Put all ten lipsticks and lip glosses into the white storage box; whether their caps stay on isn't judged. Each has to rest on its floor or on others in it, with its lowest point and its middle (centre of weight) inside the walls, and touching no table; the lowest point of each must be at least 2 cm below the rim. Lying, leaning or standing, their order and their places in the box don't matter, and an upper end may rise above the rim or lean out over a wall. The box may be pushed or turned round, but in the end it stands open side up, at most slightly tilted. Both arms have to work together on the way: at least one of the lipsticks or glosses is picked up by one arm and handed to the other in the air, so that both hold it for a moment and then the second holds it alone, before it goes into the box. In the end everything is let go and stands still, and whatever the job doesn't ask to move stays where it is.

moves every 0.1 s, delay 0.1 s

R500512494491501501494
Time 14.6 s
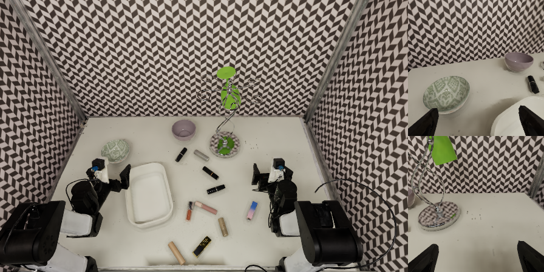C551 R557693374495517598600502505094 L415689373519511598598500481094

R499523488483503503494
R496526477473505505476
R492526469467507507479
R490531457457511508489
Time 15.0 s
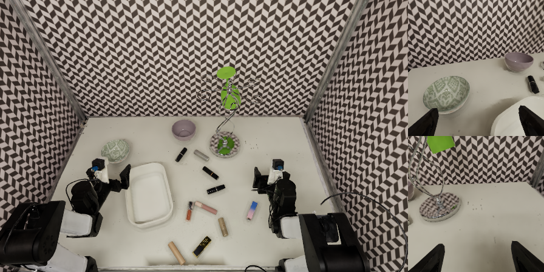C551 R556696370495529596600506503074 L415689373519511598598500481094

R490539448448514507500
R489536439443517508477
R489529432441520508477
R487519427441524506486
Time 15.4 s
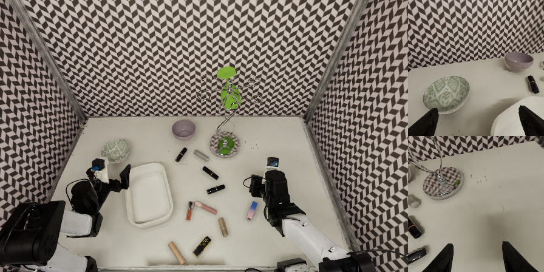C551 R549699361497561579599514493053 L415689373519511598598500481094

R485512425440527504500
R487514432444526501500
R492517437449524498500
R499512452464518496500
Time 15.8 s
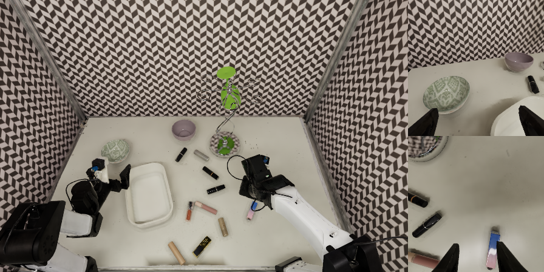C551 R539699349502591541594512468045 L415689373519511598598500481094

R499505468477511497500
R502499480488507498500
R502498486493504498500
R502498489495502498500
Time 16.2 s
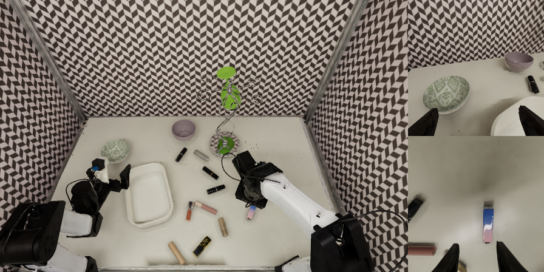C551 R538702342507598520590503456045 L415689373519511598598500481094

R501497491496501498500
R502497493496500498500
R502497494496500499500
R501497495497500499500
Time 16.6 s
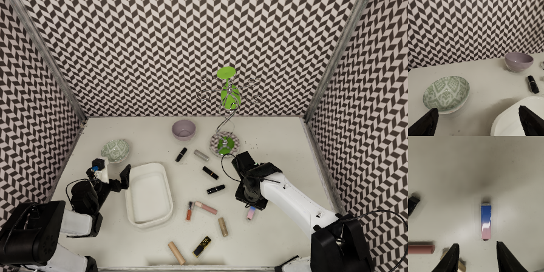C551 R538701340508598518589501455045 L415689373519511598598500481094

R501499496
R501500497
hold
hold
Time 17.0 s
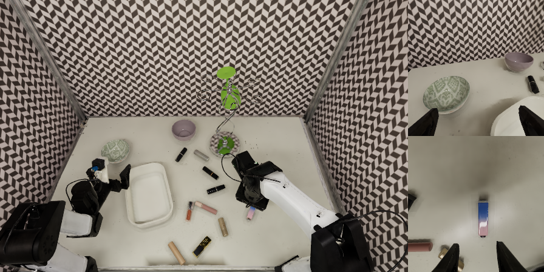C551 R539701339509598515589499455045 L415689373519511598598500481094

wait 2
R502508506502499501500
R505516512504499501500
R509529513503500501500
R513539512502501500500
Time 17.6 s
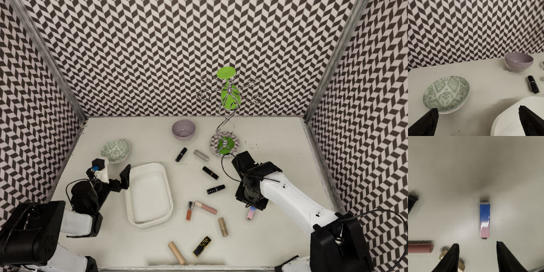C551 R539704341508598517589501455045 L415689373519511598598500481094

R512537509
R509529508502500500500
R505521508
R504519508
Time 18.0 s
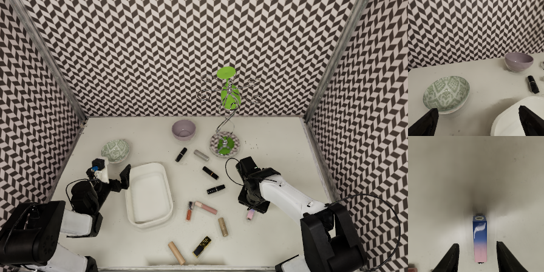C551 R542713341509598516588500453045 L415689373519511598598500481094

R505520505
R505521503500499500500
R505517501
R505514500
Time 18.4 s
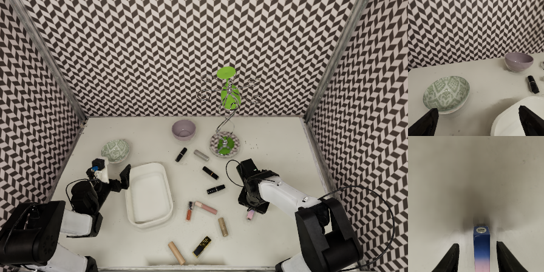C551 R543718343509598516589500454045 L415689373519511598598500481094

R505509499
R504507499
R504506499
R504506498
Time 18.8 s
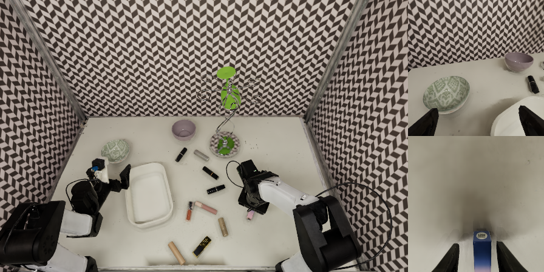C551 R543719343508598517589500454045 L415689373519511598598500481094

R504506497
R504506497
R504505498
R502503499
hold
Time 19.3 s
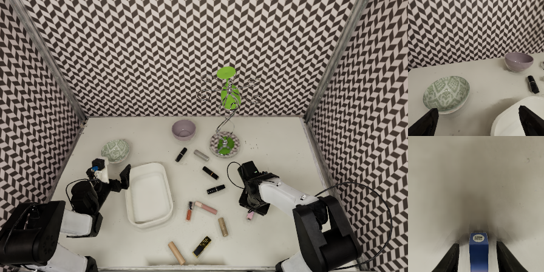C551 R544720342508598516589500454045 L415689373519511598598500481094

hold
hold
hold
R500500499499501500460
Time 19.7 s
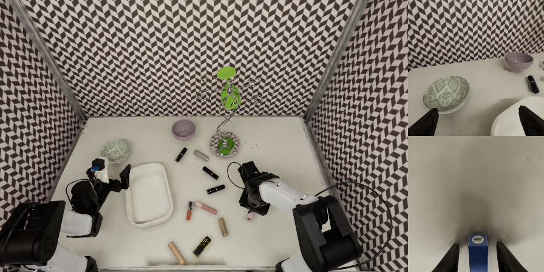C551 R544721343508598516589500454045 L415689373519511598598500481094

R500500499499501500460
R500499500499501500476
R500499501500501500483
R500499501500500500483
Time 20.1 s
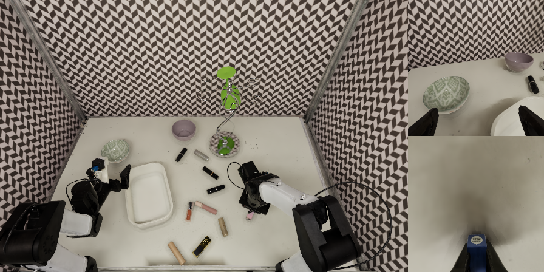C551 R544721343508598516589500454019 L415689373519511598598500481094

R500499501500500500483
R497490502500501502490 L511498500498504493495
R493481504500502504490 L521497500497509485495
R472465526509504517490 L546489497492519471480
R451452547518506529490 L570479495489529459483
R433450563526505542490 L585472489484535452473
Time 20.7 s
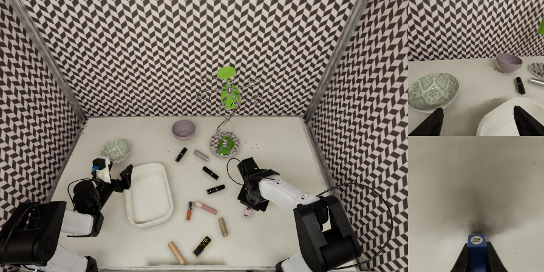C551 R540717346502598517588507452019 L422689372529512595595484473077

R421450572531503550490 L588469482479538450482
R416449569533498555490 L586474472472540452480
R414445564534494559490 L584476464467541455489
R418439543532485560490 L579482456462543460494
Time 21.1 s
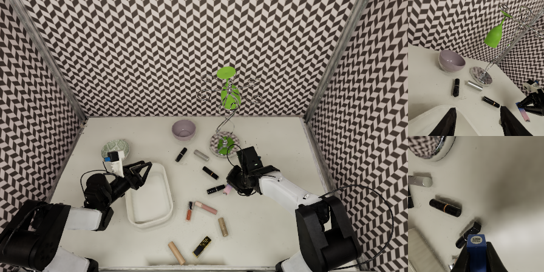C551 R517705366457579544568560458019 L452681366570505572556433450045

R422429526533478560490 L576488451458544465500
R432416501534470557490 L565493449458541472500
R441408481537464554490 L558495449461538478500
R457417460535462545490 L539495462472527485500
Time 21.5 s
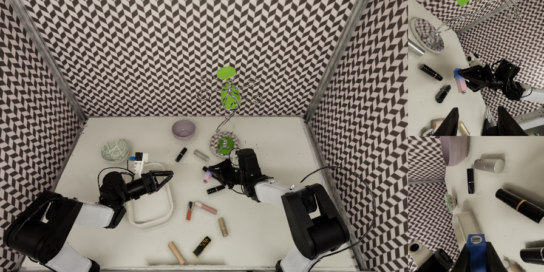C551 R500697370422543546537590479019 L472680353591503541517407468045

R469428447533461537490 L524495476483518491500
R482448453525470525490 L511493489492509495500
R490463465519480516490 L505491496498505496500
R495472478514489509490 L503492499500503497500
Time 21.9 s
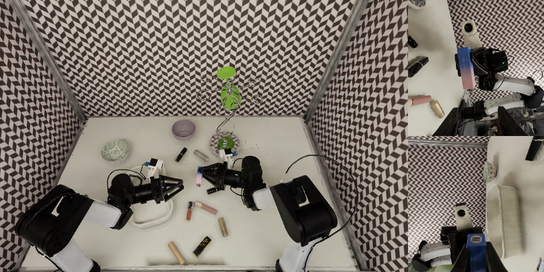C551 R492684361404507526508600503019 L479681346597501524504401486045

R497480486511494506490 L503493499502503498500
R498486490508496504490 L503495499502502498500
R498488492507497503490 L503495500502502499500
R498491493506497502490 L502496500
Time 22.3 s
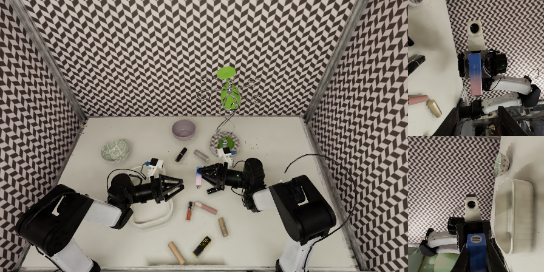C551 R491680358402500521502600509019 L479680345597500522503401487045

R499492494506498502490 L502497500
R499493495505498501490
R499494496504499501490
R499496498
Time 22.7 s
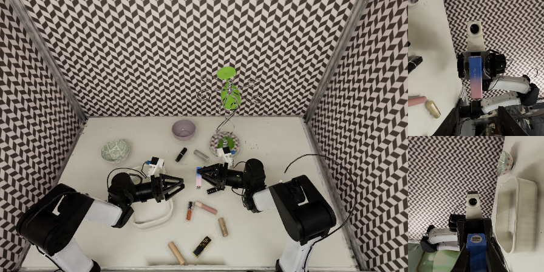C551 R491679357402499519501599512019 L480679346598499521502401486045

R499497499
R500498500
hold
hold
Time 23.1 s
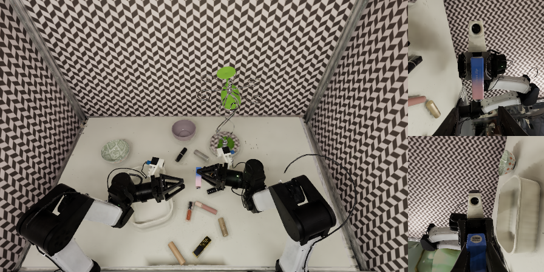C551 R491678356402498518500599513019 L480679345598499521502401485045

L504501502500499500500
L508501504500498500500
L521501506
L530501509499496500500
L533501511499496501500
L530503512499496501500
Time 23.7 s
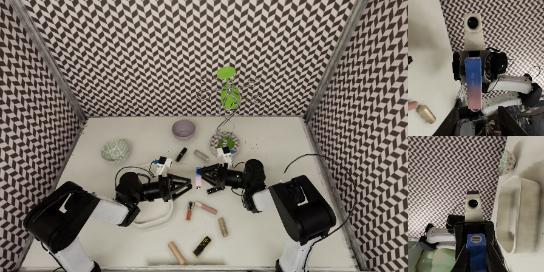C551 R491678356402498518500599514019 L488678345598498518500401484045

L518505512499496502500
L510506510499496502500
L503506507498496502500
L500506506499496502500
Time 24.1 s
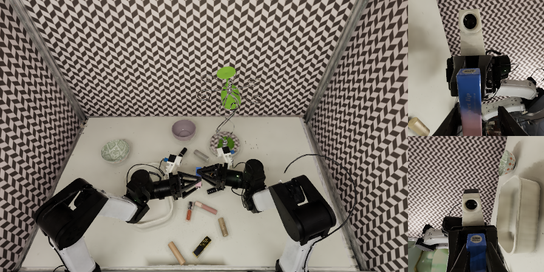C551 R491678356402498518500599514019 L495678346598497518500401484045

L500506505499497501500
L499506505499497501500
L499505505499497501500
L499503504
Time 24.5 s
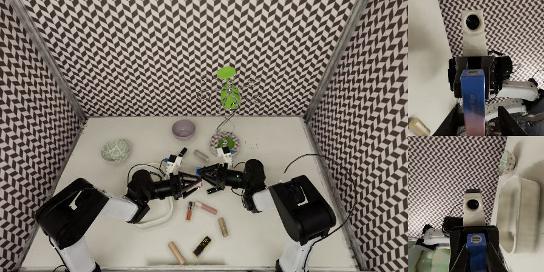C551 R491678356402498518500599514019 L495678347598498519501401485045

L499502503
L499502502
L500502501
L500502500
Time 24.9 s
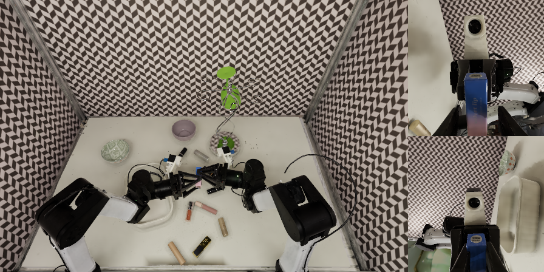C551 R491678356402498518500599514019 L495679348598498521501401485045

L500502499
L500502499
L500502499
L500502499
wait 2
L500501499500501501460
L500501499500501500460
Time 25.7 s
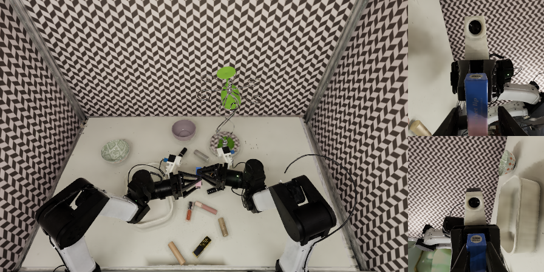C551 R491678356402498518500599514019 L495679348598499521502401485035

L500501499500501500477
L500500499500500500483
L500500500500500500483
L500500500500500500483
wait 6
R500500500500500500522
R500500500500500500522
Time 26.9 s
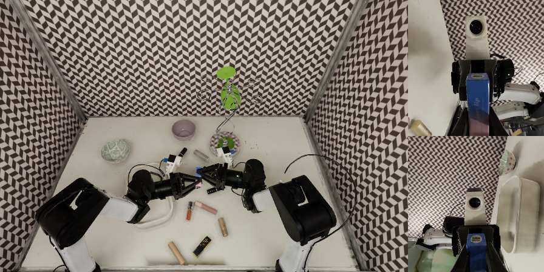C551 R491678356402498518500599514020 L495679348598499521502401485019

R500500500499500500519
hold
R509498497500498501500 L490503498500501501490
R518497494501496501500 L481506497501502503490
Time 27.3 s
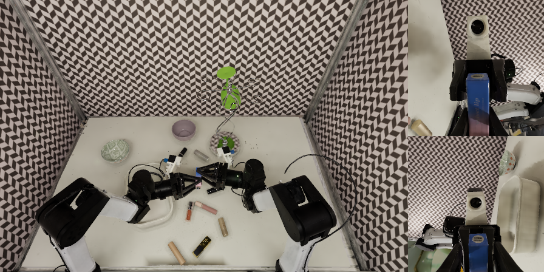C551 R491678356402498518500599514039 L495679348598499521502401485019

R544496495501499501500 L461514514505496511490
R568494499502503501500 L445515533510491518490
R581481514506515500500 L447514554516487530490
R580474526508524499500 L461512562520488539490
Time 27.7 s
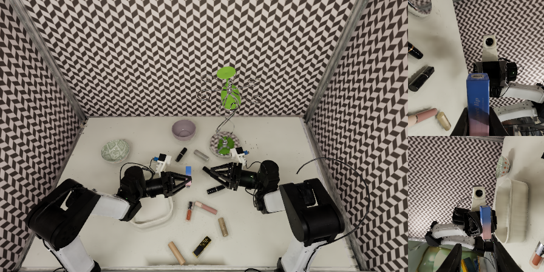C551 R506678357403498524501599513039 L483685354595510529515403483019

R570463537510532495500 L471504557523495547490
R564461548510539493500 L468503548523500554490
R568465553511546488500 L451513528521508561490
R578471556512553485500 L437520514519514566490
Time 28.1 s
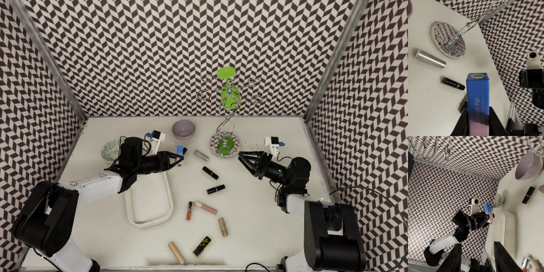C551 R529664367415495552510596526039 L475682375583538541553425461019

R590489547509557480500 L429533494514525568490
R597500538506558477500 L425543479509534569490
R594508526503554476500 L424550466501543564490
R589510517501549476500 L423552458494549560490
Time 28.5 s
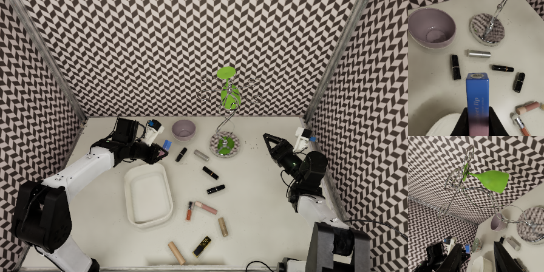C551 R553657379452498588541588524039 L458686380556573539574477437019

R564509509500534482500 L430540455489550550490
R543507504499522488500 L437527457486549541490
R523505502499512493500 L455513468489536527490
R513503501499507496500 L470505478492523516490
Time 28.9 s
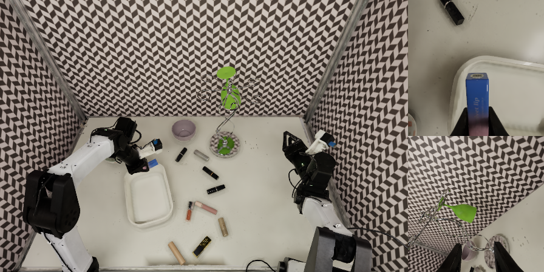C551 R570659382483503598560579508039 L439698371527595514543501410019

R509502501500504498500 L482500485494512508490
R507501501500503499500 L490497491496506504490
R506501501 L493497494496502502490
R506501501 L494497495497500502490
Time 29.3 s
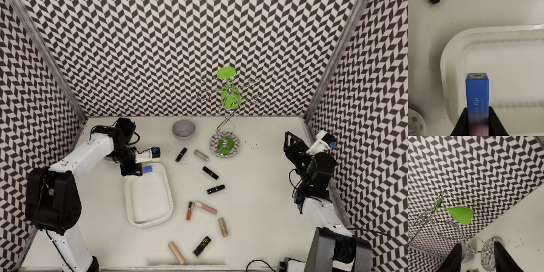C551 R572660382485503599562578507039 L435699368519598508528502404019

R505501501 L494497495497499501490
R503501501 L495498496497498501490
L497498497
L499499498
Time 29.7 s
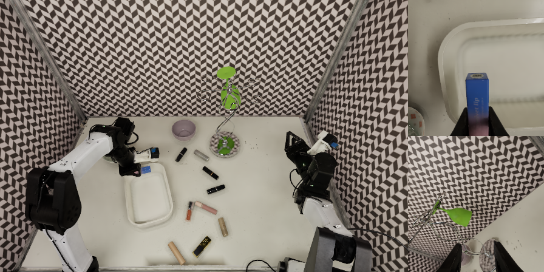C551 R573660382487503599562578505039 L433699367518598506528500404019

hold
hold
hold
hold
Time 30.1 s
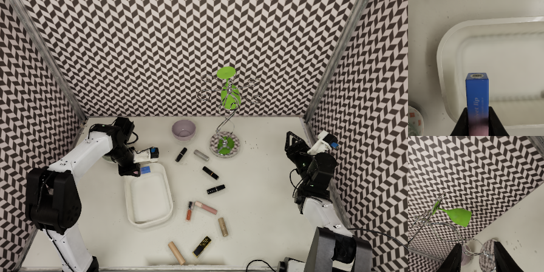C551 R573660382488503599562578505039 L433699367518598505528500404019

L501508503502499499490
L502515506503498499490
L503532504503497499490
L504544503503497499490
L505545501
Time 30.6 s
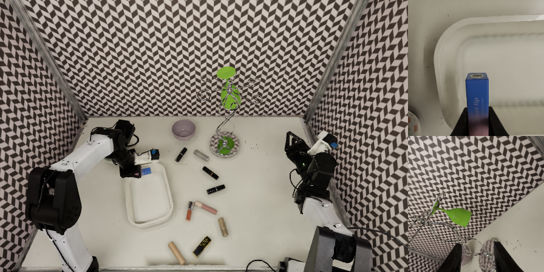C551 R573660382488503599562578505039 L433704367518598506530500405019

L506539503502499500490
L505528506503499499490
L505521506503500499490
L505516502
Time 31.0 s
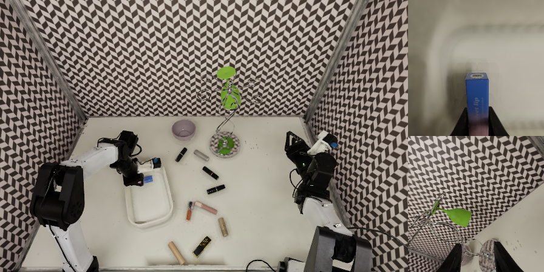C551 R573660382488503599562578505039 L433716366518598505532499405019

L505512499501501500490
L504508499
L504506499
L504505498
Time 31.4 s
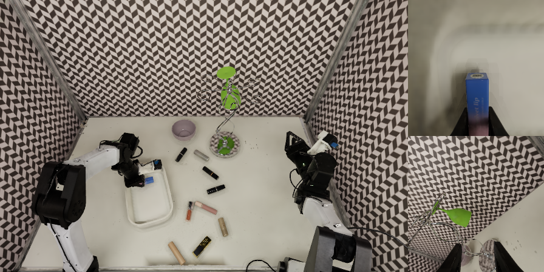C551 R573660382488503599562578505039 L433718366518598505532499405019

L503504498
L503504497
L503504497
L503504497
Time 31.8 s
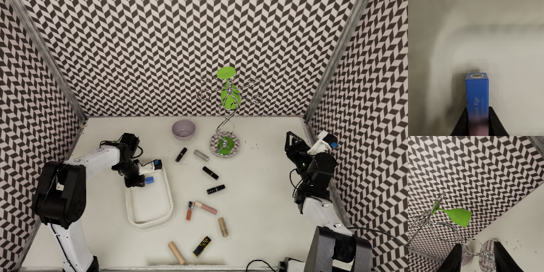C551 R573660382488503599562578505039 L433719366518598506532500405019

L502502499
hold
hold
hold
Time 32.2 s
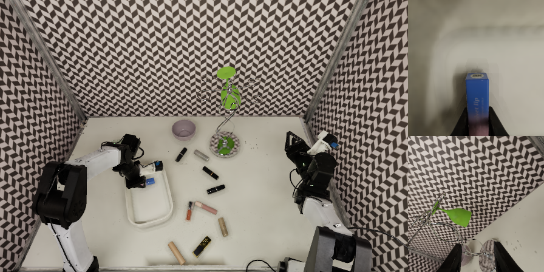C551 R573660382488503599562578505039 L434719366518598506532500405019

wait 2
L500500500499500500514
L500500500500500500508
L499493496498499500506
L498486493497499500500
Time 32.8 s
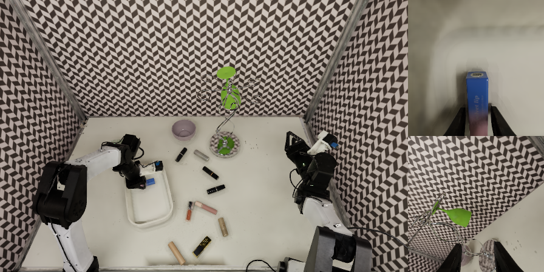C551 R573660382488503599562578505039 L434720366518598505532500405027

L506466484497496501500
L514446477499494501500
L532439466502489500507
L544441458505485499507
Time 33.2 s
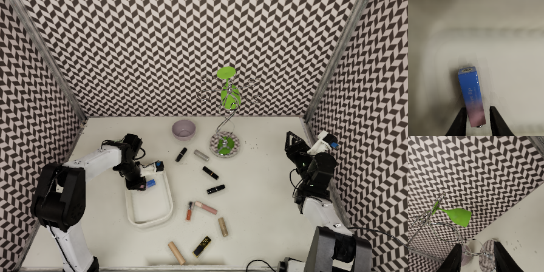C551 R573660382488503599562578505039 L437714361516599502534497406027

L551459449503481499511
L551479442500477500507
L549492442498475501511
L549495444499473501508
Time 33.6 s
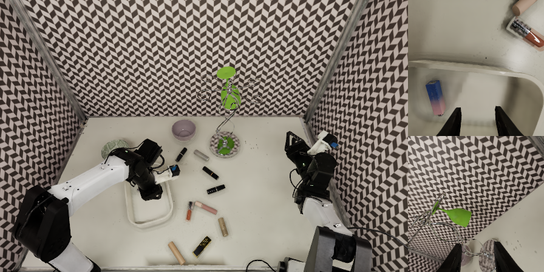C551 R573660382488503599562578505039 L456701345516598508543500410041

L549495448501472500507
L550494450503472499500
L552497451504472498500
L553500453504473497500
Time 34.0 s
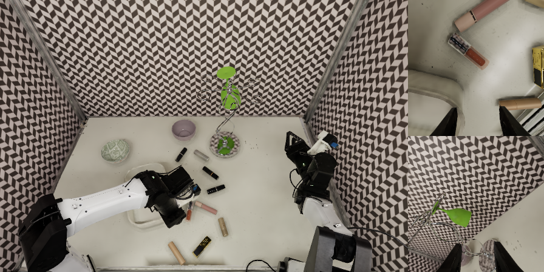C551 R573660382488503599562578505039 L474702323512599508558500418049

L551506460504475497500
L548509467504478497500
L533506482504484497500
L521501493503489497500
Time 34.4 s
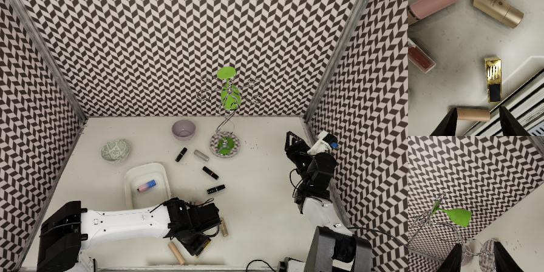C551 R573660382488503599562578505039 L489707306509599511569502428049

L511496503503492497500
L507493507504495497500
L506493508504497497500
L505494508503498498500
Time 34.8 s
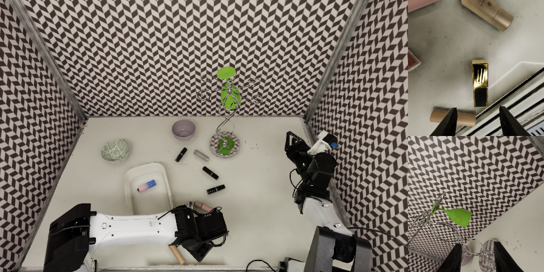C551 R573660382488503599562578505039 L492708304509599512574501433049

L504494508503498498500
L504494507503498498500
L503495505503499499500
L503496504
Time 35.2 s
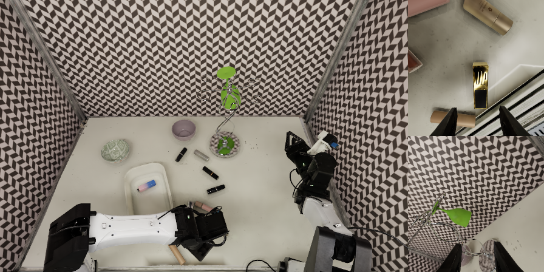C551 R573660382488503599562578505039 L493707305510599514575502434049

L502497503
hold
hold
hold
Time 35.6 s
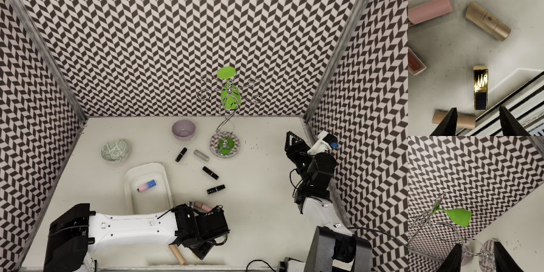C551 R573660382488503599562578505039 L494706306511598515575502434049

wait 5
L502508499500501499500
L506515499500501498500
L506524499
L504531499
L502529499
L503524500
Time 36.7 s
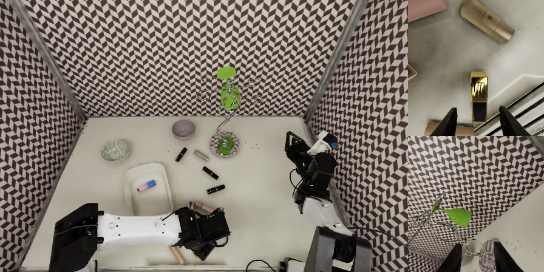C551 R573660382488503599562578505039 L495713306511598515575502434049

L503520501
L503520501500501499500
L500518500
L498516499499501501500
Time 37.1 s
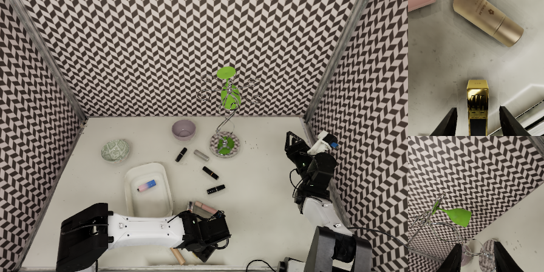C551 R573660382488503599562578505039 L496718306512598515575501434049

L497511499
L497507499
L497506499
L496506498
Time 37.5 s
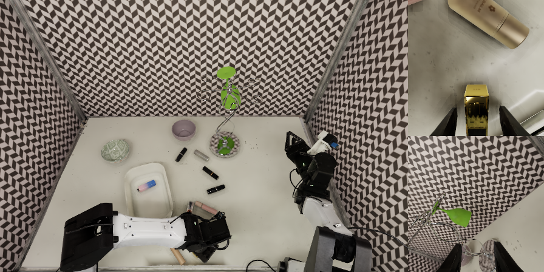C551 R573660382488503599562578505039 L496720306512598515575501434049

L496506498
L496506498
L496505498
L498503499
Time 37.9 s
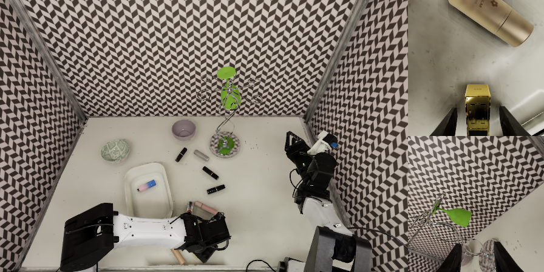C551 R573660382488503599562578505039 L495721306511598515575502434049

hold
hold
hold
L500501499499500500460
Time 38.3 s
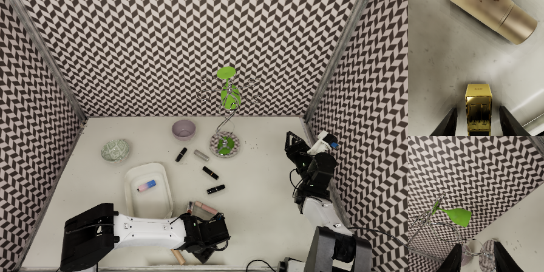C551 R573660382488503599562578505039 L495721306511598515574502433049

L500501499499500500460
L500501499499500500470
L499500500500500500480
L500500500500500500480
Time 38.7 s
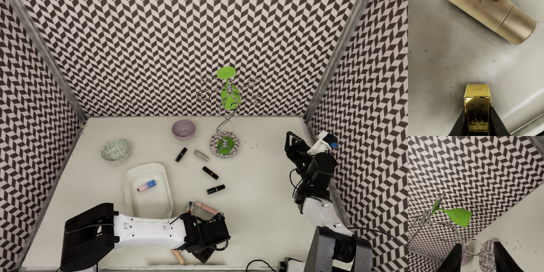C551 R573660382488503599562578505039 L495721306511598515574502433022

L500500499500500500480
L495493499499501502490
L491486498499501504490
L483463505498505504490
L476440513498508503490
L467431531499514499490
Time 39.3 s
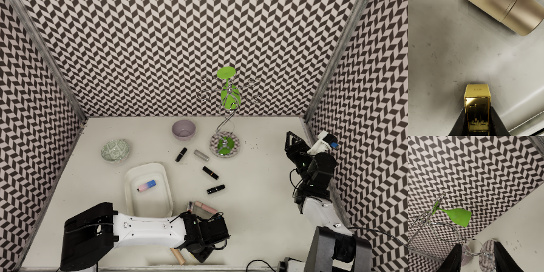C551 R573660382488503599562578505039 L492719306507599513573504432022

L460430544501520495490
L448450550501525496490
L443468551501529498490
L441483549501531499490
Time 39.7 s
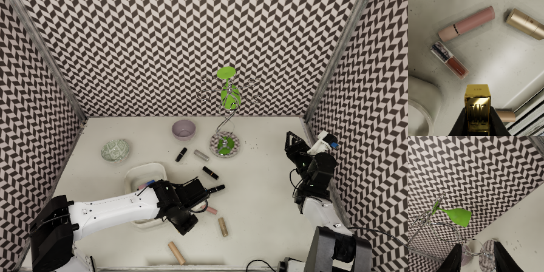C551 R573660382488503599562578505039 L479701323513598512565501424022

L441491547501532499490
L443496549502532498490
L447498552503532497490
L453512553504527497490
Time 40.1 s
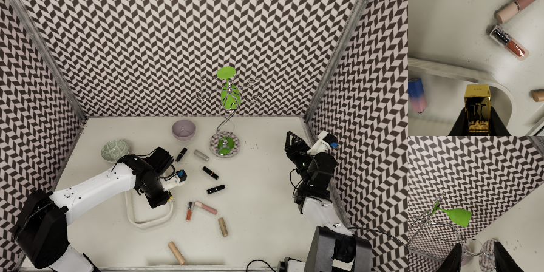C551 R573660382488503599562578505039 L454701344514599508547500412022

L459524555504522497490
L475533543504516496490
L488534533505510496490
L502524521505507496490
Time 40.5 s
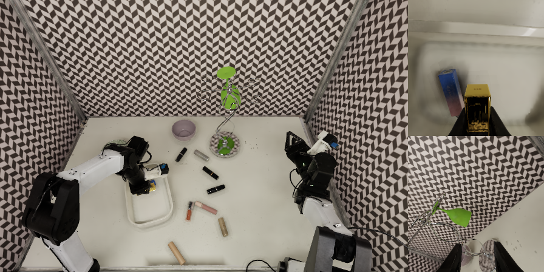C551 R573660382488503599562578505039 L440712356514599504537498407022

L507519510503505496490
L507513504501503497490
L507515502500503497490
L508515501500502497490
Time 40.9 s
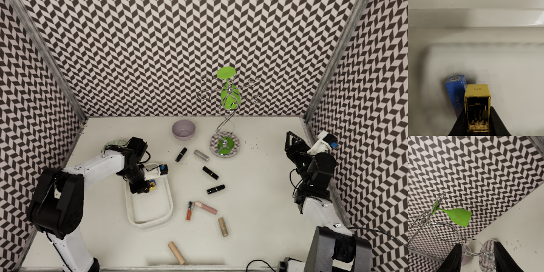C551 R573660382488503599562578505039 L439716359515599505533500406022

L507515501500502497490
L507515501500502497490
L507515501
L507515501
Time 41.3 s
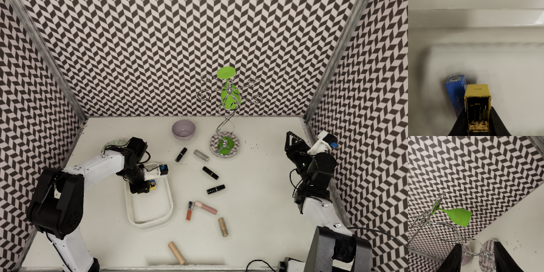C551 R573660382488503599562578505039 L439716359516599506533500405022

L507515501
L507515501
L507515501
L507515501500501498514
L507514501500501498508
L505506496498500499506
L501497493496498500500
L506472487495485502504
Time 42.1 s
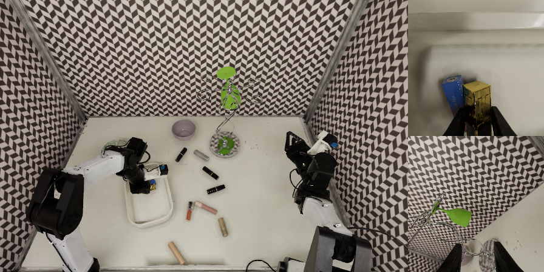C551 R573660382488503599562578505039 L440716359516598505532500405030

L512446482495473503500
L530436476498454503513
L546432473504441503510
L557450465505433501510
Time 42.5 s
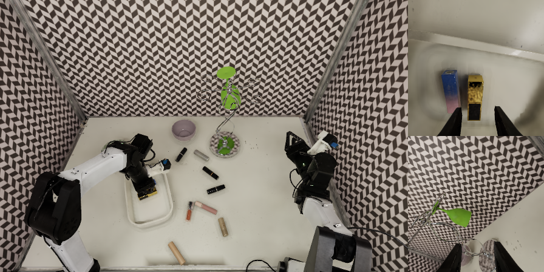C551 R573660382488503599562578505039 L446705355512599506554498416040

L560470462504428500505
L564491464504429498500
L571500466507431495500
L568524475507447495500
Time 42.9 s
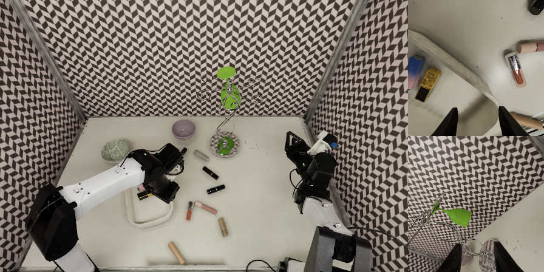C551 R573660382488503599562578505039 L466698342506599513588501453047

L560545484506463496500
L534543497505476498500
L512531505504486500500
L501510510505490499500
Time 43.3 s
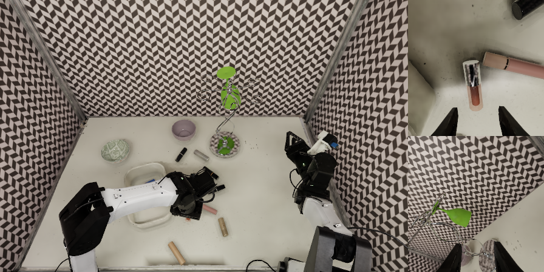C551 R573660382488503599562578505039 L483712333501599514598502481047

L501498510505494499500
L500496508505496499500
L499496506504497500500
L498496505503497501500
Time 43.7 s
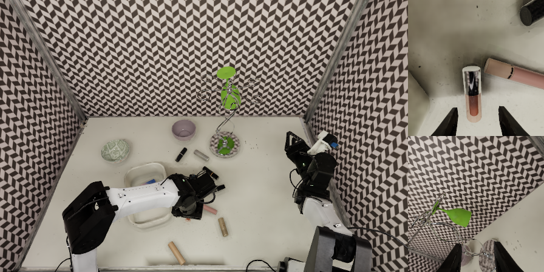C551 R573660382488503599562578505039 L484714334502599516599501485047

L498496505503497501500
L498496504503498501500
L499496504
L500496503
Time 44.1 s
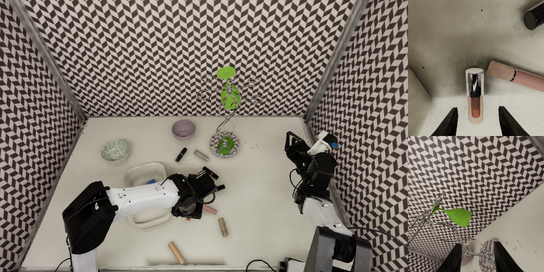C551 R573660382488503599562578505039 L483714335500598518599502488047

L501496501
L501497501
L501497500
L502497500
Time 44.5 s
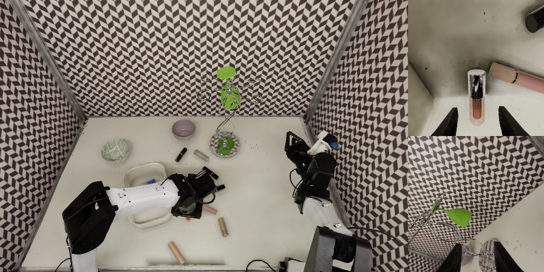C551 R573660382488503599562578505039 L483714335500598519599503488047

L502497500
L502497500
L501498500
hold
hold
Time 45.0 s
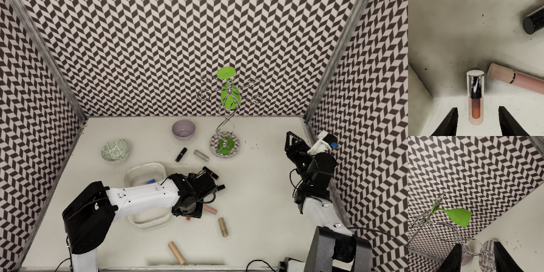C551 R573660382488503599562578505039 L483714335500598519599502488047

hold
L497509501
L494520502500501499500
L494529503
L495533504
L500524504499502499460
L503519503499502500460
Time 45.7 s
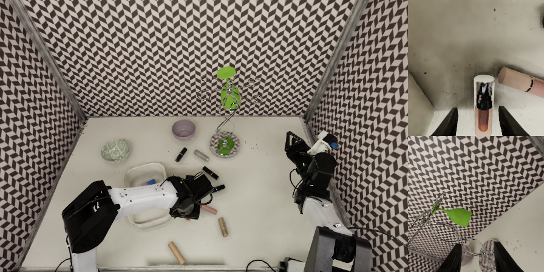C551 R573660382488503599562578505039 L481719336500598520599502489037

L500516499498502501473
L499516498498502501480
L499516498498502501480
L499516498498502501480
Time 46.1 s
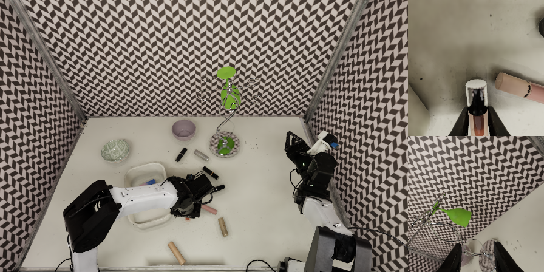C551 R573660382488503599562578505039 L482719337502598520599501488021

L494504496497502503490
L489493494495502505490
L486469495495508505490
L485446496494515504490
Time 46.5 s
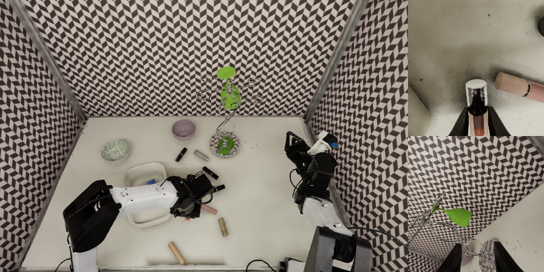C551 R573660382488503599562578505039 L481718337499598518599503485021

L479436503496533501490
L470433508497549498490
L454452511498559498490
L446471512498565498490
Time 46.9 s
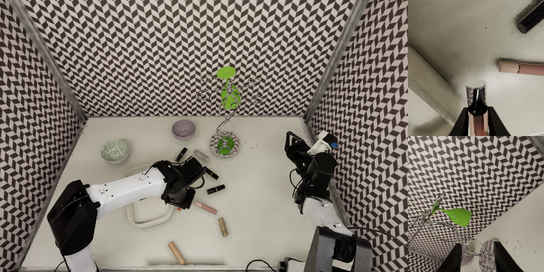C551 R573660382488503599562578505039 L475703341504599516592502460021

L443488512500567498490
L441497511502568498490
L449515512504557496490
L457529515505546495490
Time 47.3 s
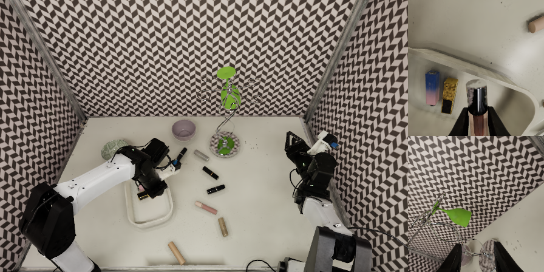C551 R573660382488503599562578505039 L453701349511599510559501419021

L478538509504530495490
L496539506504518495490
L508532503502511495490
L512525500501506495490
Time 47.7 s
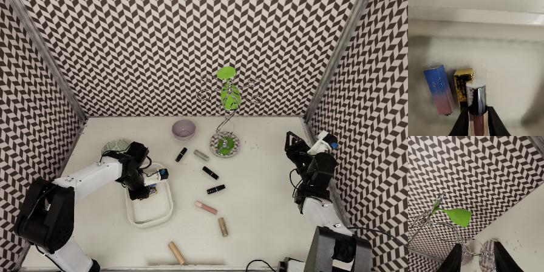C551 R573660382488503599562578505039 L441713351514599506536501407021

L510517501501504496490
L508511498500503496490
L508504498500503496490
L507504496499502497490
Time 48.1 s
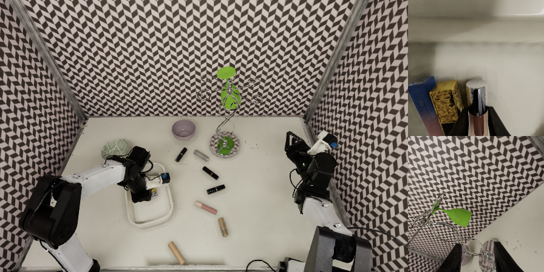C551 R573660382488503599562578505039 L442718352515599507533501406021

L506504495498502497490
L506503495498501498490
L506503495498501498490
L506503495498501498490
L506503495498501498490
L506503495498501498490
L505503495498501498490
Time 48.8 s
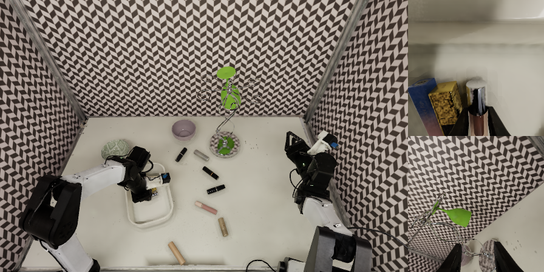C551 R573660382488503599562578505039 L442718352516598507533502406021

L504503495
L502503495
L501503495
L501502495498501499514
L501502495498501499508
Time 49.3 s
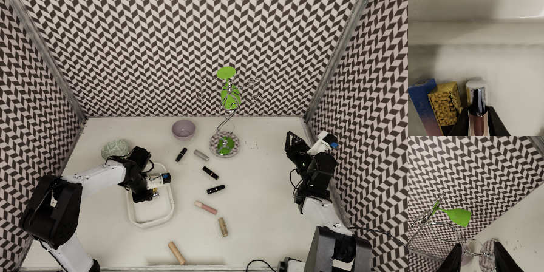C551 R573660382488503599562578505039 L443718352517598508532502405022

L499495490496501500507
L495483490496500502500
L505457491497506502500
L515434490498512503500
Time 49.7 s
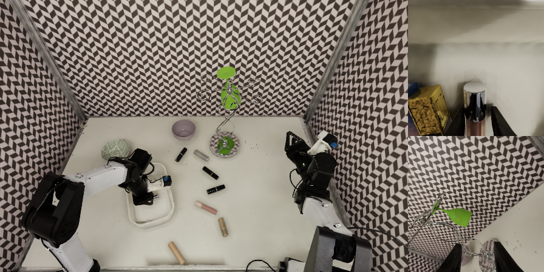C551 R573660382488503599562578505039 L443719348517599500531495405029

L541428495503526500511
L557436492504536499511
L567459486502542500511
L570480485500544501505
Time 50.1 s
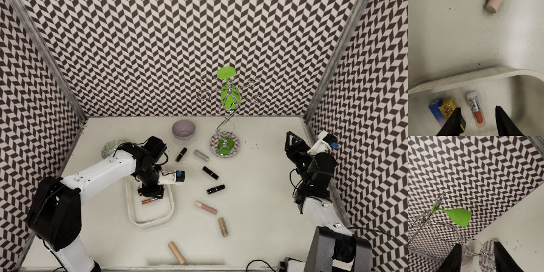C551 R573660382488503599562578505039 L460701348519598500504500400041

L571500487499540501500
L572508490501536500500
L563519493502523498500
L555528494503513498500
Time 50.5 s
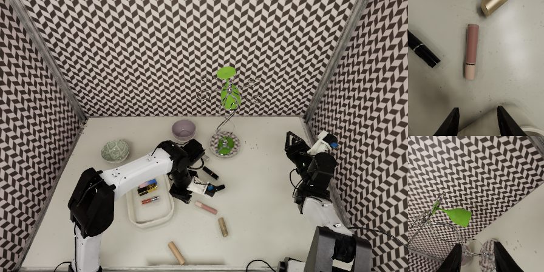C551 R573660382488503599562578505039 L487704344518598491462498407044

L530526497502505499500
L516517503503501499500
L506501509504498498500
L502494509503497498500
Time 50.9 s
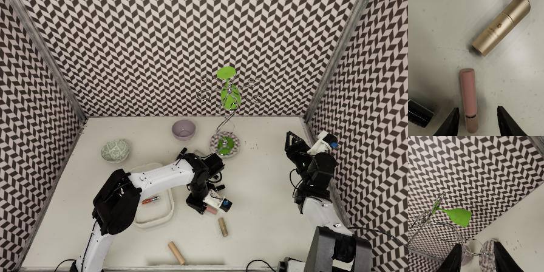C551 R573660382488503599562578505039 L497715339516598487452496412044

L499493509503497499500
L498493508502497500500
L497493507502497500500
L497493507502497500500
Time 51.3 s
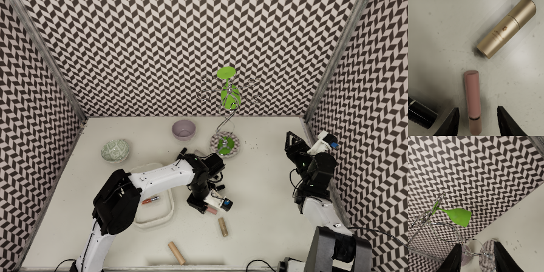C551 R573660382488503599562578505039 L498715339517598488452498412044

L497493506
L497493506
L498493506
L498493505
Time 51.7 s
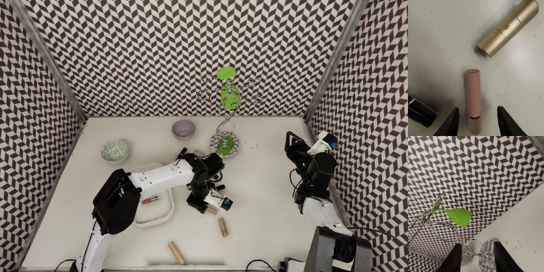C551 R573660382488503599562578505039 L498715340517598489454498411044

L499493503
L501493502
L501493502
L501494501
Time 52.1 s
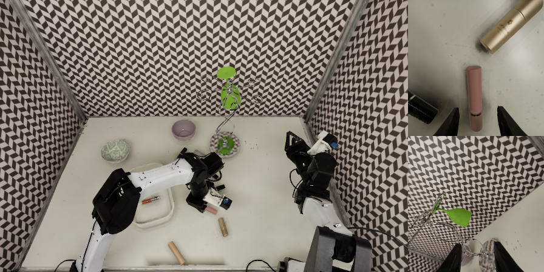C551 R573660382488503599562578505039 L497715341516598489454498411044

L501495501
L501497500
hold
hold
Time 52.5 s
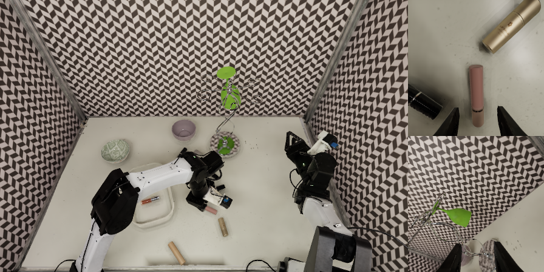C551 R573660382488503599562578505040 L497713341517598490454499411044

hold
L500512497
L500523494
L502531493
L504535494
L506525498500499500460
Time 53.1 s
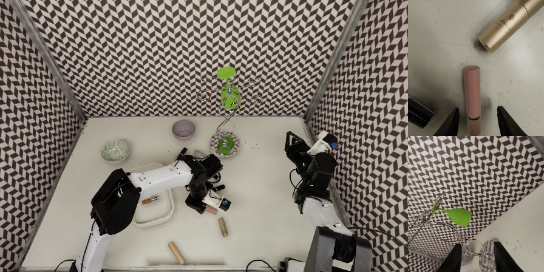C551 R573660382488503599562578505040 L496717340517598490455499411044

L505521498500499500460
L502520496499500502477
L500520494498500502485
L499520493498501503485
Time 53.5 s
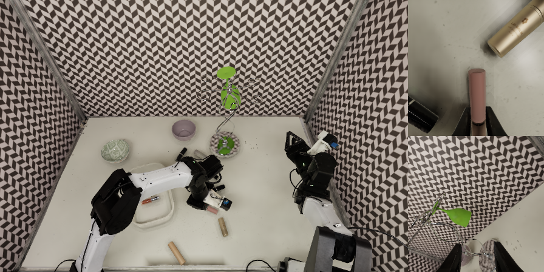C551 R573660382488503599562578505040 L498718341520598493456502410017

L498520493498501503485
L496507493496501505490
L494494493495500506490
L489469495496497506490
L484445497497493504490
L465439503500482502490
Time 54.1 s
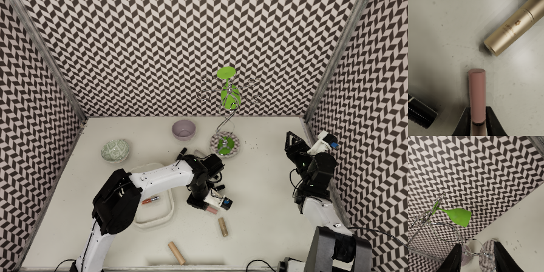C551 R573660382488503599562578505040 L497715341516598490457498410017

L446438507502472500490
L426453509502463499490
L415473511501459499490
L415492510501459499490
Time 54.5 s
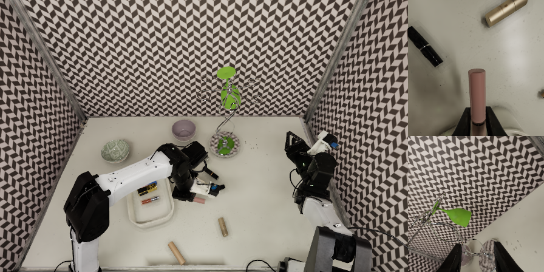C551 R573660382488503599562578505040 L478698342518598497487500401017

L421499512502461498490
L431514515504468496490
L438526518506475495490
L461539514505485497490
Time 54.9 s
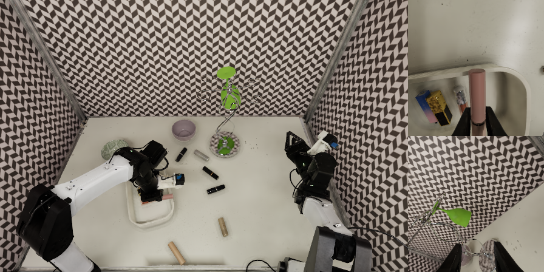C551 R573660382488503599562578505040 L451703343517598503525498403017

L483543512505494497490
L500533511505499497490
L505527510504501498490
L505518508502501498490
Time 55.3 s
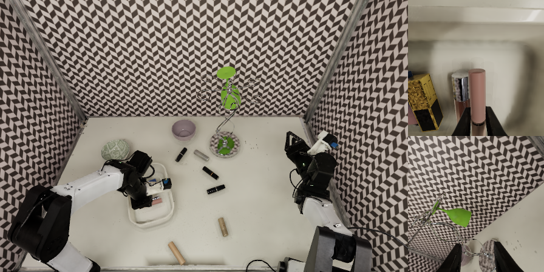C551 R573660382488503599562578505040 L445715343517598504532498405017

L503512505
L502507503
L501506501
L500505500
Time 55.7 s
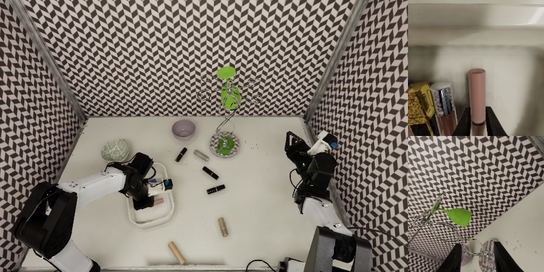C551 R573660382488503599562578505040 L445718345518598506532500405017

L500505499
L500505499
L500505499
L500505499
L500505499
L501505499499501500514
L500505499499501500508
L498497493497502501506
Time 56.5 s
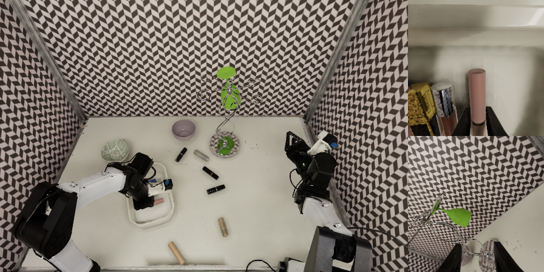C551 R573660382488503599562578505040 L445718345518598506532500405022

L494485488495502502500
L500460478496514503505
L506436471497525503506
L521431462501543501515
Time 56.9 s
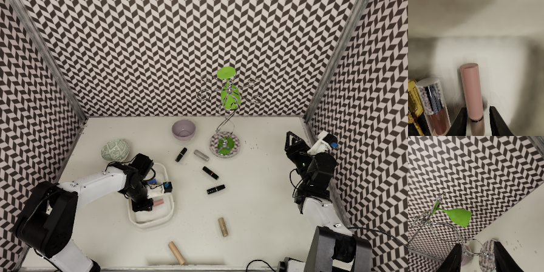C551 R573660382488503599562578505040 L445716341516599500527496404027

L529441452502556500512
L533467439500563501512
L535483435498566501506
L540494437499562497500
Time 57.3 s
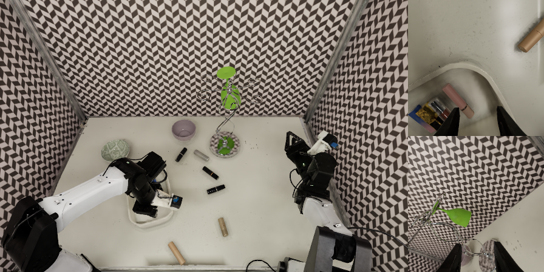C551 R573660382488503599562578505040 L458701326514599494465499406046

L545499441500558494500
L543518447499540494500
L539536452499524495500
L521538466497511499500
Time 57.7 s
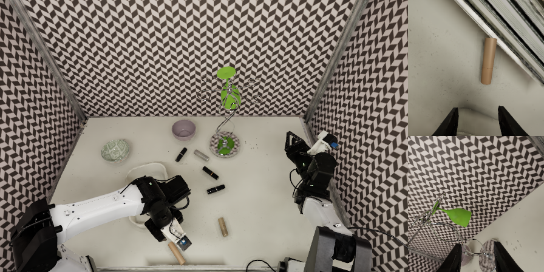C551 R573660382488503599562578505040 L470704310513598488426502433046

L510528480497504500500
L508510494
L506501498499499497500
L503498498
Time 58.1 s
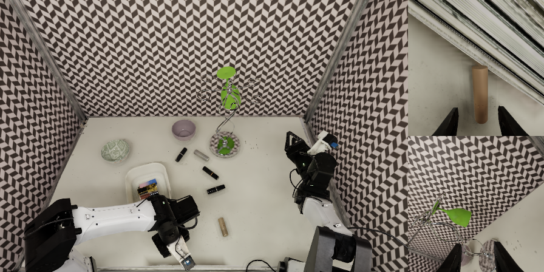C551 R573660382488503599562578505040 L473713303511598486420500439046

L501498497
L500497497
L500497496
L500497497
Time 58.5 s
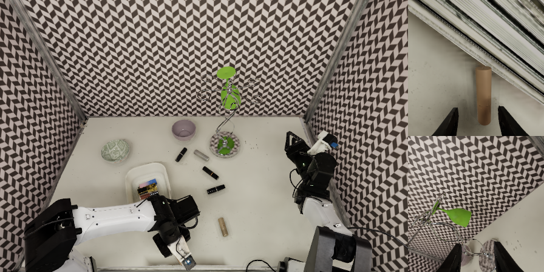C551 R573660382488503599562578505040 L474714303512598486420501439046

L499497497
L499497498
L499498499
L500498500
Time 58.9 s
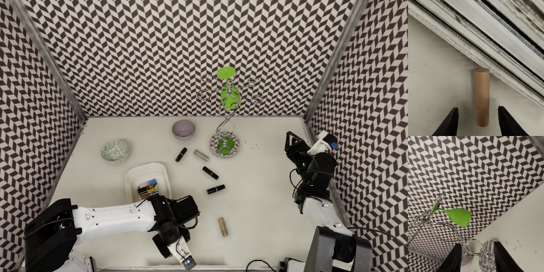C551 R573660382488503599562578505040 L474714302512598484421499439046

L500498501
L501498501
L502498501
L502498501
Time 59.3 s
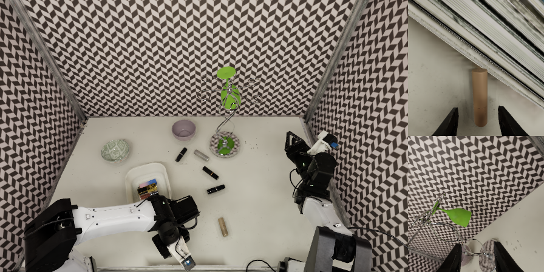C551 R573660382488503599562578505040 L474713302512598484421500439046

L502498501
L502498501
L501498501
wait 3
L498509495
L495519490
L495528489
L497532490
L503522496501500499460
L504516499501500500460
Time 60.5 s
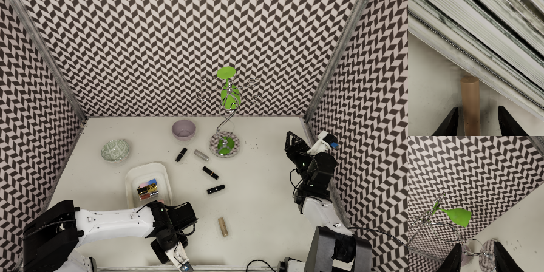C551 R573660382488503599562578505040 L472719299512598484421500439036

L501512499500500501475
L499512499500501502482
L499512499500501502482
L498512499500501502482
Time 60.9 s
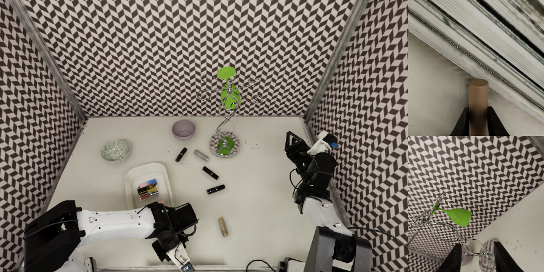C551 R573660382488503599562578505040 L473719299513598484421501438020

L496501498499500504490
L494490498498500506490
L489468505499492507490
L484447512499484507490
L475444526501467506490
L467448539503454505490
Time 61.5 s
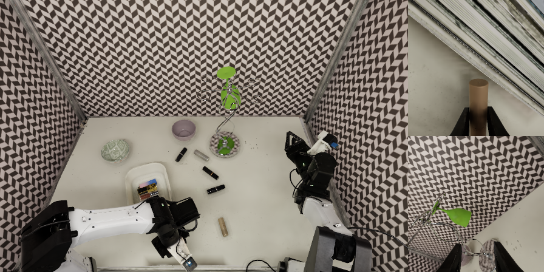C551 R573660382488503599562578505040 L473706303514598485429500429020

L458468548502445505490
L456483552501442505490
L458497556501441502490
L461503559502442499490
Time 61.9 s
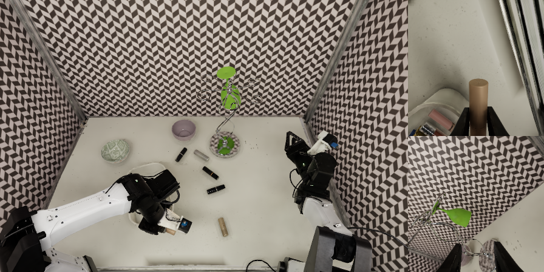C551 R573660382488503599562578505040 L463698317518598495472500404020

L464521558503450497490
L467536557503458496490
L478546541503474498490
L489548529502487500490
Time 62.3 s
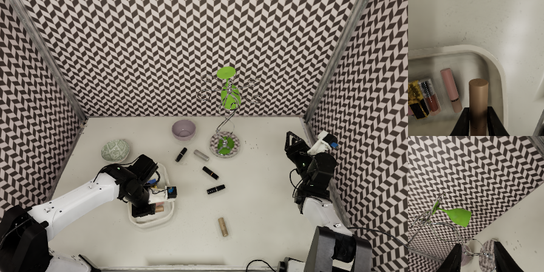C551 R573660382488503599562578505040 L450704333519598504524499403020

L497539516502495500490
L500530511
L500520507502499500490
L498515505
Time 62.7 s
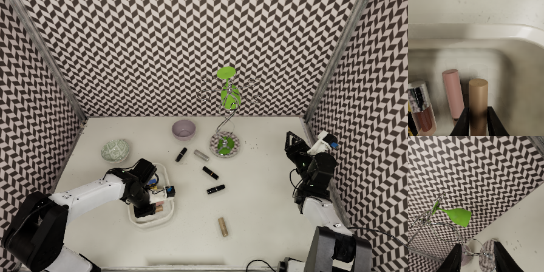C551 R573660382488503599562578505040 L449716337519598504530498405020

L497510503
L497508502
L496507501
L496506501
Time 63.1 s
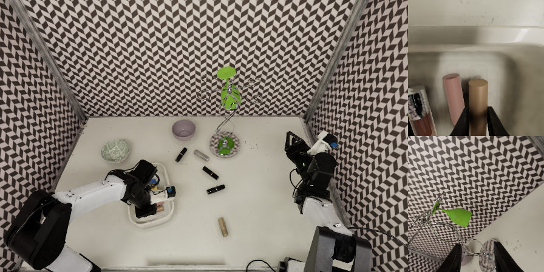C551 R573660382488503599562578505040 L449717337520598506530499405020

L496507500
L496507500
L496506500
L497504501
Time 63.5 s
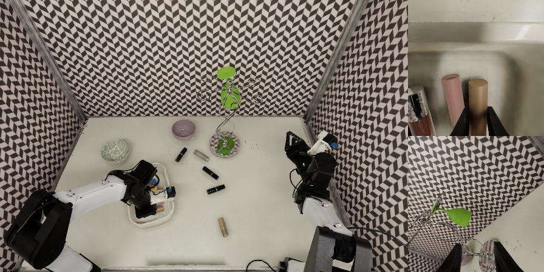C551 R573660382488503599562578505040 L449718337519598505531499405019

L498502501
L498502500
L498502500
L498501500
L498501500
L498501500
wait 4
L499501499500500501514
L499501499500500501508
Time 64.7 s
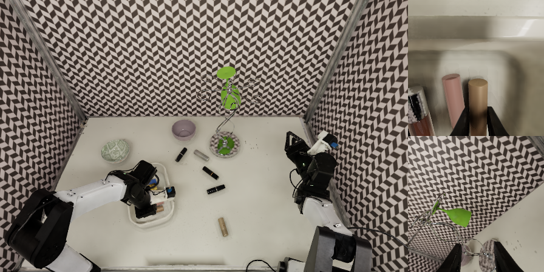C551 R573660382488503599562578505040 L449718337519598506531499405020

L496494495498499502507
L497485493496498502500
L508462491497489502500
L519440491498481502500
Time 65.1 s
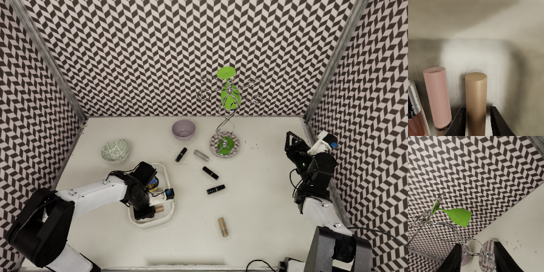C551 R573660382488503599562578505040 L446719336514599502534497406028

L540435491501465501508
L554441486501452501508
L559461479499442502513
L558475478498435503508
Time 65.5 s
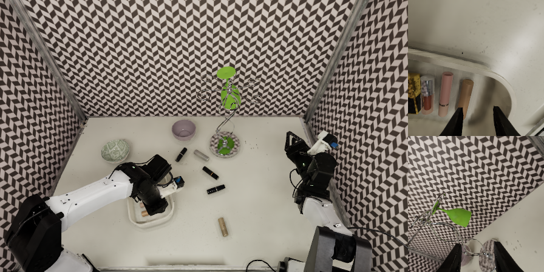C551 R573660382488503599562578505040 L460703334512599509558500418037

L557487479499432503508
L556491480501431502500
L557492481504431501500
L557493482506432501500
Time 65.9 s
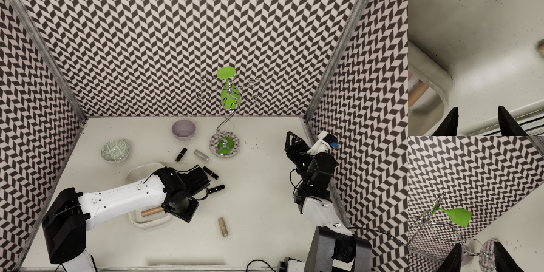C551 R573660382488503599562578505040 L482700328502599512593503463046

L562499483507441500500
L566506482506450499500
L557520486505467499500
L547531490503481499500
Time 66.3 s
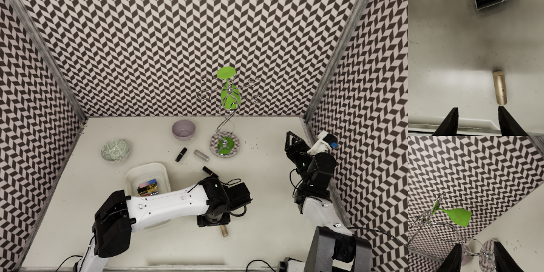C551 R573660382488503599562578505040 L506704323496599517599501513046

L521527495502490501500
L509518498501495501500
L503502500502497500500
L503495500
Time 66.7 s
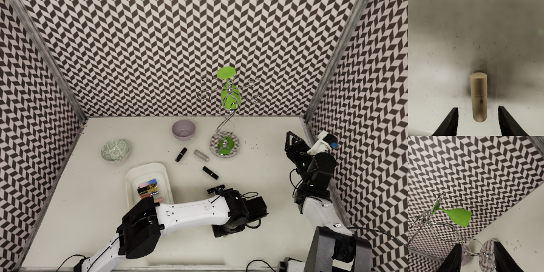C551 R573660382488503599562578505040 L514715321493598516597503524046

L501495499
L501495499
L501495498
L501495498
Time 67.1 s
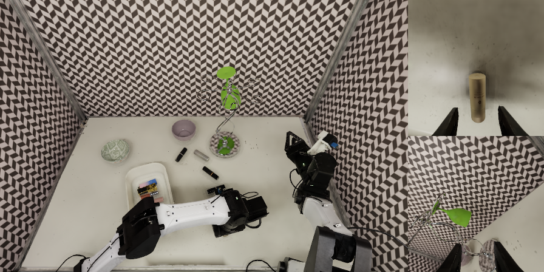C551 R573660382488503599562578505040 L515715321493598517597502525046

L501495499
L500495500
L499496500
L498499499
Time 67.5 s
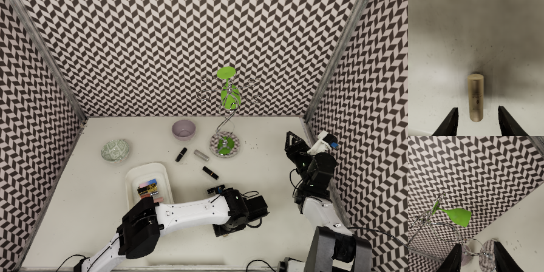C551 R573660382488503599562578505040 L515714322493598518597502526046

L499499498
hold
hold
hold
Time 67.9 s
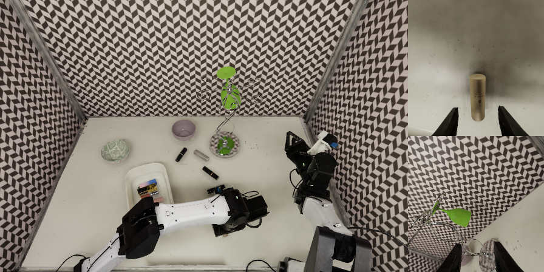C551 R573660382488503599562578505040 L514713322493598518596502526046

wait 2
L497511501
L494522502
L494531504
L497530507
L504517508501501496460
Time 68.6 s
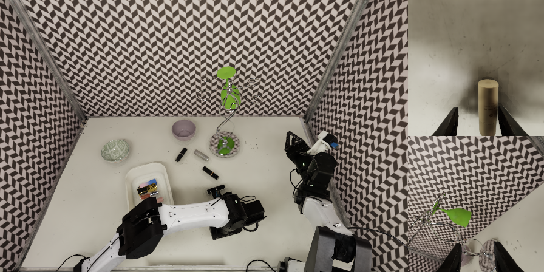C551 R573660382488503599562578505040 L512720321490598517596506526046

L505511506501501497460
L499510504500501499475
L497509504500501500482
L497509504500501500482
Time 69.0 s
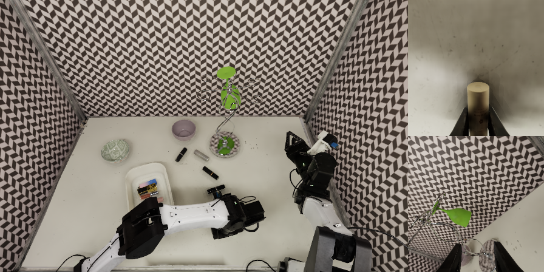C551 R573660382488503599562578505040 L514721321493598518597502526020

L497509504500501500482
L497496502499502501490
L497483501499503503490
L487461505498511502490
L478442509497519501490
L458441515496536500490
L446439520495549497490
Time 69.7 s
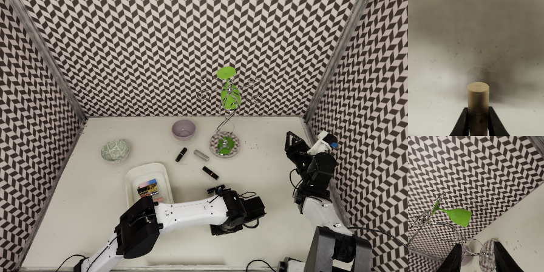C551 R573660382488503599562578505040 L511713322492598518599505515020

L435453521495559497490
L438468522496565495490
L441484520498569494490
L443492519499572493490
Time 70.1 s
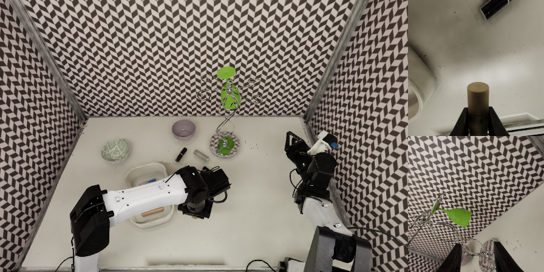C551 R573660382488503599562578505040 L487699330499599513594506468020

L445496520501572491490
L446497522504572489490
L443506526506563488490
L439514529508554488490
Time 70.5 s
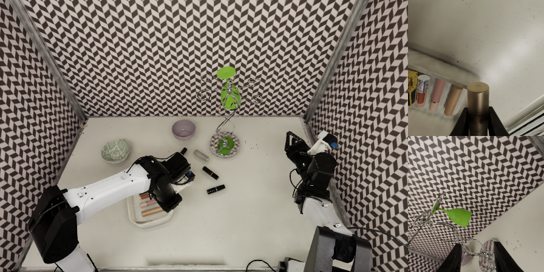C551 R573660382488503599562578505040 L464700336506600507562501422020

L453525525507537490490
L473530520507523491490
L496526512506515491490
L506523508504510491490
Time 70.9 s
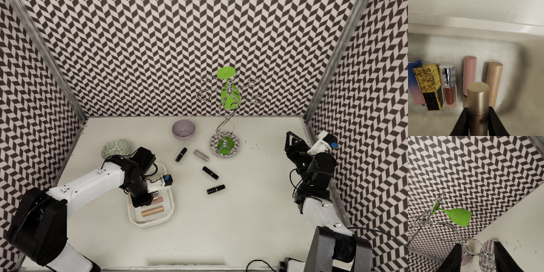C551 R573660382488503599562578505040 L444709342510599504538500407020

L508516506503506492490
L507512504502503493490
L507506502501502493490
L507503502501502493490
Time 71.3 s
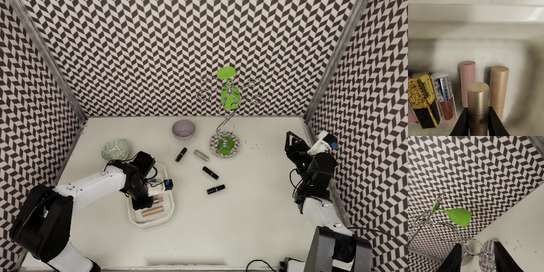C551 R573660382488503599562578505040 L444714343512599505533501405020

L507502501501502494490
L506501501500502494490
L506502500500501494490
L506502500500501494490
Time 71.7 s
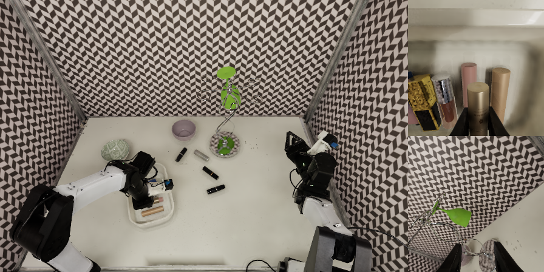C551 R573660382488503599562578505040 L445714343513599505532501405020

L505501500500501495490
L504500501500501496490
L503499501
hold
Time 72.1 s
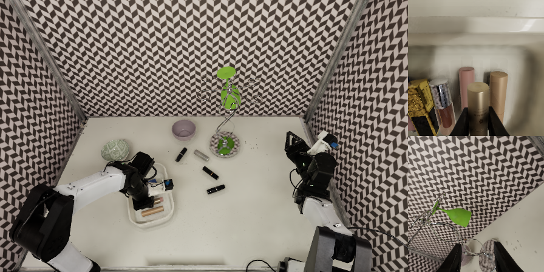C551 R573660382488503599562578505040 L446715343518598505531499405020

hold
hold
hold
L499499500501500501514
L499499500500500501508
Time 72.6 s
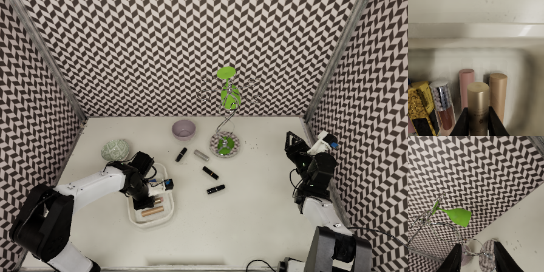C551 R573660382488503599562578505040 L446715343518598505531499405020

L498491496499499502506
L496483493497498503500
L514463499498497502500
L532444508500496502500
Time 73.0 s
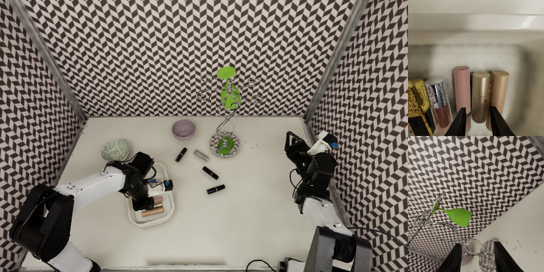C551 R573660382488503599562578505040 L446714342517599502531497405027

L559446519503495501515
L573463520501493502515
L575491516497491504513
L574506515495490506505
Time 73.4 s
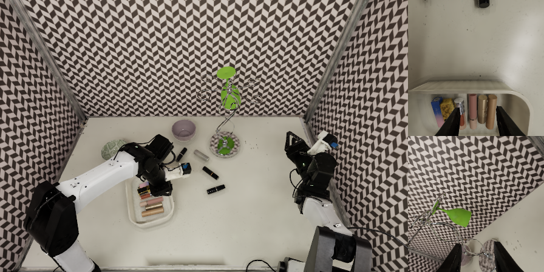C551 R573660382488503599562578505040 L467697350521597508531501405042

L574512518497490505500
L577513522500491504500
L570526521501493502500
L561538519501495502500
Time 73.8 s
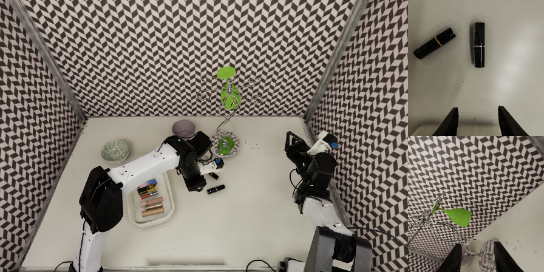C551 R573660382488503599562578505040 L495701356520598506534499406046

L535539511500496503500
L517531507500496504500
L504515503501497503500
L503502505503497501500
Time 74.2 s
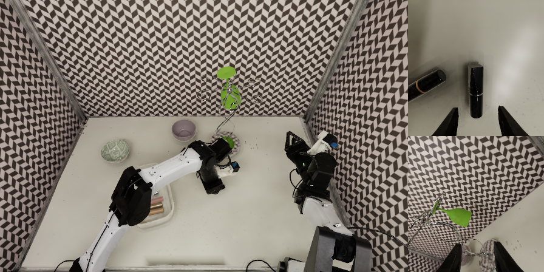C551 R573660382488503599562578505040 L506713358517598504536497407046

L504499505503498500500
L503499504503498501500
L503499504503498501500
L503499504503498501500
L503500503
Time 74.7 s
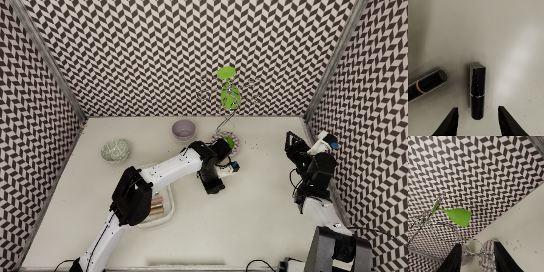C551 R573660382488503599562578505040 L506713359517598505537498407046

L503501501
L502503500
L501503500
L500503500
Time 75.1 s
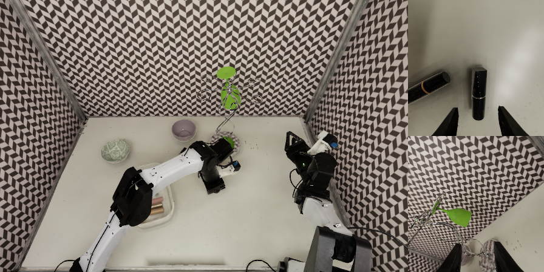C551 R573660382488503599562578505040 L507713360516598507538500407046

L499502500
hold
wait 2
L503512498500503500500
L506523495500505499500
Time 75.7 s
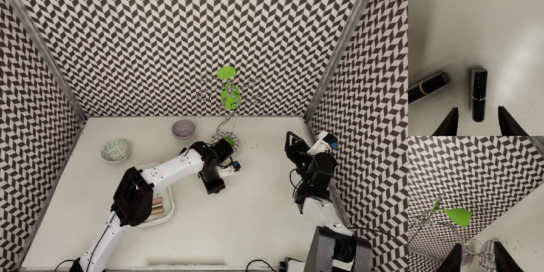C551 R573660382488503599562578505040 L507713360516598507538500408046

L507532495500505500500
L506537495499504501500
L505526498500503500460
L503514499500502499460
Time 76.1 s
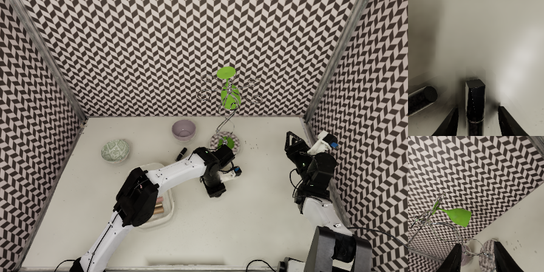C551 R573660382488503599562578505040 L509721359516598507536501407036

L500511498499502500475
L498511497499502501482
L498511497499502501482
L498511497499502501482
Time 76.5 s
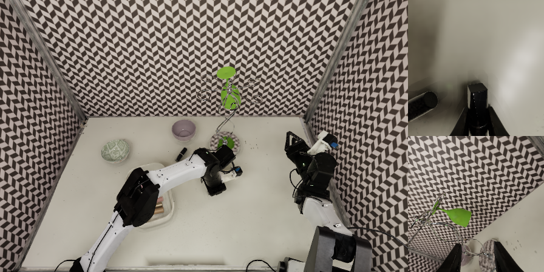C551 R573660382487503599562578505040 L510721359517598508536501407020

L495496498498502502490
L492482499497502503490
L479458501497503503490
L467436503498504501490
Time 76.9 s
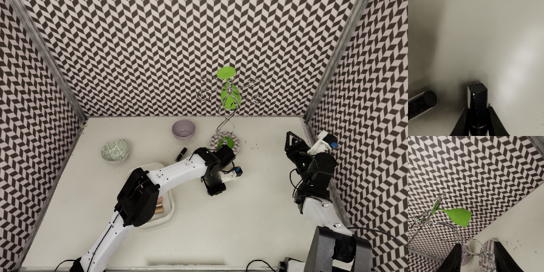C551 R573660382487503599562578505040 L509720359516598507534501406020

L443433507500504499490
L425430511501504497490
L412441512502504496490
L411456512503505495490
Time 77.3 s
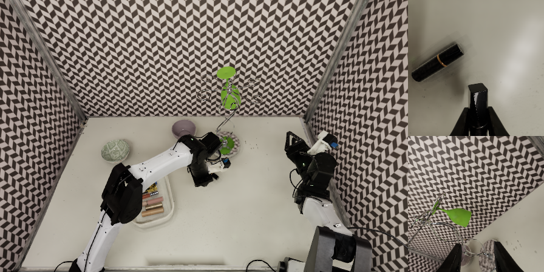C551 R573660382487503599562578505040 L493706363514599505533500406020

L411476508502506496490
L415487508502508496490
L418496511503508496490
L421501514505507495490
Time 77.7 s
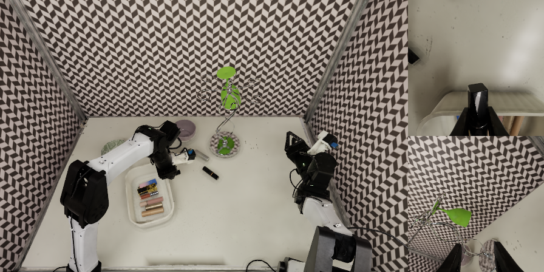C551 R573660382487503599562578505040 L461702366514599504534499406020

L437512512506506495490
L452522509505505496490
L474524503503505498490
L492518502503504497490
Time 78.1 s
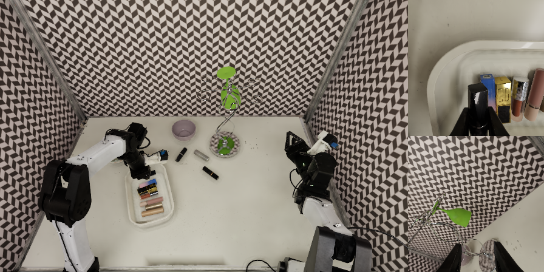C551 R573660382487503599562578505040 L436712369515599504535499406020

L502511502503504497490
L503508499500502497490
L503504498499502497490
L503501496499502497490
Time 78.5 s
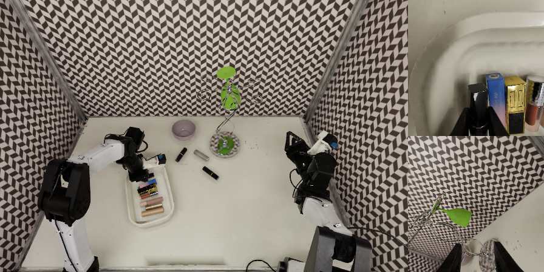C551 R573660382487503599562578505040 L436715370515599506533501406020

L503499496499502497490
L503498495499501497490
L503497495498501497490
L503497494498501497490
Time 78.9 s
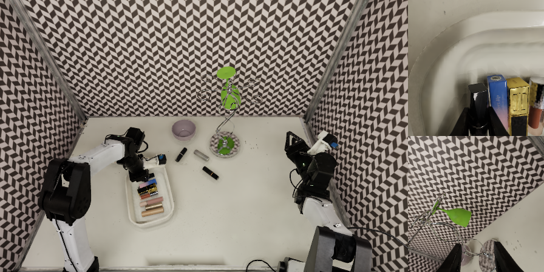C551 R573660382487503599562578505040 L437716371516599507532501405020

L502497495
L502497496
L501497496
L500498497
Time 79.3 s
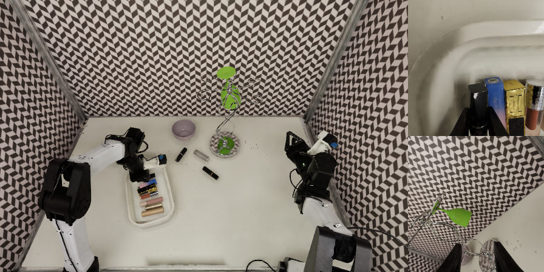C551 R573660382487503599562578505040 L438716370518598506531500405020

L499498497
L499498498
L499498499
L499498499
L499498499
L499498499
L499498500
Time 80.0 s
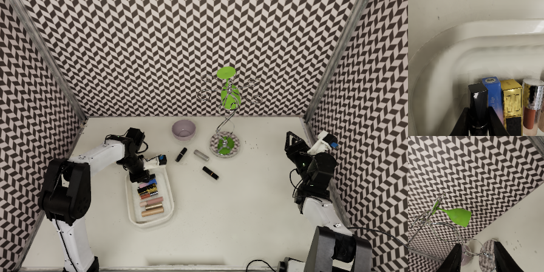C551 R573660382487503599562578505040 L438716370518598505531499405020

L500498501
L500498502
L500498502
L500498503
L500498502
L500499502
L500499502
L500499502
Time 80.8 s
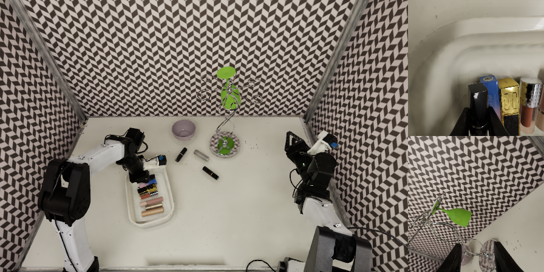C551 R573660382487503599562578505040 L438715369518598504531499405020

hold
L500500502
L500500502501500501514
L500499502501500501508
L499491499499498501507
L497483497498497501500
L508462510501485500507
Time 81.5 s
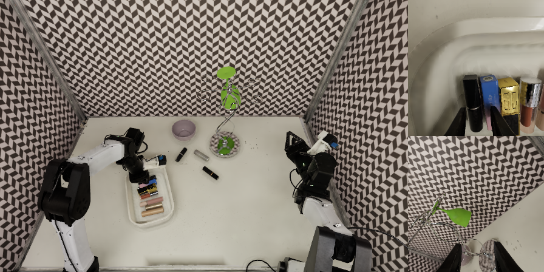C551 R573660382487503599562578505040 L438715369518598504531498405028

L519444523504473499507
L538449542509458495516
L553463550512447491512
L559492550509445487507
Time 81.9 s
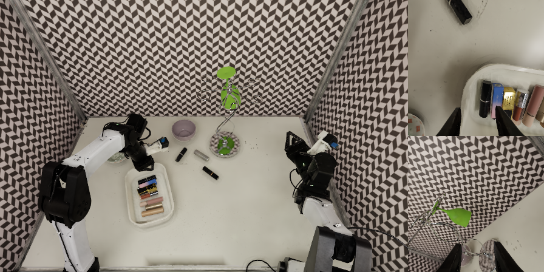C551 R573660382487503599562578505040 L447697380519596521557506418046

L559514555508445484500
L550542556504459488500
L542558554501472493500
L527551541501484497500
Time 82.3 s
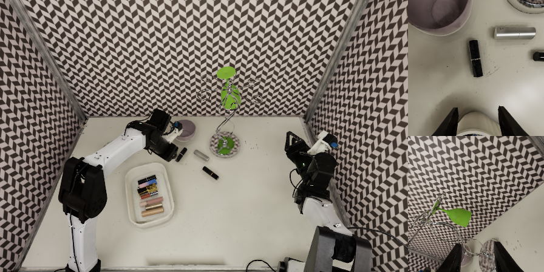C551 R573660382487503599562578505040 L464701391520593532583501444046

L515538528501491499500
L506520515502495500500
L505508513503496500500
L504507511503497500500
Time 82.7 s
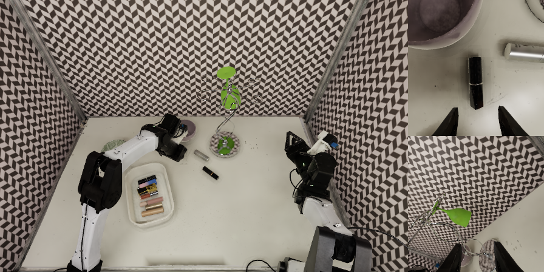C551 R573660382487503599562578505040 L468711397519593532587499451046

L503509509502498501500
L503510508
L503510507
L502510506
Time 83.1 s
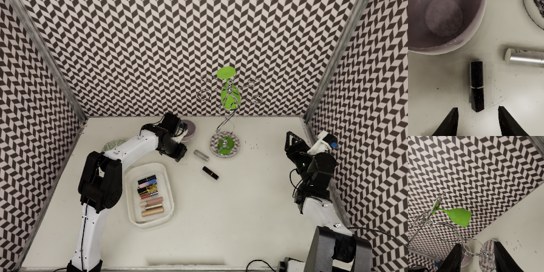C551 R573660382487503599562578505040 L469711399519592534588500452046

L501509503
L500505502
L500501501
hold
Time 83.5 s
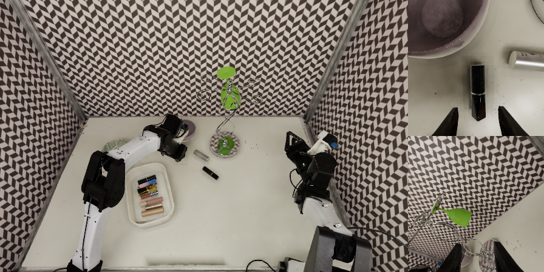C551 R573660382487503599562578505040 L469713399517592535588501453046

hold
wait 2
L505507506
L510515513
L511523514
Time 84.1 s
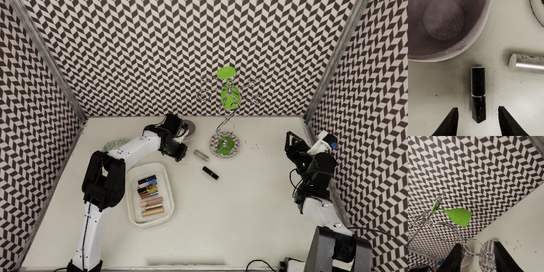C551 R573660382487503599562578505040 L470714402518592536588501453046

L507530510
L502522503498501501460
L500510502499500500460
L500500501500500500474
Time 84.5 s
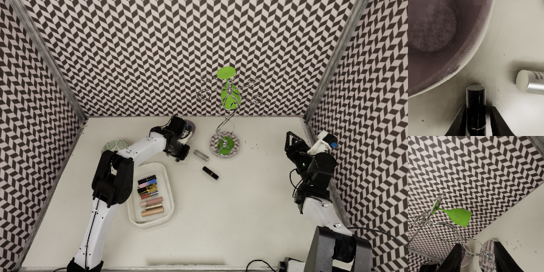C551 R573660382487503599562578505040 L472720404517592535588501453023

L499501499499500500482
L499500499499500500482
L499501499499500500482
L496493494498501501490
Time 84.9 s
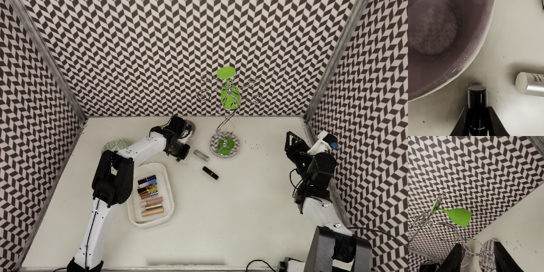C551 R573660382487503599562578505040 L473720405518592535588501453020

L493486489496501501490
L489463479496506501490
L486439471498511501490
L479428453499523500490
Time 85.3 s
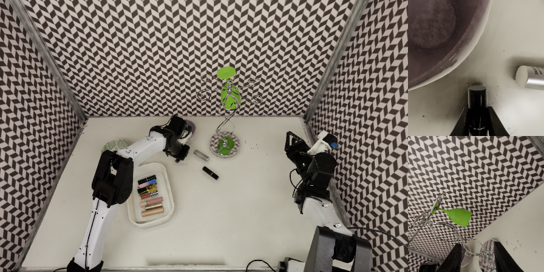C551 R573660382487503599562578505040 L471719402516593532588501452020

L474425440501532498490
L465445427501539498490
L460467423500541498490
L460489420500542498490
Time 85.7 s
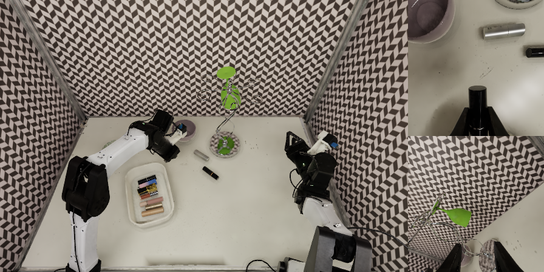C551 R573660382487503599562578505040 L463699386524593528572502430020

L464497421501543497490
L468507423503537495490
L471512428505531494490
L481522445505520494490
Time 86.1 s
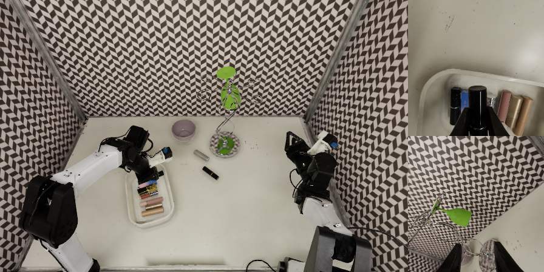C551 R573660382487503599562578505040 L449701361531594515544500410020

L491529463505512495490
L501526481504507495490
L504522490502505495490
L506510495502504495490
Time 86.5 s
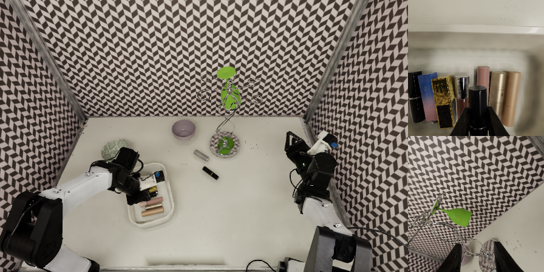C551 R573660382487503599562578505040 L444712348533593512534500406020

L506507495501503495490
L504506492499503496490
L503506490497502497490
L503504490497502497490
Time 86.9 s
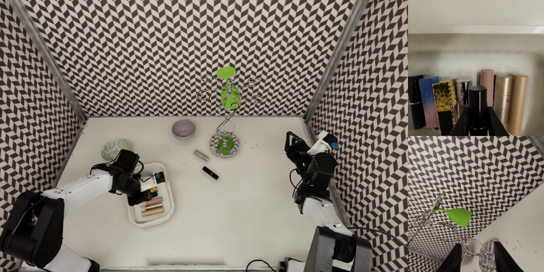C551 R573660382487503599562578505040 L444712349534593516534503406020

L502504490497502497490
L502503489497502497490
L502503489496502497490
L502503490497502497490
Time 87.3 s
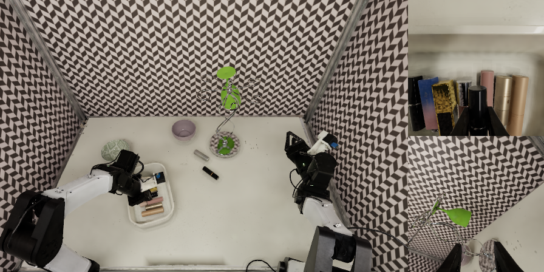C551 R573660382487503599562578505040 L445713349535592515533503406020

L501500493498502498490
L501500495
L500499498
hold
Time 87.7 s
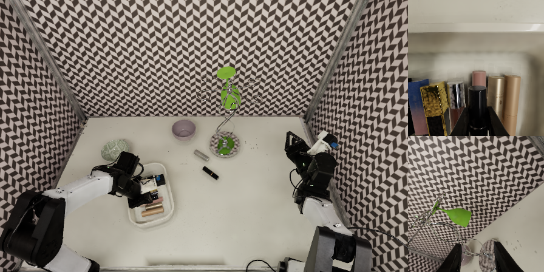C551 R573660382487503599562578505040 L445714347538592512531500405020

hold
hold
hold
hold
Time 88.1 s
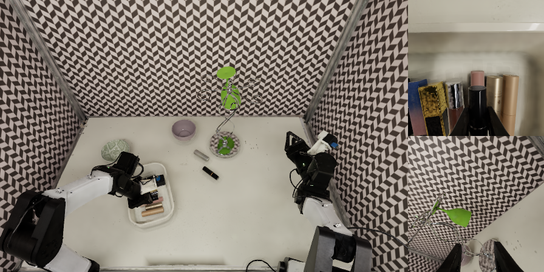C551 R573660382487503599562578505040 L445714347538592512531499405020

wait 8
L500498501500499500514
L500498501500499500508
R495510503495499495500 L496491499499498501506
R490519506491498491500 L492483498498496501500
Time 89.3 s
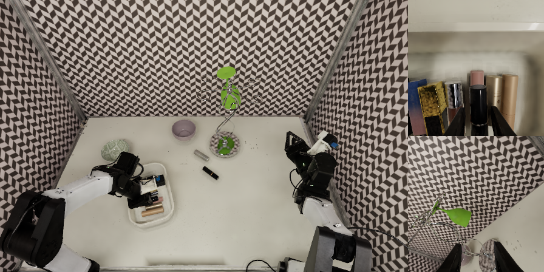C551 R573660382487503599563578505040 L445714346537592511531499405028

R470535511482492479500 L474464510501482502500
R451547515476486469500 L457449523504468502500
R437553511474479461500 L437448533507453501500
R435559503473476457500 L426455536509444500500
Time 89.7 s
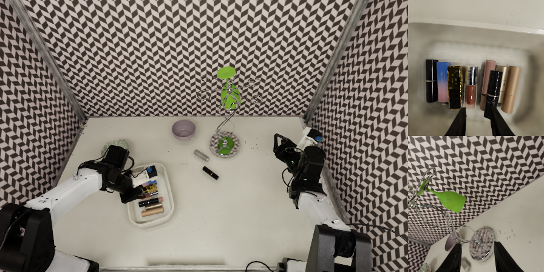C551 R561668386479520596576565503040 L437702351535591522548503412027

R437560489474472454505 L419469531509438498500
R438558480475468452505 L416476528510435496500
R441555467477464451500 L414476524515435494500
R445553459478460451500 L412477518517435493500
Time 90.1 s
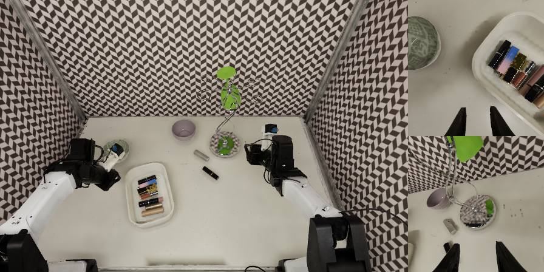C551 R538681385466551579593531520044 L413690360515587548589509455027

R451551450475457452500 L417479509518440492500
R456549446473455453500 L423478505519445493500
R464544463467462459500 L444484502515460495500
R471542478462471464500 L463489502511473497500
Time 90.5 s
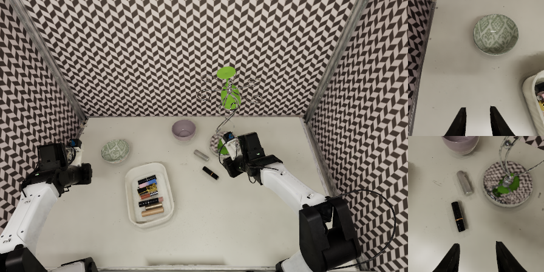C551 R518693374466580550582499557044 L389683360489578561599504513027

R480549498465484472500 L480494504507485499500
R487558503469492478500 L488498504504491500500
R497552493477497485500 L491500504503494501500
R501538490485498491500 L491500504503495502500
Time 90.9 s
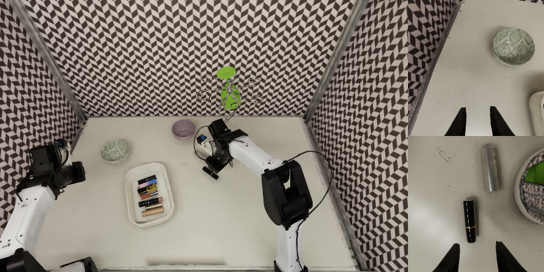C551 R507707380481596521569498572044 L384681360482575563596500527027

R504517487492499495500 L491500504502496502500
R502505490496499497500 L492500503502496502500
R502503492496499498500 L493499503502497502500
R501503491496499498500 L495500502
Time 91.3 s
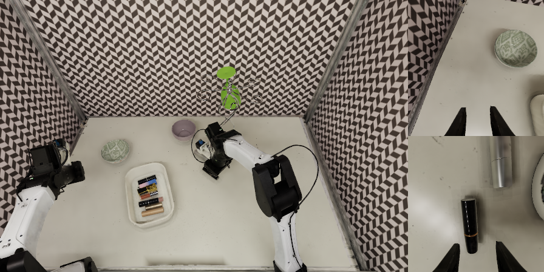C551 R507713378485598514569500572044 L383681361480574564596500529027

R501503491496499498500 L497501501
R501503492496499498500
R501503493497499498500
R501503494498499499500
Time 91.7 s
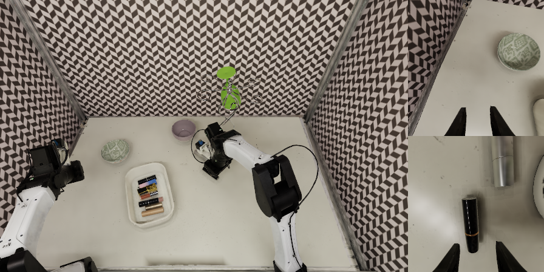C551 R507713377486598513569501572044 L382681361478573565595501531027

R501502497
R501502498
R501502498
R501502499
R501502499
R501502499
R501502499
R501502499
hold
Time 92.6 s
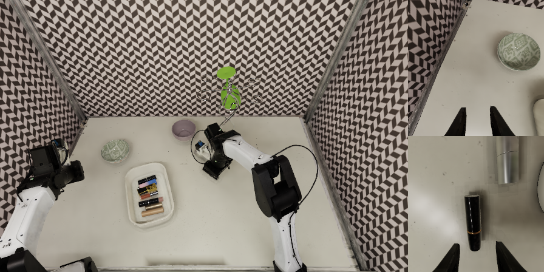C551 R507713377486598512568501573044 L382681361478573564595501531027

hold
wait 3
R492507505500499500500
R483515508500498500500
R483522509
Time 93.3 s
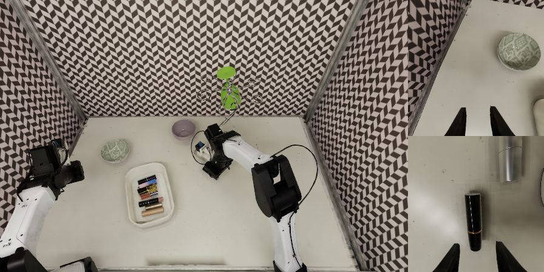C551 R507715376487599511568501573044 L382681361478573564595501531027

R485523509
R491512509502500501460
R494502509503501501460
R495501506502501501477
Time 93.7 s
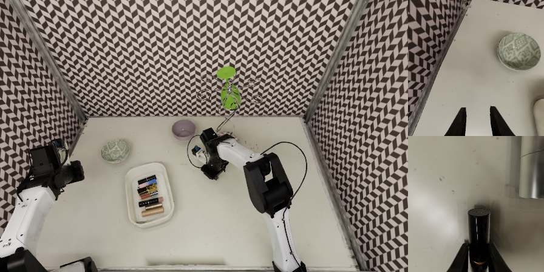C551 R504721377487599509567502575019 L382681361478573564595501531027

R496501505501501501482
R496501505501500501482
R496501505501500501482
R500491499500500500490
R504482492498500499490
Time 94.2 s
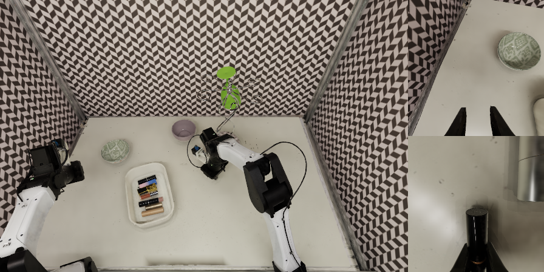C551 R504721378487599510567501575019 L382681361478574564595501531027

R492459482497494498490
R479437474497488498490
R456431464499475499490
R444438453500464499490
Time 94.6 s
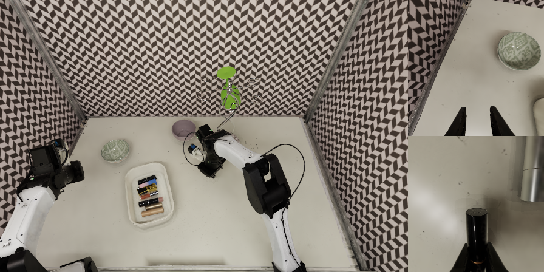C551 R499713375488599507562502579019 L382681361478574564595501531027

R440457441498457498490
R440471438497455498490
R441486438495455498490
R443498439494455497490
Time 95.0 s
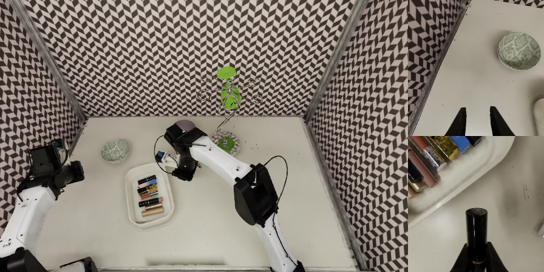C551 R475699361483598506524499597019 L382681361478574564595501531027

R447503443494457497490
R451500447495460499490
R467496463497472500490
R482494476498482500490
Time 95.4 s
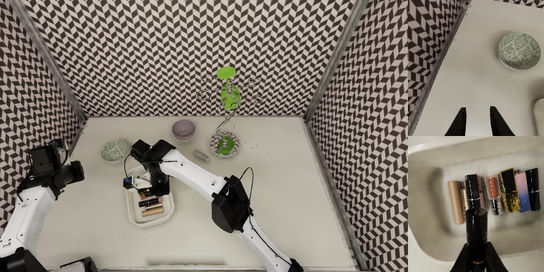C551 R453700346482598497481499598019 L382681361478574564595501531027

R499495486497491499490
R506495493497496498490
R509497494496498498490
R508497495497499498490
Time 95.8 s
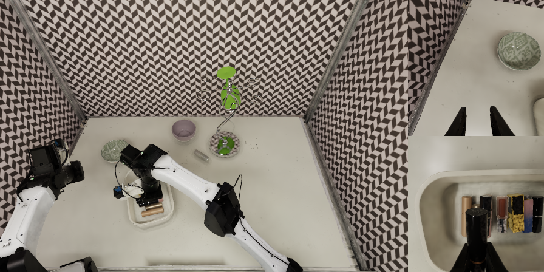C551 R448700341482598496470499595019 L382681361478574564595501531027

R507497496497499499490
R507497496497499499490
R506497497497499499490
R506497498
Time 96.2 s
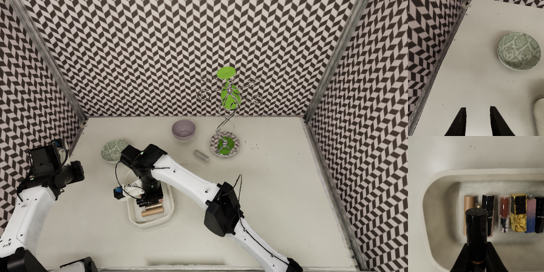C551 R449700341483598494469500595019 L382681361478574564595501531027

R504497499
R501497501
R499497500
R499497500
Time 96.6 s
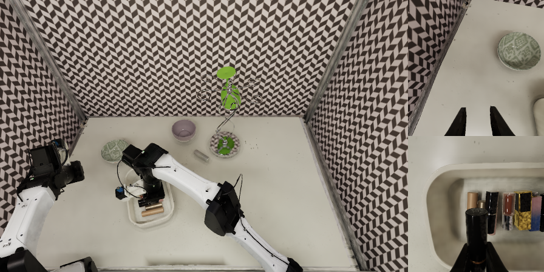C551 R450700340484598492469503595019 L382681361478574564595501531027

R499497501
R499497501
R498497501
R498497501
R499497501
hold
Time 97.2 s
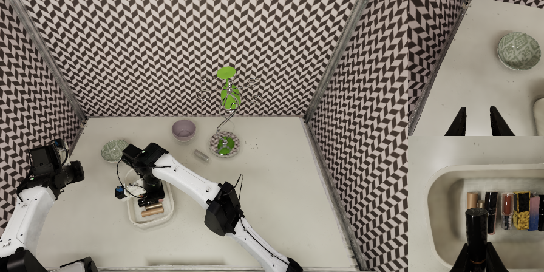C551 R450699340483598493469502595019 L382681361478574564595501531027

hold
R501502499
R501502499
hold
hold
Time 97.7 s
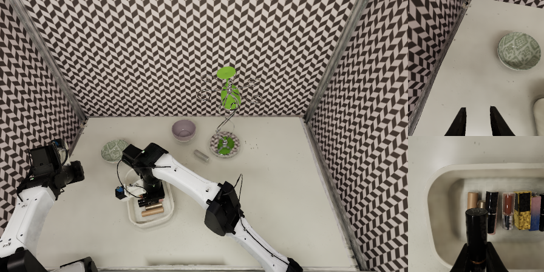C551 R450700340484598492469503595019 L382681361478574564595501531027

R498497501
R498497501
R498497501
R494505501502501503490
R489514502504502505490
R490524499503503504490
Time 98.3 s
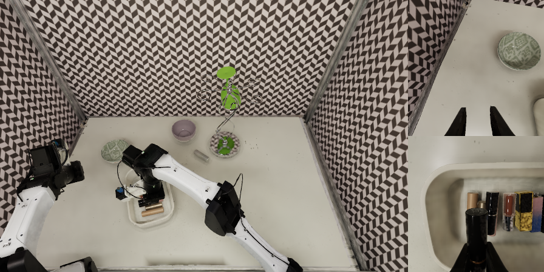C551 R451703340485599491469504595019 L382681361478574564595501531027

R488527500504503505490
R488523500503502504490
R490519499503501503490
R491510500503501503490
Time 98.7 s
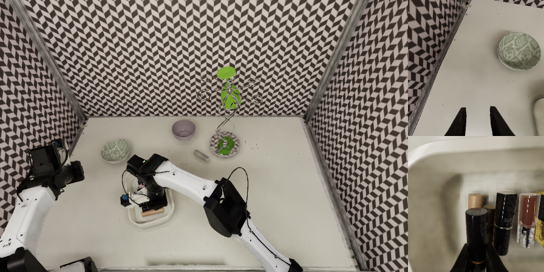C551 R451712339485598492471504596019 L382681361478574564595501531027

R495507499
R496501499
R496497499
R496497499
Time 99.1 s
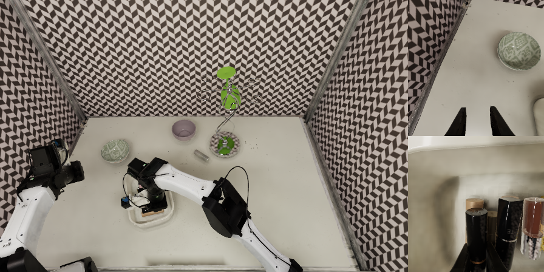C551 R451715339483598492471503596019 L382681361478574564595501531027

R497497498
R497497498
R498497498
R498497498
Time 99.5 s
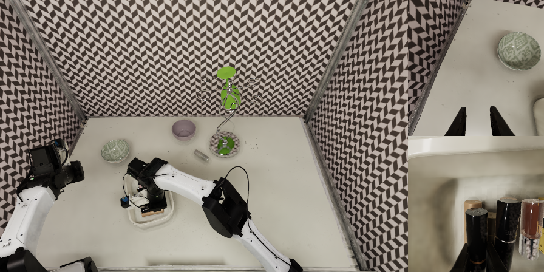C551 R450715339483598493471502596019 L382681361478574564595501531027

R499497499
R501498501
R501498501
hold
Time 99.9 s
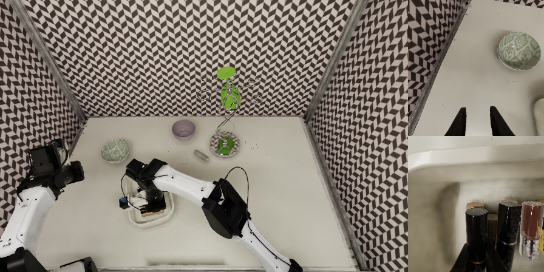C551 R449715338482598494472501596019 L382681361478574564595501531027

hold
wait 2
R500501500499500499514
R500501500499500499508
R504493499498499498506
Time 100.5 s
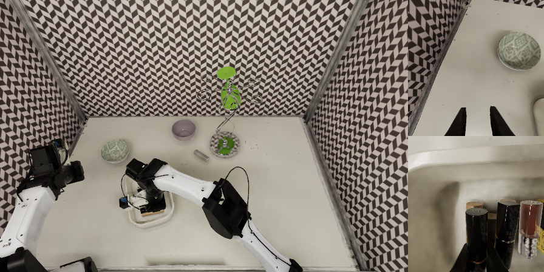C551 R449714338482598494472501596024 L382681361478574564595501531027

R507486498498499497500
R516471513500501499500
R525460528502503501500
R537462551507512506505
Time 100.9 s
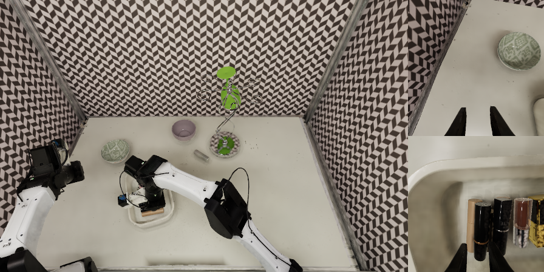C551 R450709339483598494472501596027 L382681361478574564595501531027

R545465571512522511505
R552477576514529514509
R549488577515533516506
R544496576514533519507
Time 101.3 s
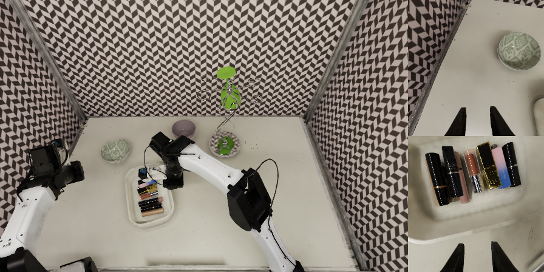C551 R468699357475597507495491599035 L382681361478574564595501531027

R541498577514533522505
R541499578515533525500
R542498579515532528500
R536505570514528527500
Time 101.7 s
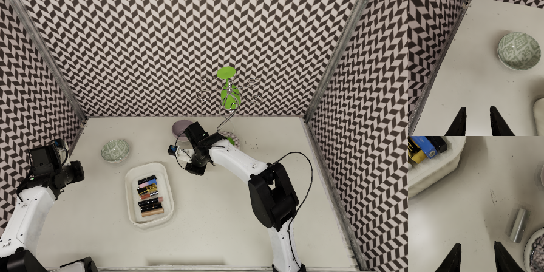C551 R487702378468591527532484593041 L382681361478574564595501531027

R531512562512525526500
R518513541508516519500
R508511525505510514500
R497505515504503509500
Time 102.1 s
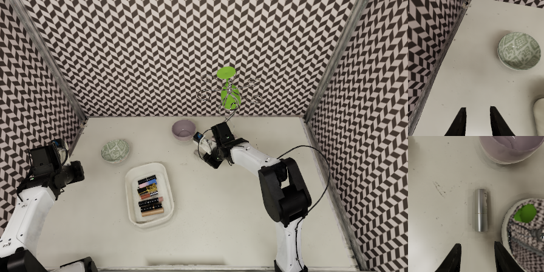C551 R501707392462582543559485579041 L382681361478574564595501531027

R494506509503501506500
R495506507502500504500
R496507505501500503500
R497507504
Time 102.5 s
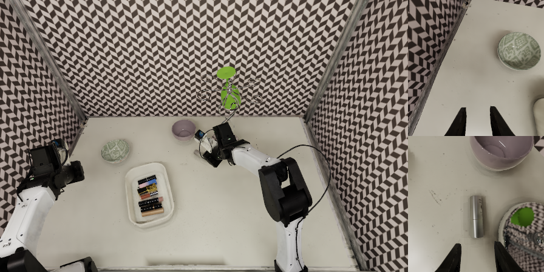C551 R500706394459579546561486578041 L382681361478574564595501531027

R497508504
R498508503
R498509502
R500510500
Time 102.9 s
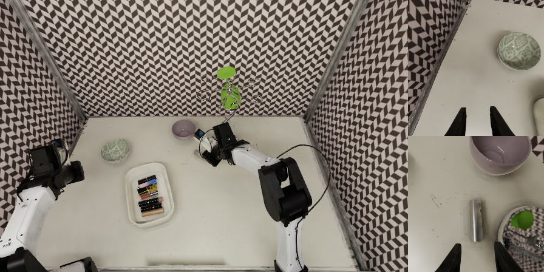C551 R499706395457577547561486578041 L382681361478574564595501531027

R501507500
R501503500
hold
hold
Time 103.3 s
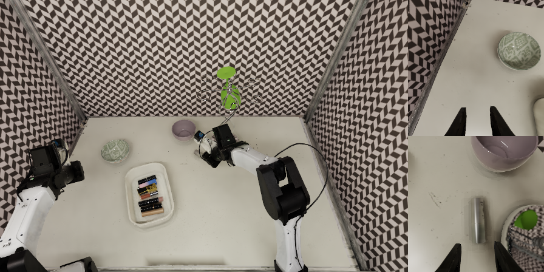C551 R499708395457578546561487578041 L382681361478574564595501531027

hold
R497505505
R494510510501499500500
R490516514
R487515517
R486508517503499501500
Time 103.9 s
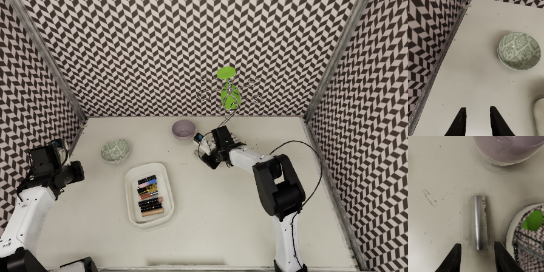C551 R498715396458579544561488579041 L382681361478574564595501531027

R487503516504499501500
R488501515504499501500
R487502513503499501500
R488502511
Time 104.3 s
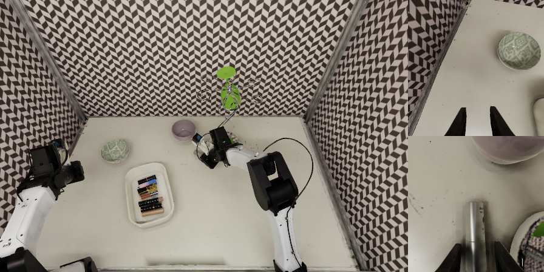C551 R496719400458579545561488578041 L382681361478574564595501531027

R489500508
R491499504
R492499502
R493499501
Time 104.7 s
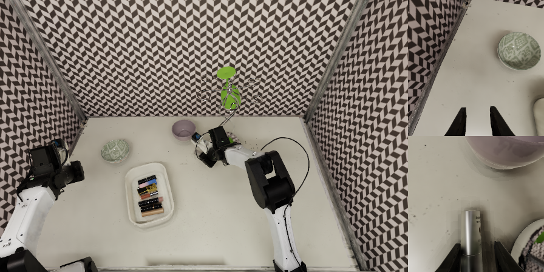C551 R495720403457578546561488578041 L382681361478574564595501531027

R493499501
R493499500
R493499500
R494499500
R497499500
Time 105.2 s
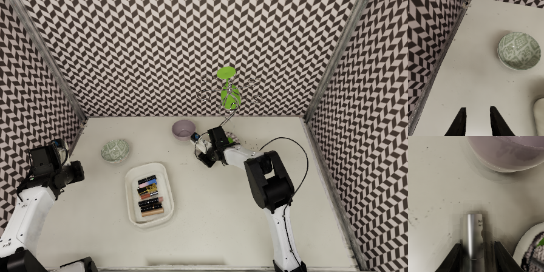C551 R494720403456578546560487579041 L382681361478574564595501531027

hold
R502499501
R502499501
R502499501
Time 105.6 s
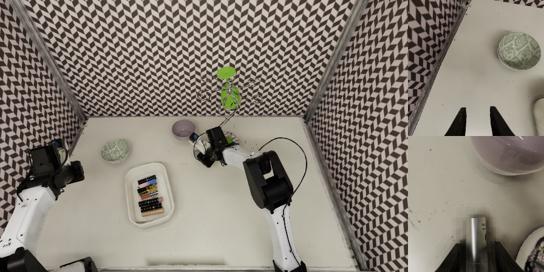C551 R493720403456577546560487579041 L382681361478574564595501531027

hold
hold
R501500500500500500460
R501500500500500500460
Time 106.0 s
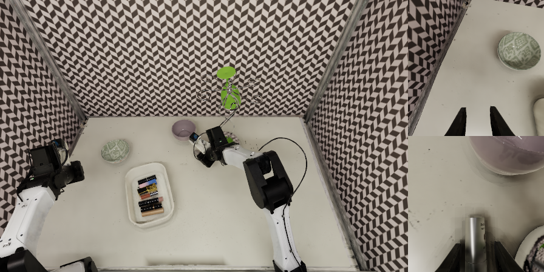C551 R493720403457578546560487579022 L382681361478574564595501531027

R501500500500500500479
R501500500500500500479
R501499500500500500479
R502493496499500499490
R502487492497499498490
R496465475494494497490
R490444458493489496490
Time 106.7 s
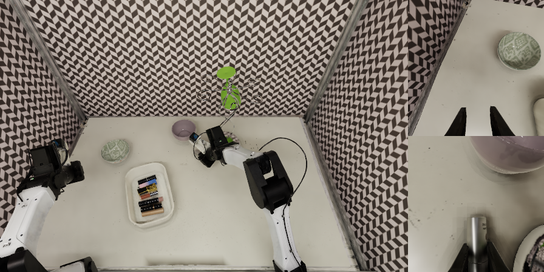C551 R493720402458579544560488579022 L382681361478574564595501531027

R477435437492477497490
R463430424493466499490
R450446419493458502490
R446467416491455502490
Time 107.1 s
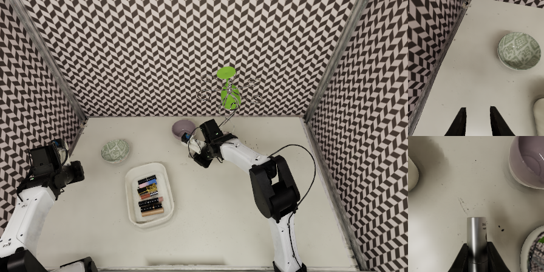C551 R486704387454583530543492590022 L382681361478574564595501531027

R438486422490454505490
R433494430490455507490
R424507446492461509490
R421521456493467509490
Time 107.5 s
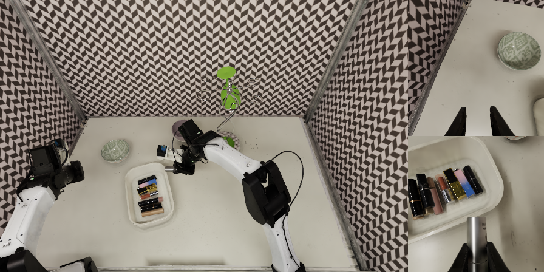C551 R465697368442582503501497600022 L382681361478574564595501531027

R432531464495478506490
R444533472496487504490
R466526479497494503490
R477518489499497504490
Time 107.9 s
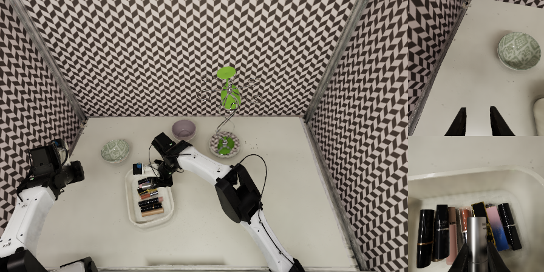C551 R443710357442580485478502598022 L382681361478574564595501531027

R488509494499499504490
R493509495498499503490
R498510494497499501490
R499509493497499500490
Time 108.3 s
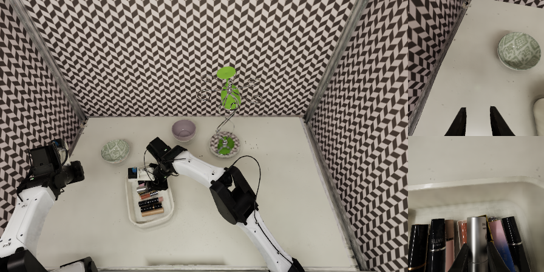C551 R440711357440578487478500598022 L382681361478574564595501531027

R499508492497499500490
R499508492497499500490
R500508492497498500490
R500507492497498500490
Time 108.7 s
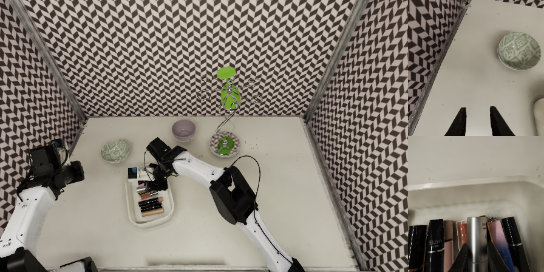C551 R440712357439578487478500598022 L382681361478574564595501531027

R499506493497498500490
R499504494498498501490
R499502495
R499500497
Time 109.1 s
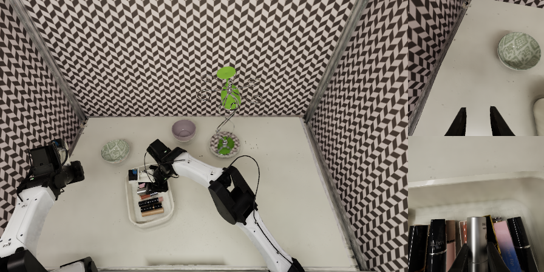C551 R439713355439578484477502597022 L382681361478574564595501531027

hold
hold
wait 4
R501499500500500499514
R501499500500500499508
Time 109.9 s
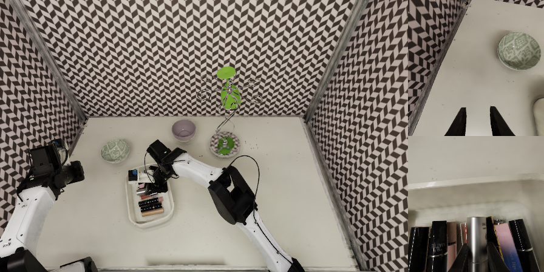C551 R439713355439577484477502597022 L382681361478574564595501531027

R505493499499500499507
R508485499
R521464493500500500511
R533443488501500501511
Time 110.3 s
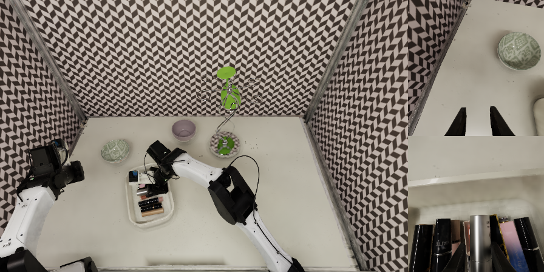C551 R441714354441579482477505597032 L382681361478574564595501531027

R546426478502500503526
R552417473504501505520
R553429471504501505511
R550446470503501504500
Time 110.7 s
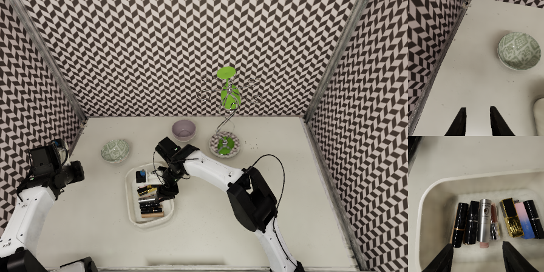C551 R456694343441579482476505597060 L382681361478574564595501531027

R535467479502501503500
R524481488
R511488499
R506490503
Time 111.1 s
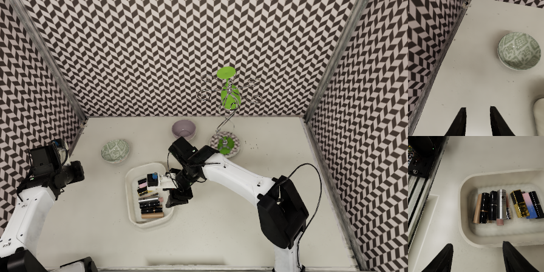C551 R465688336441579482476504597060 L382681361478574564595501531027

R504489504
R503488504502501502500
R503488505502501502500
R503488505502501503500
R503488505502501503500
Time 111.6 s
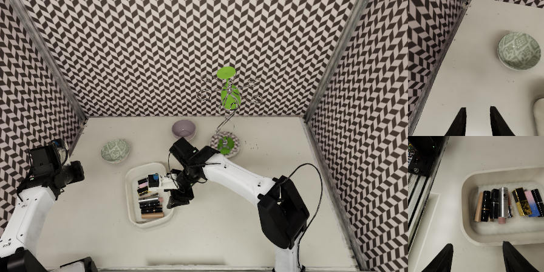C551 R466688336441579482476505597060 L382681361478574564595501531027

R501489503502501503500
R499492501
R498497500
hold
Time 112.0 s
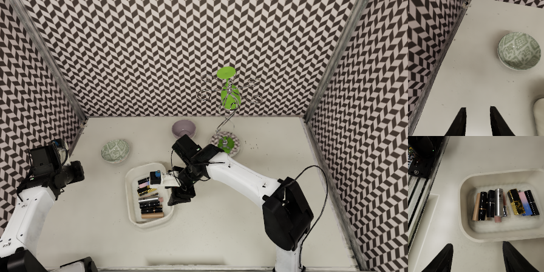C551 R466685337439578484477502597060 L382681361478574564595501531027

R498501501
hold
hold
hold
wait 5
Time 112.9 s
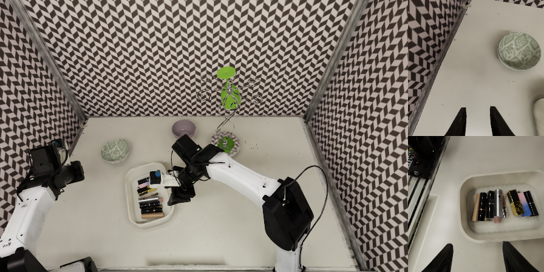C551 R466685337439578484477502597060 L382681361478574564595501531027

hold
hold
hold
hold
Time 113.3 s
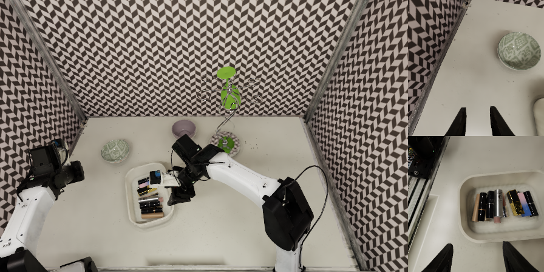C551 R466685337439578484477502597060 L382681361478574564595501531027

hold
hold
hold
hold
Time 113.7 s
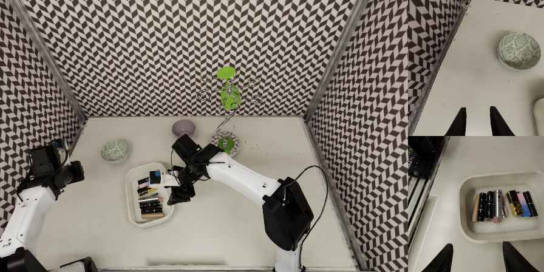C551 R466685337439577484477502597060 L382681361478574564595501531027

done
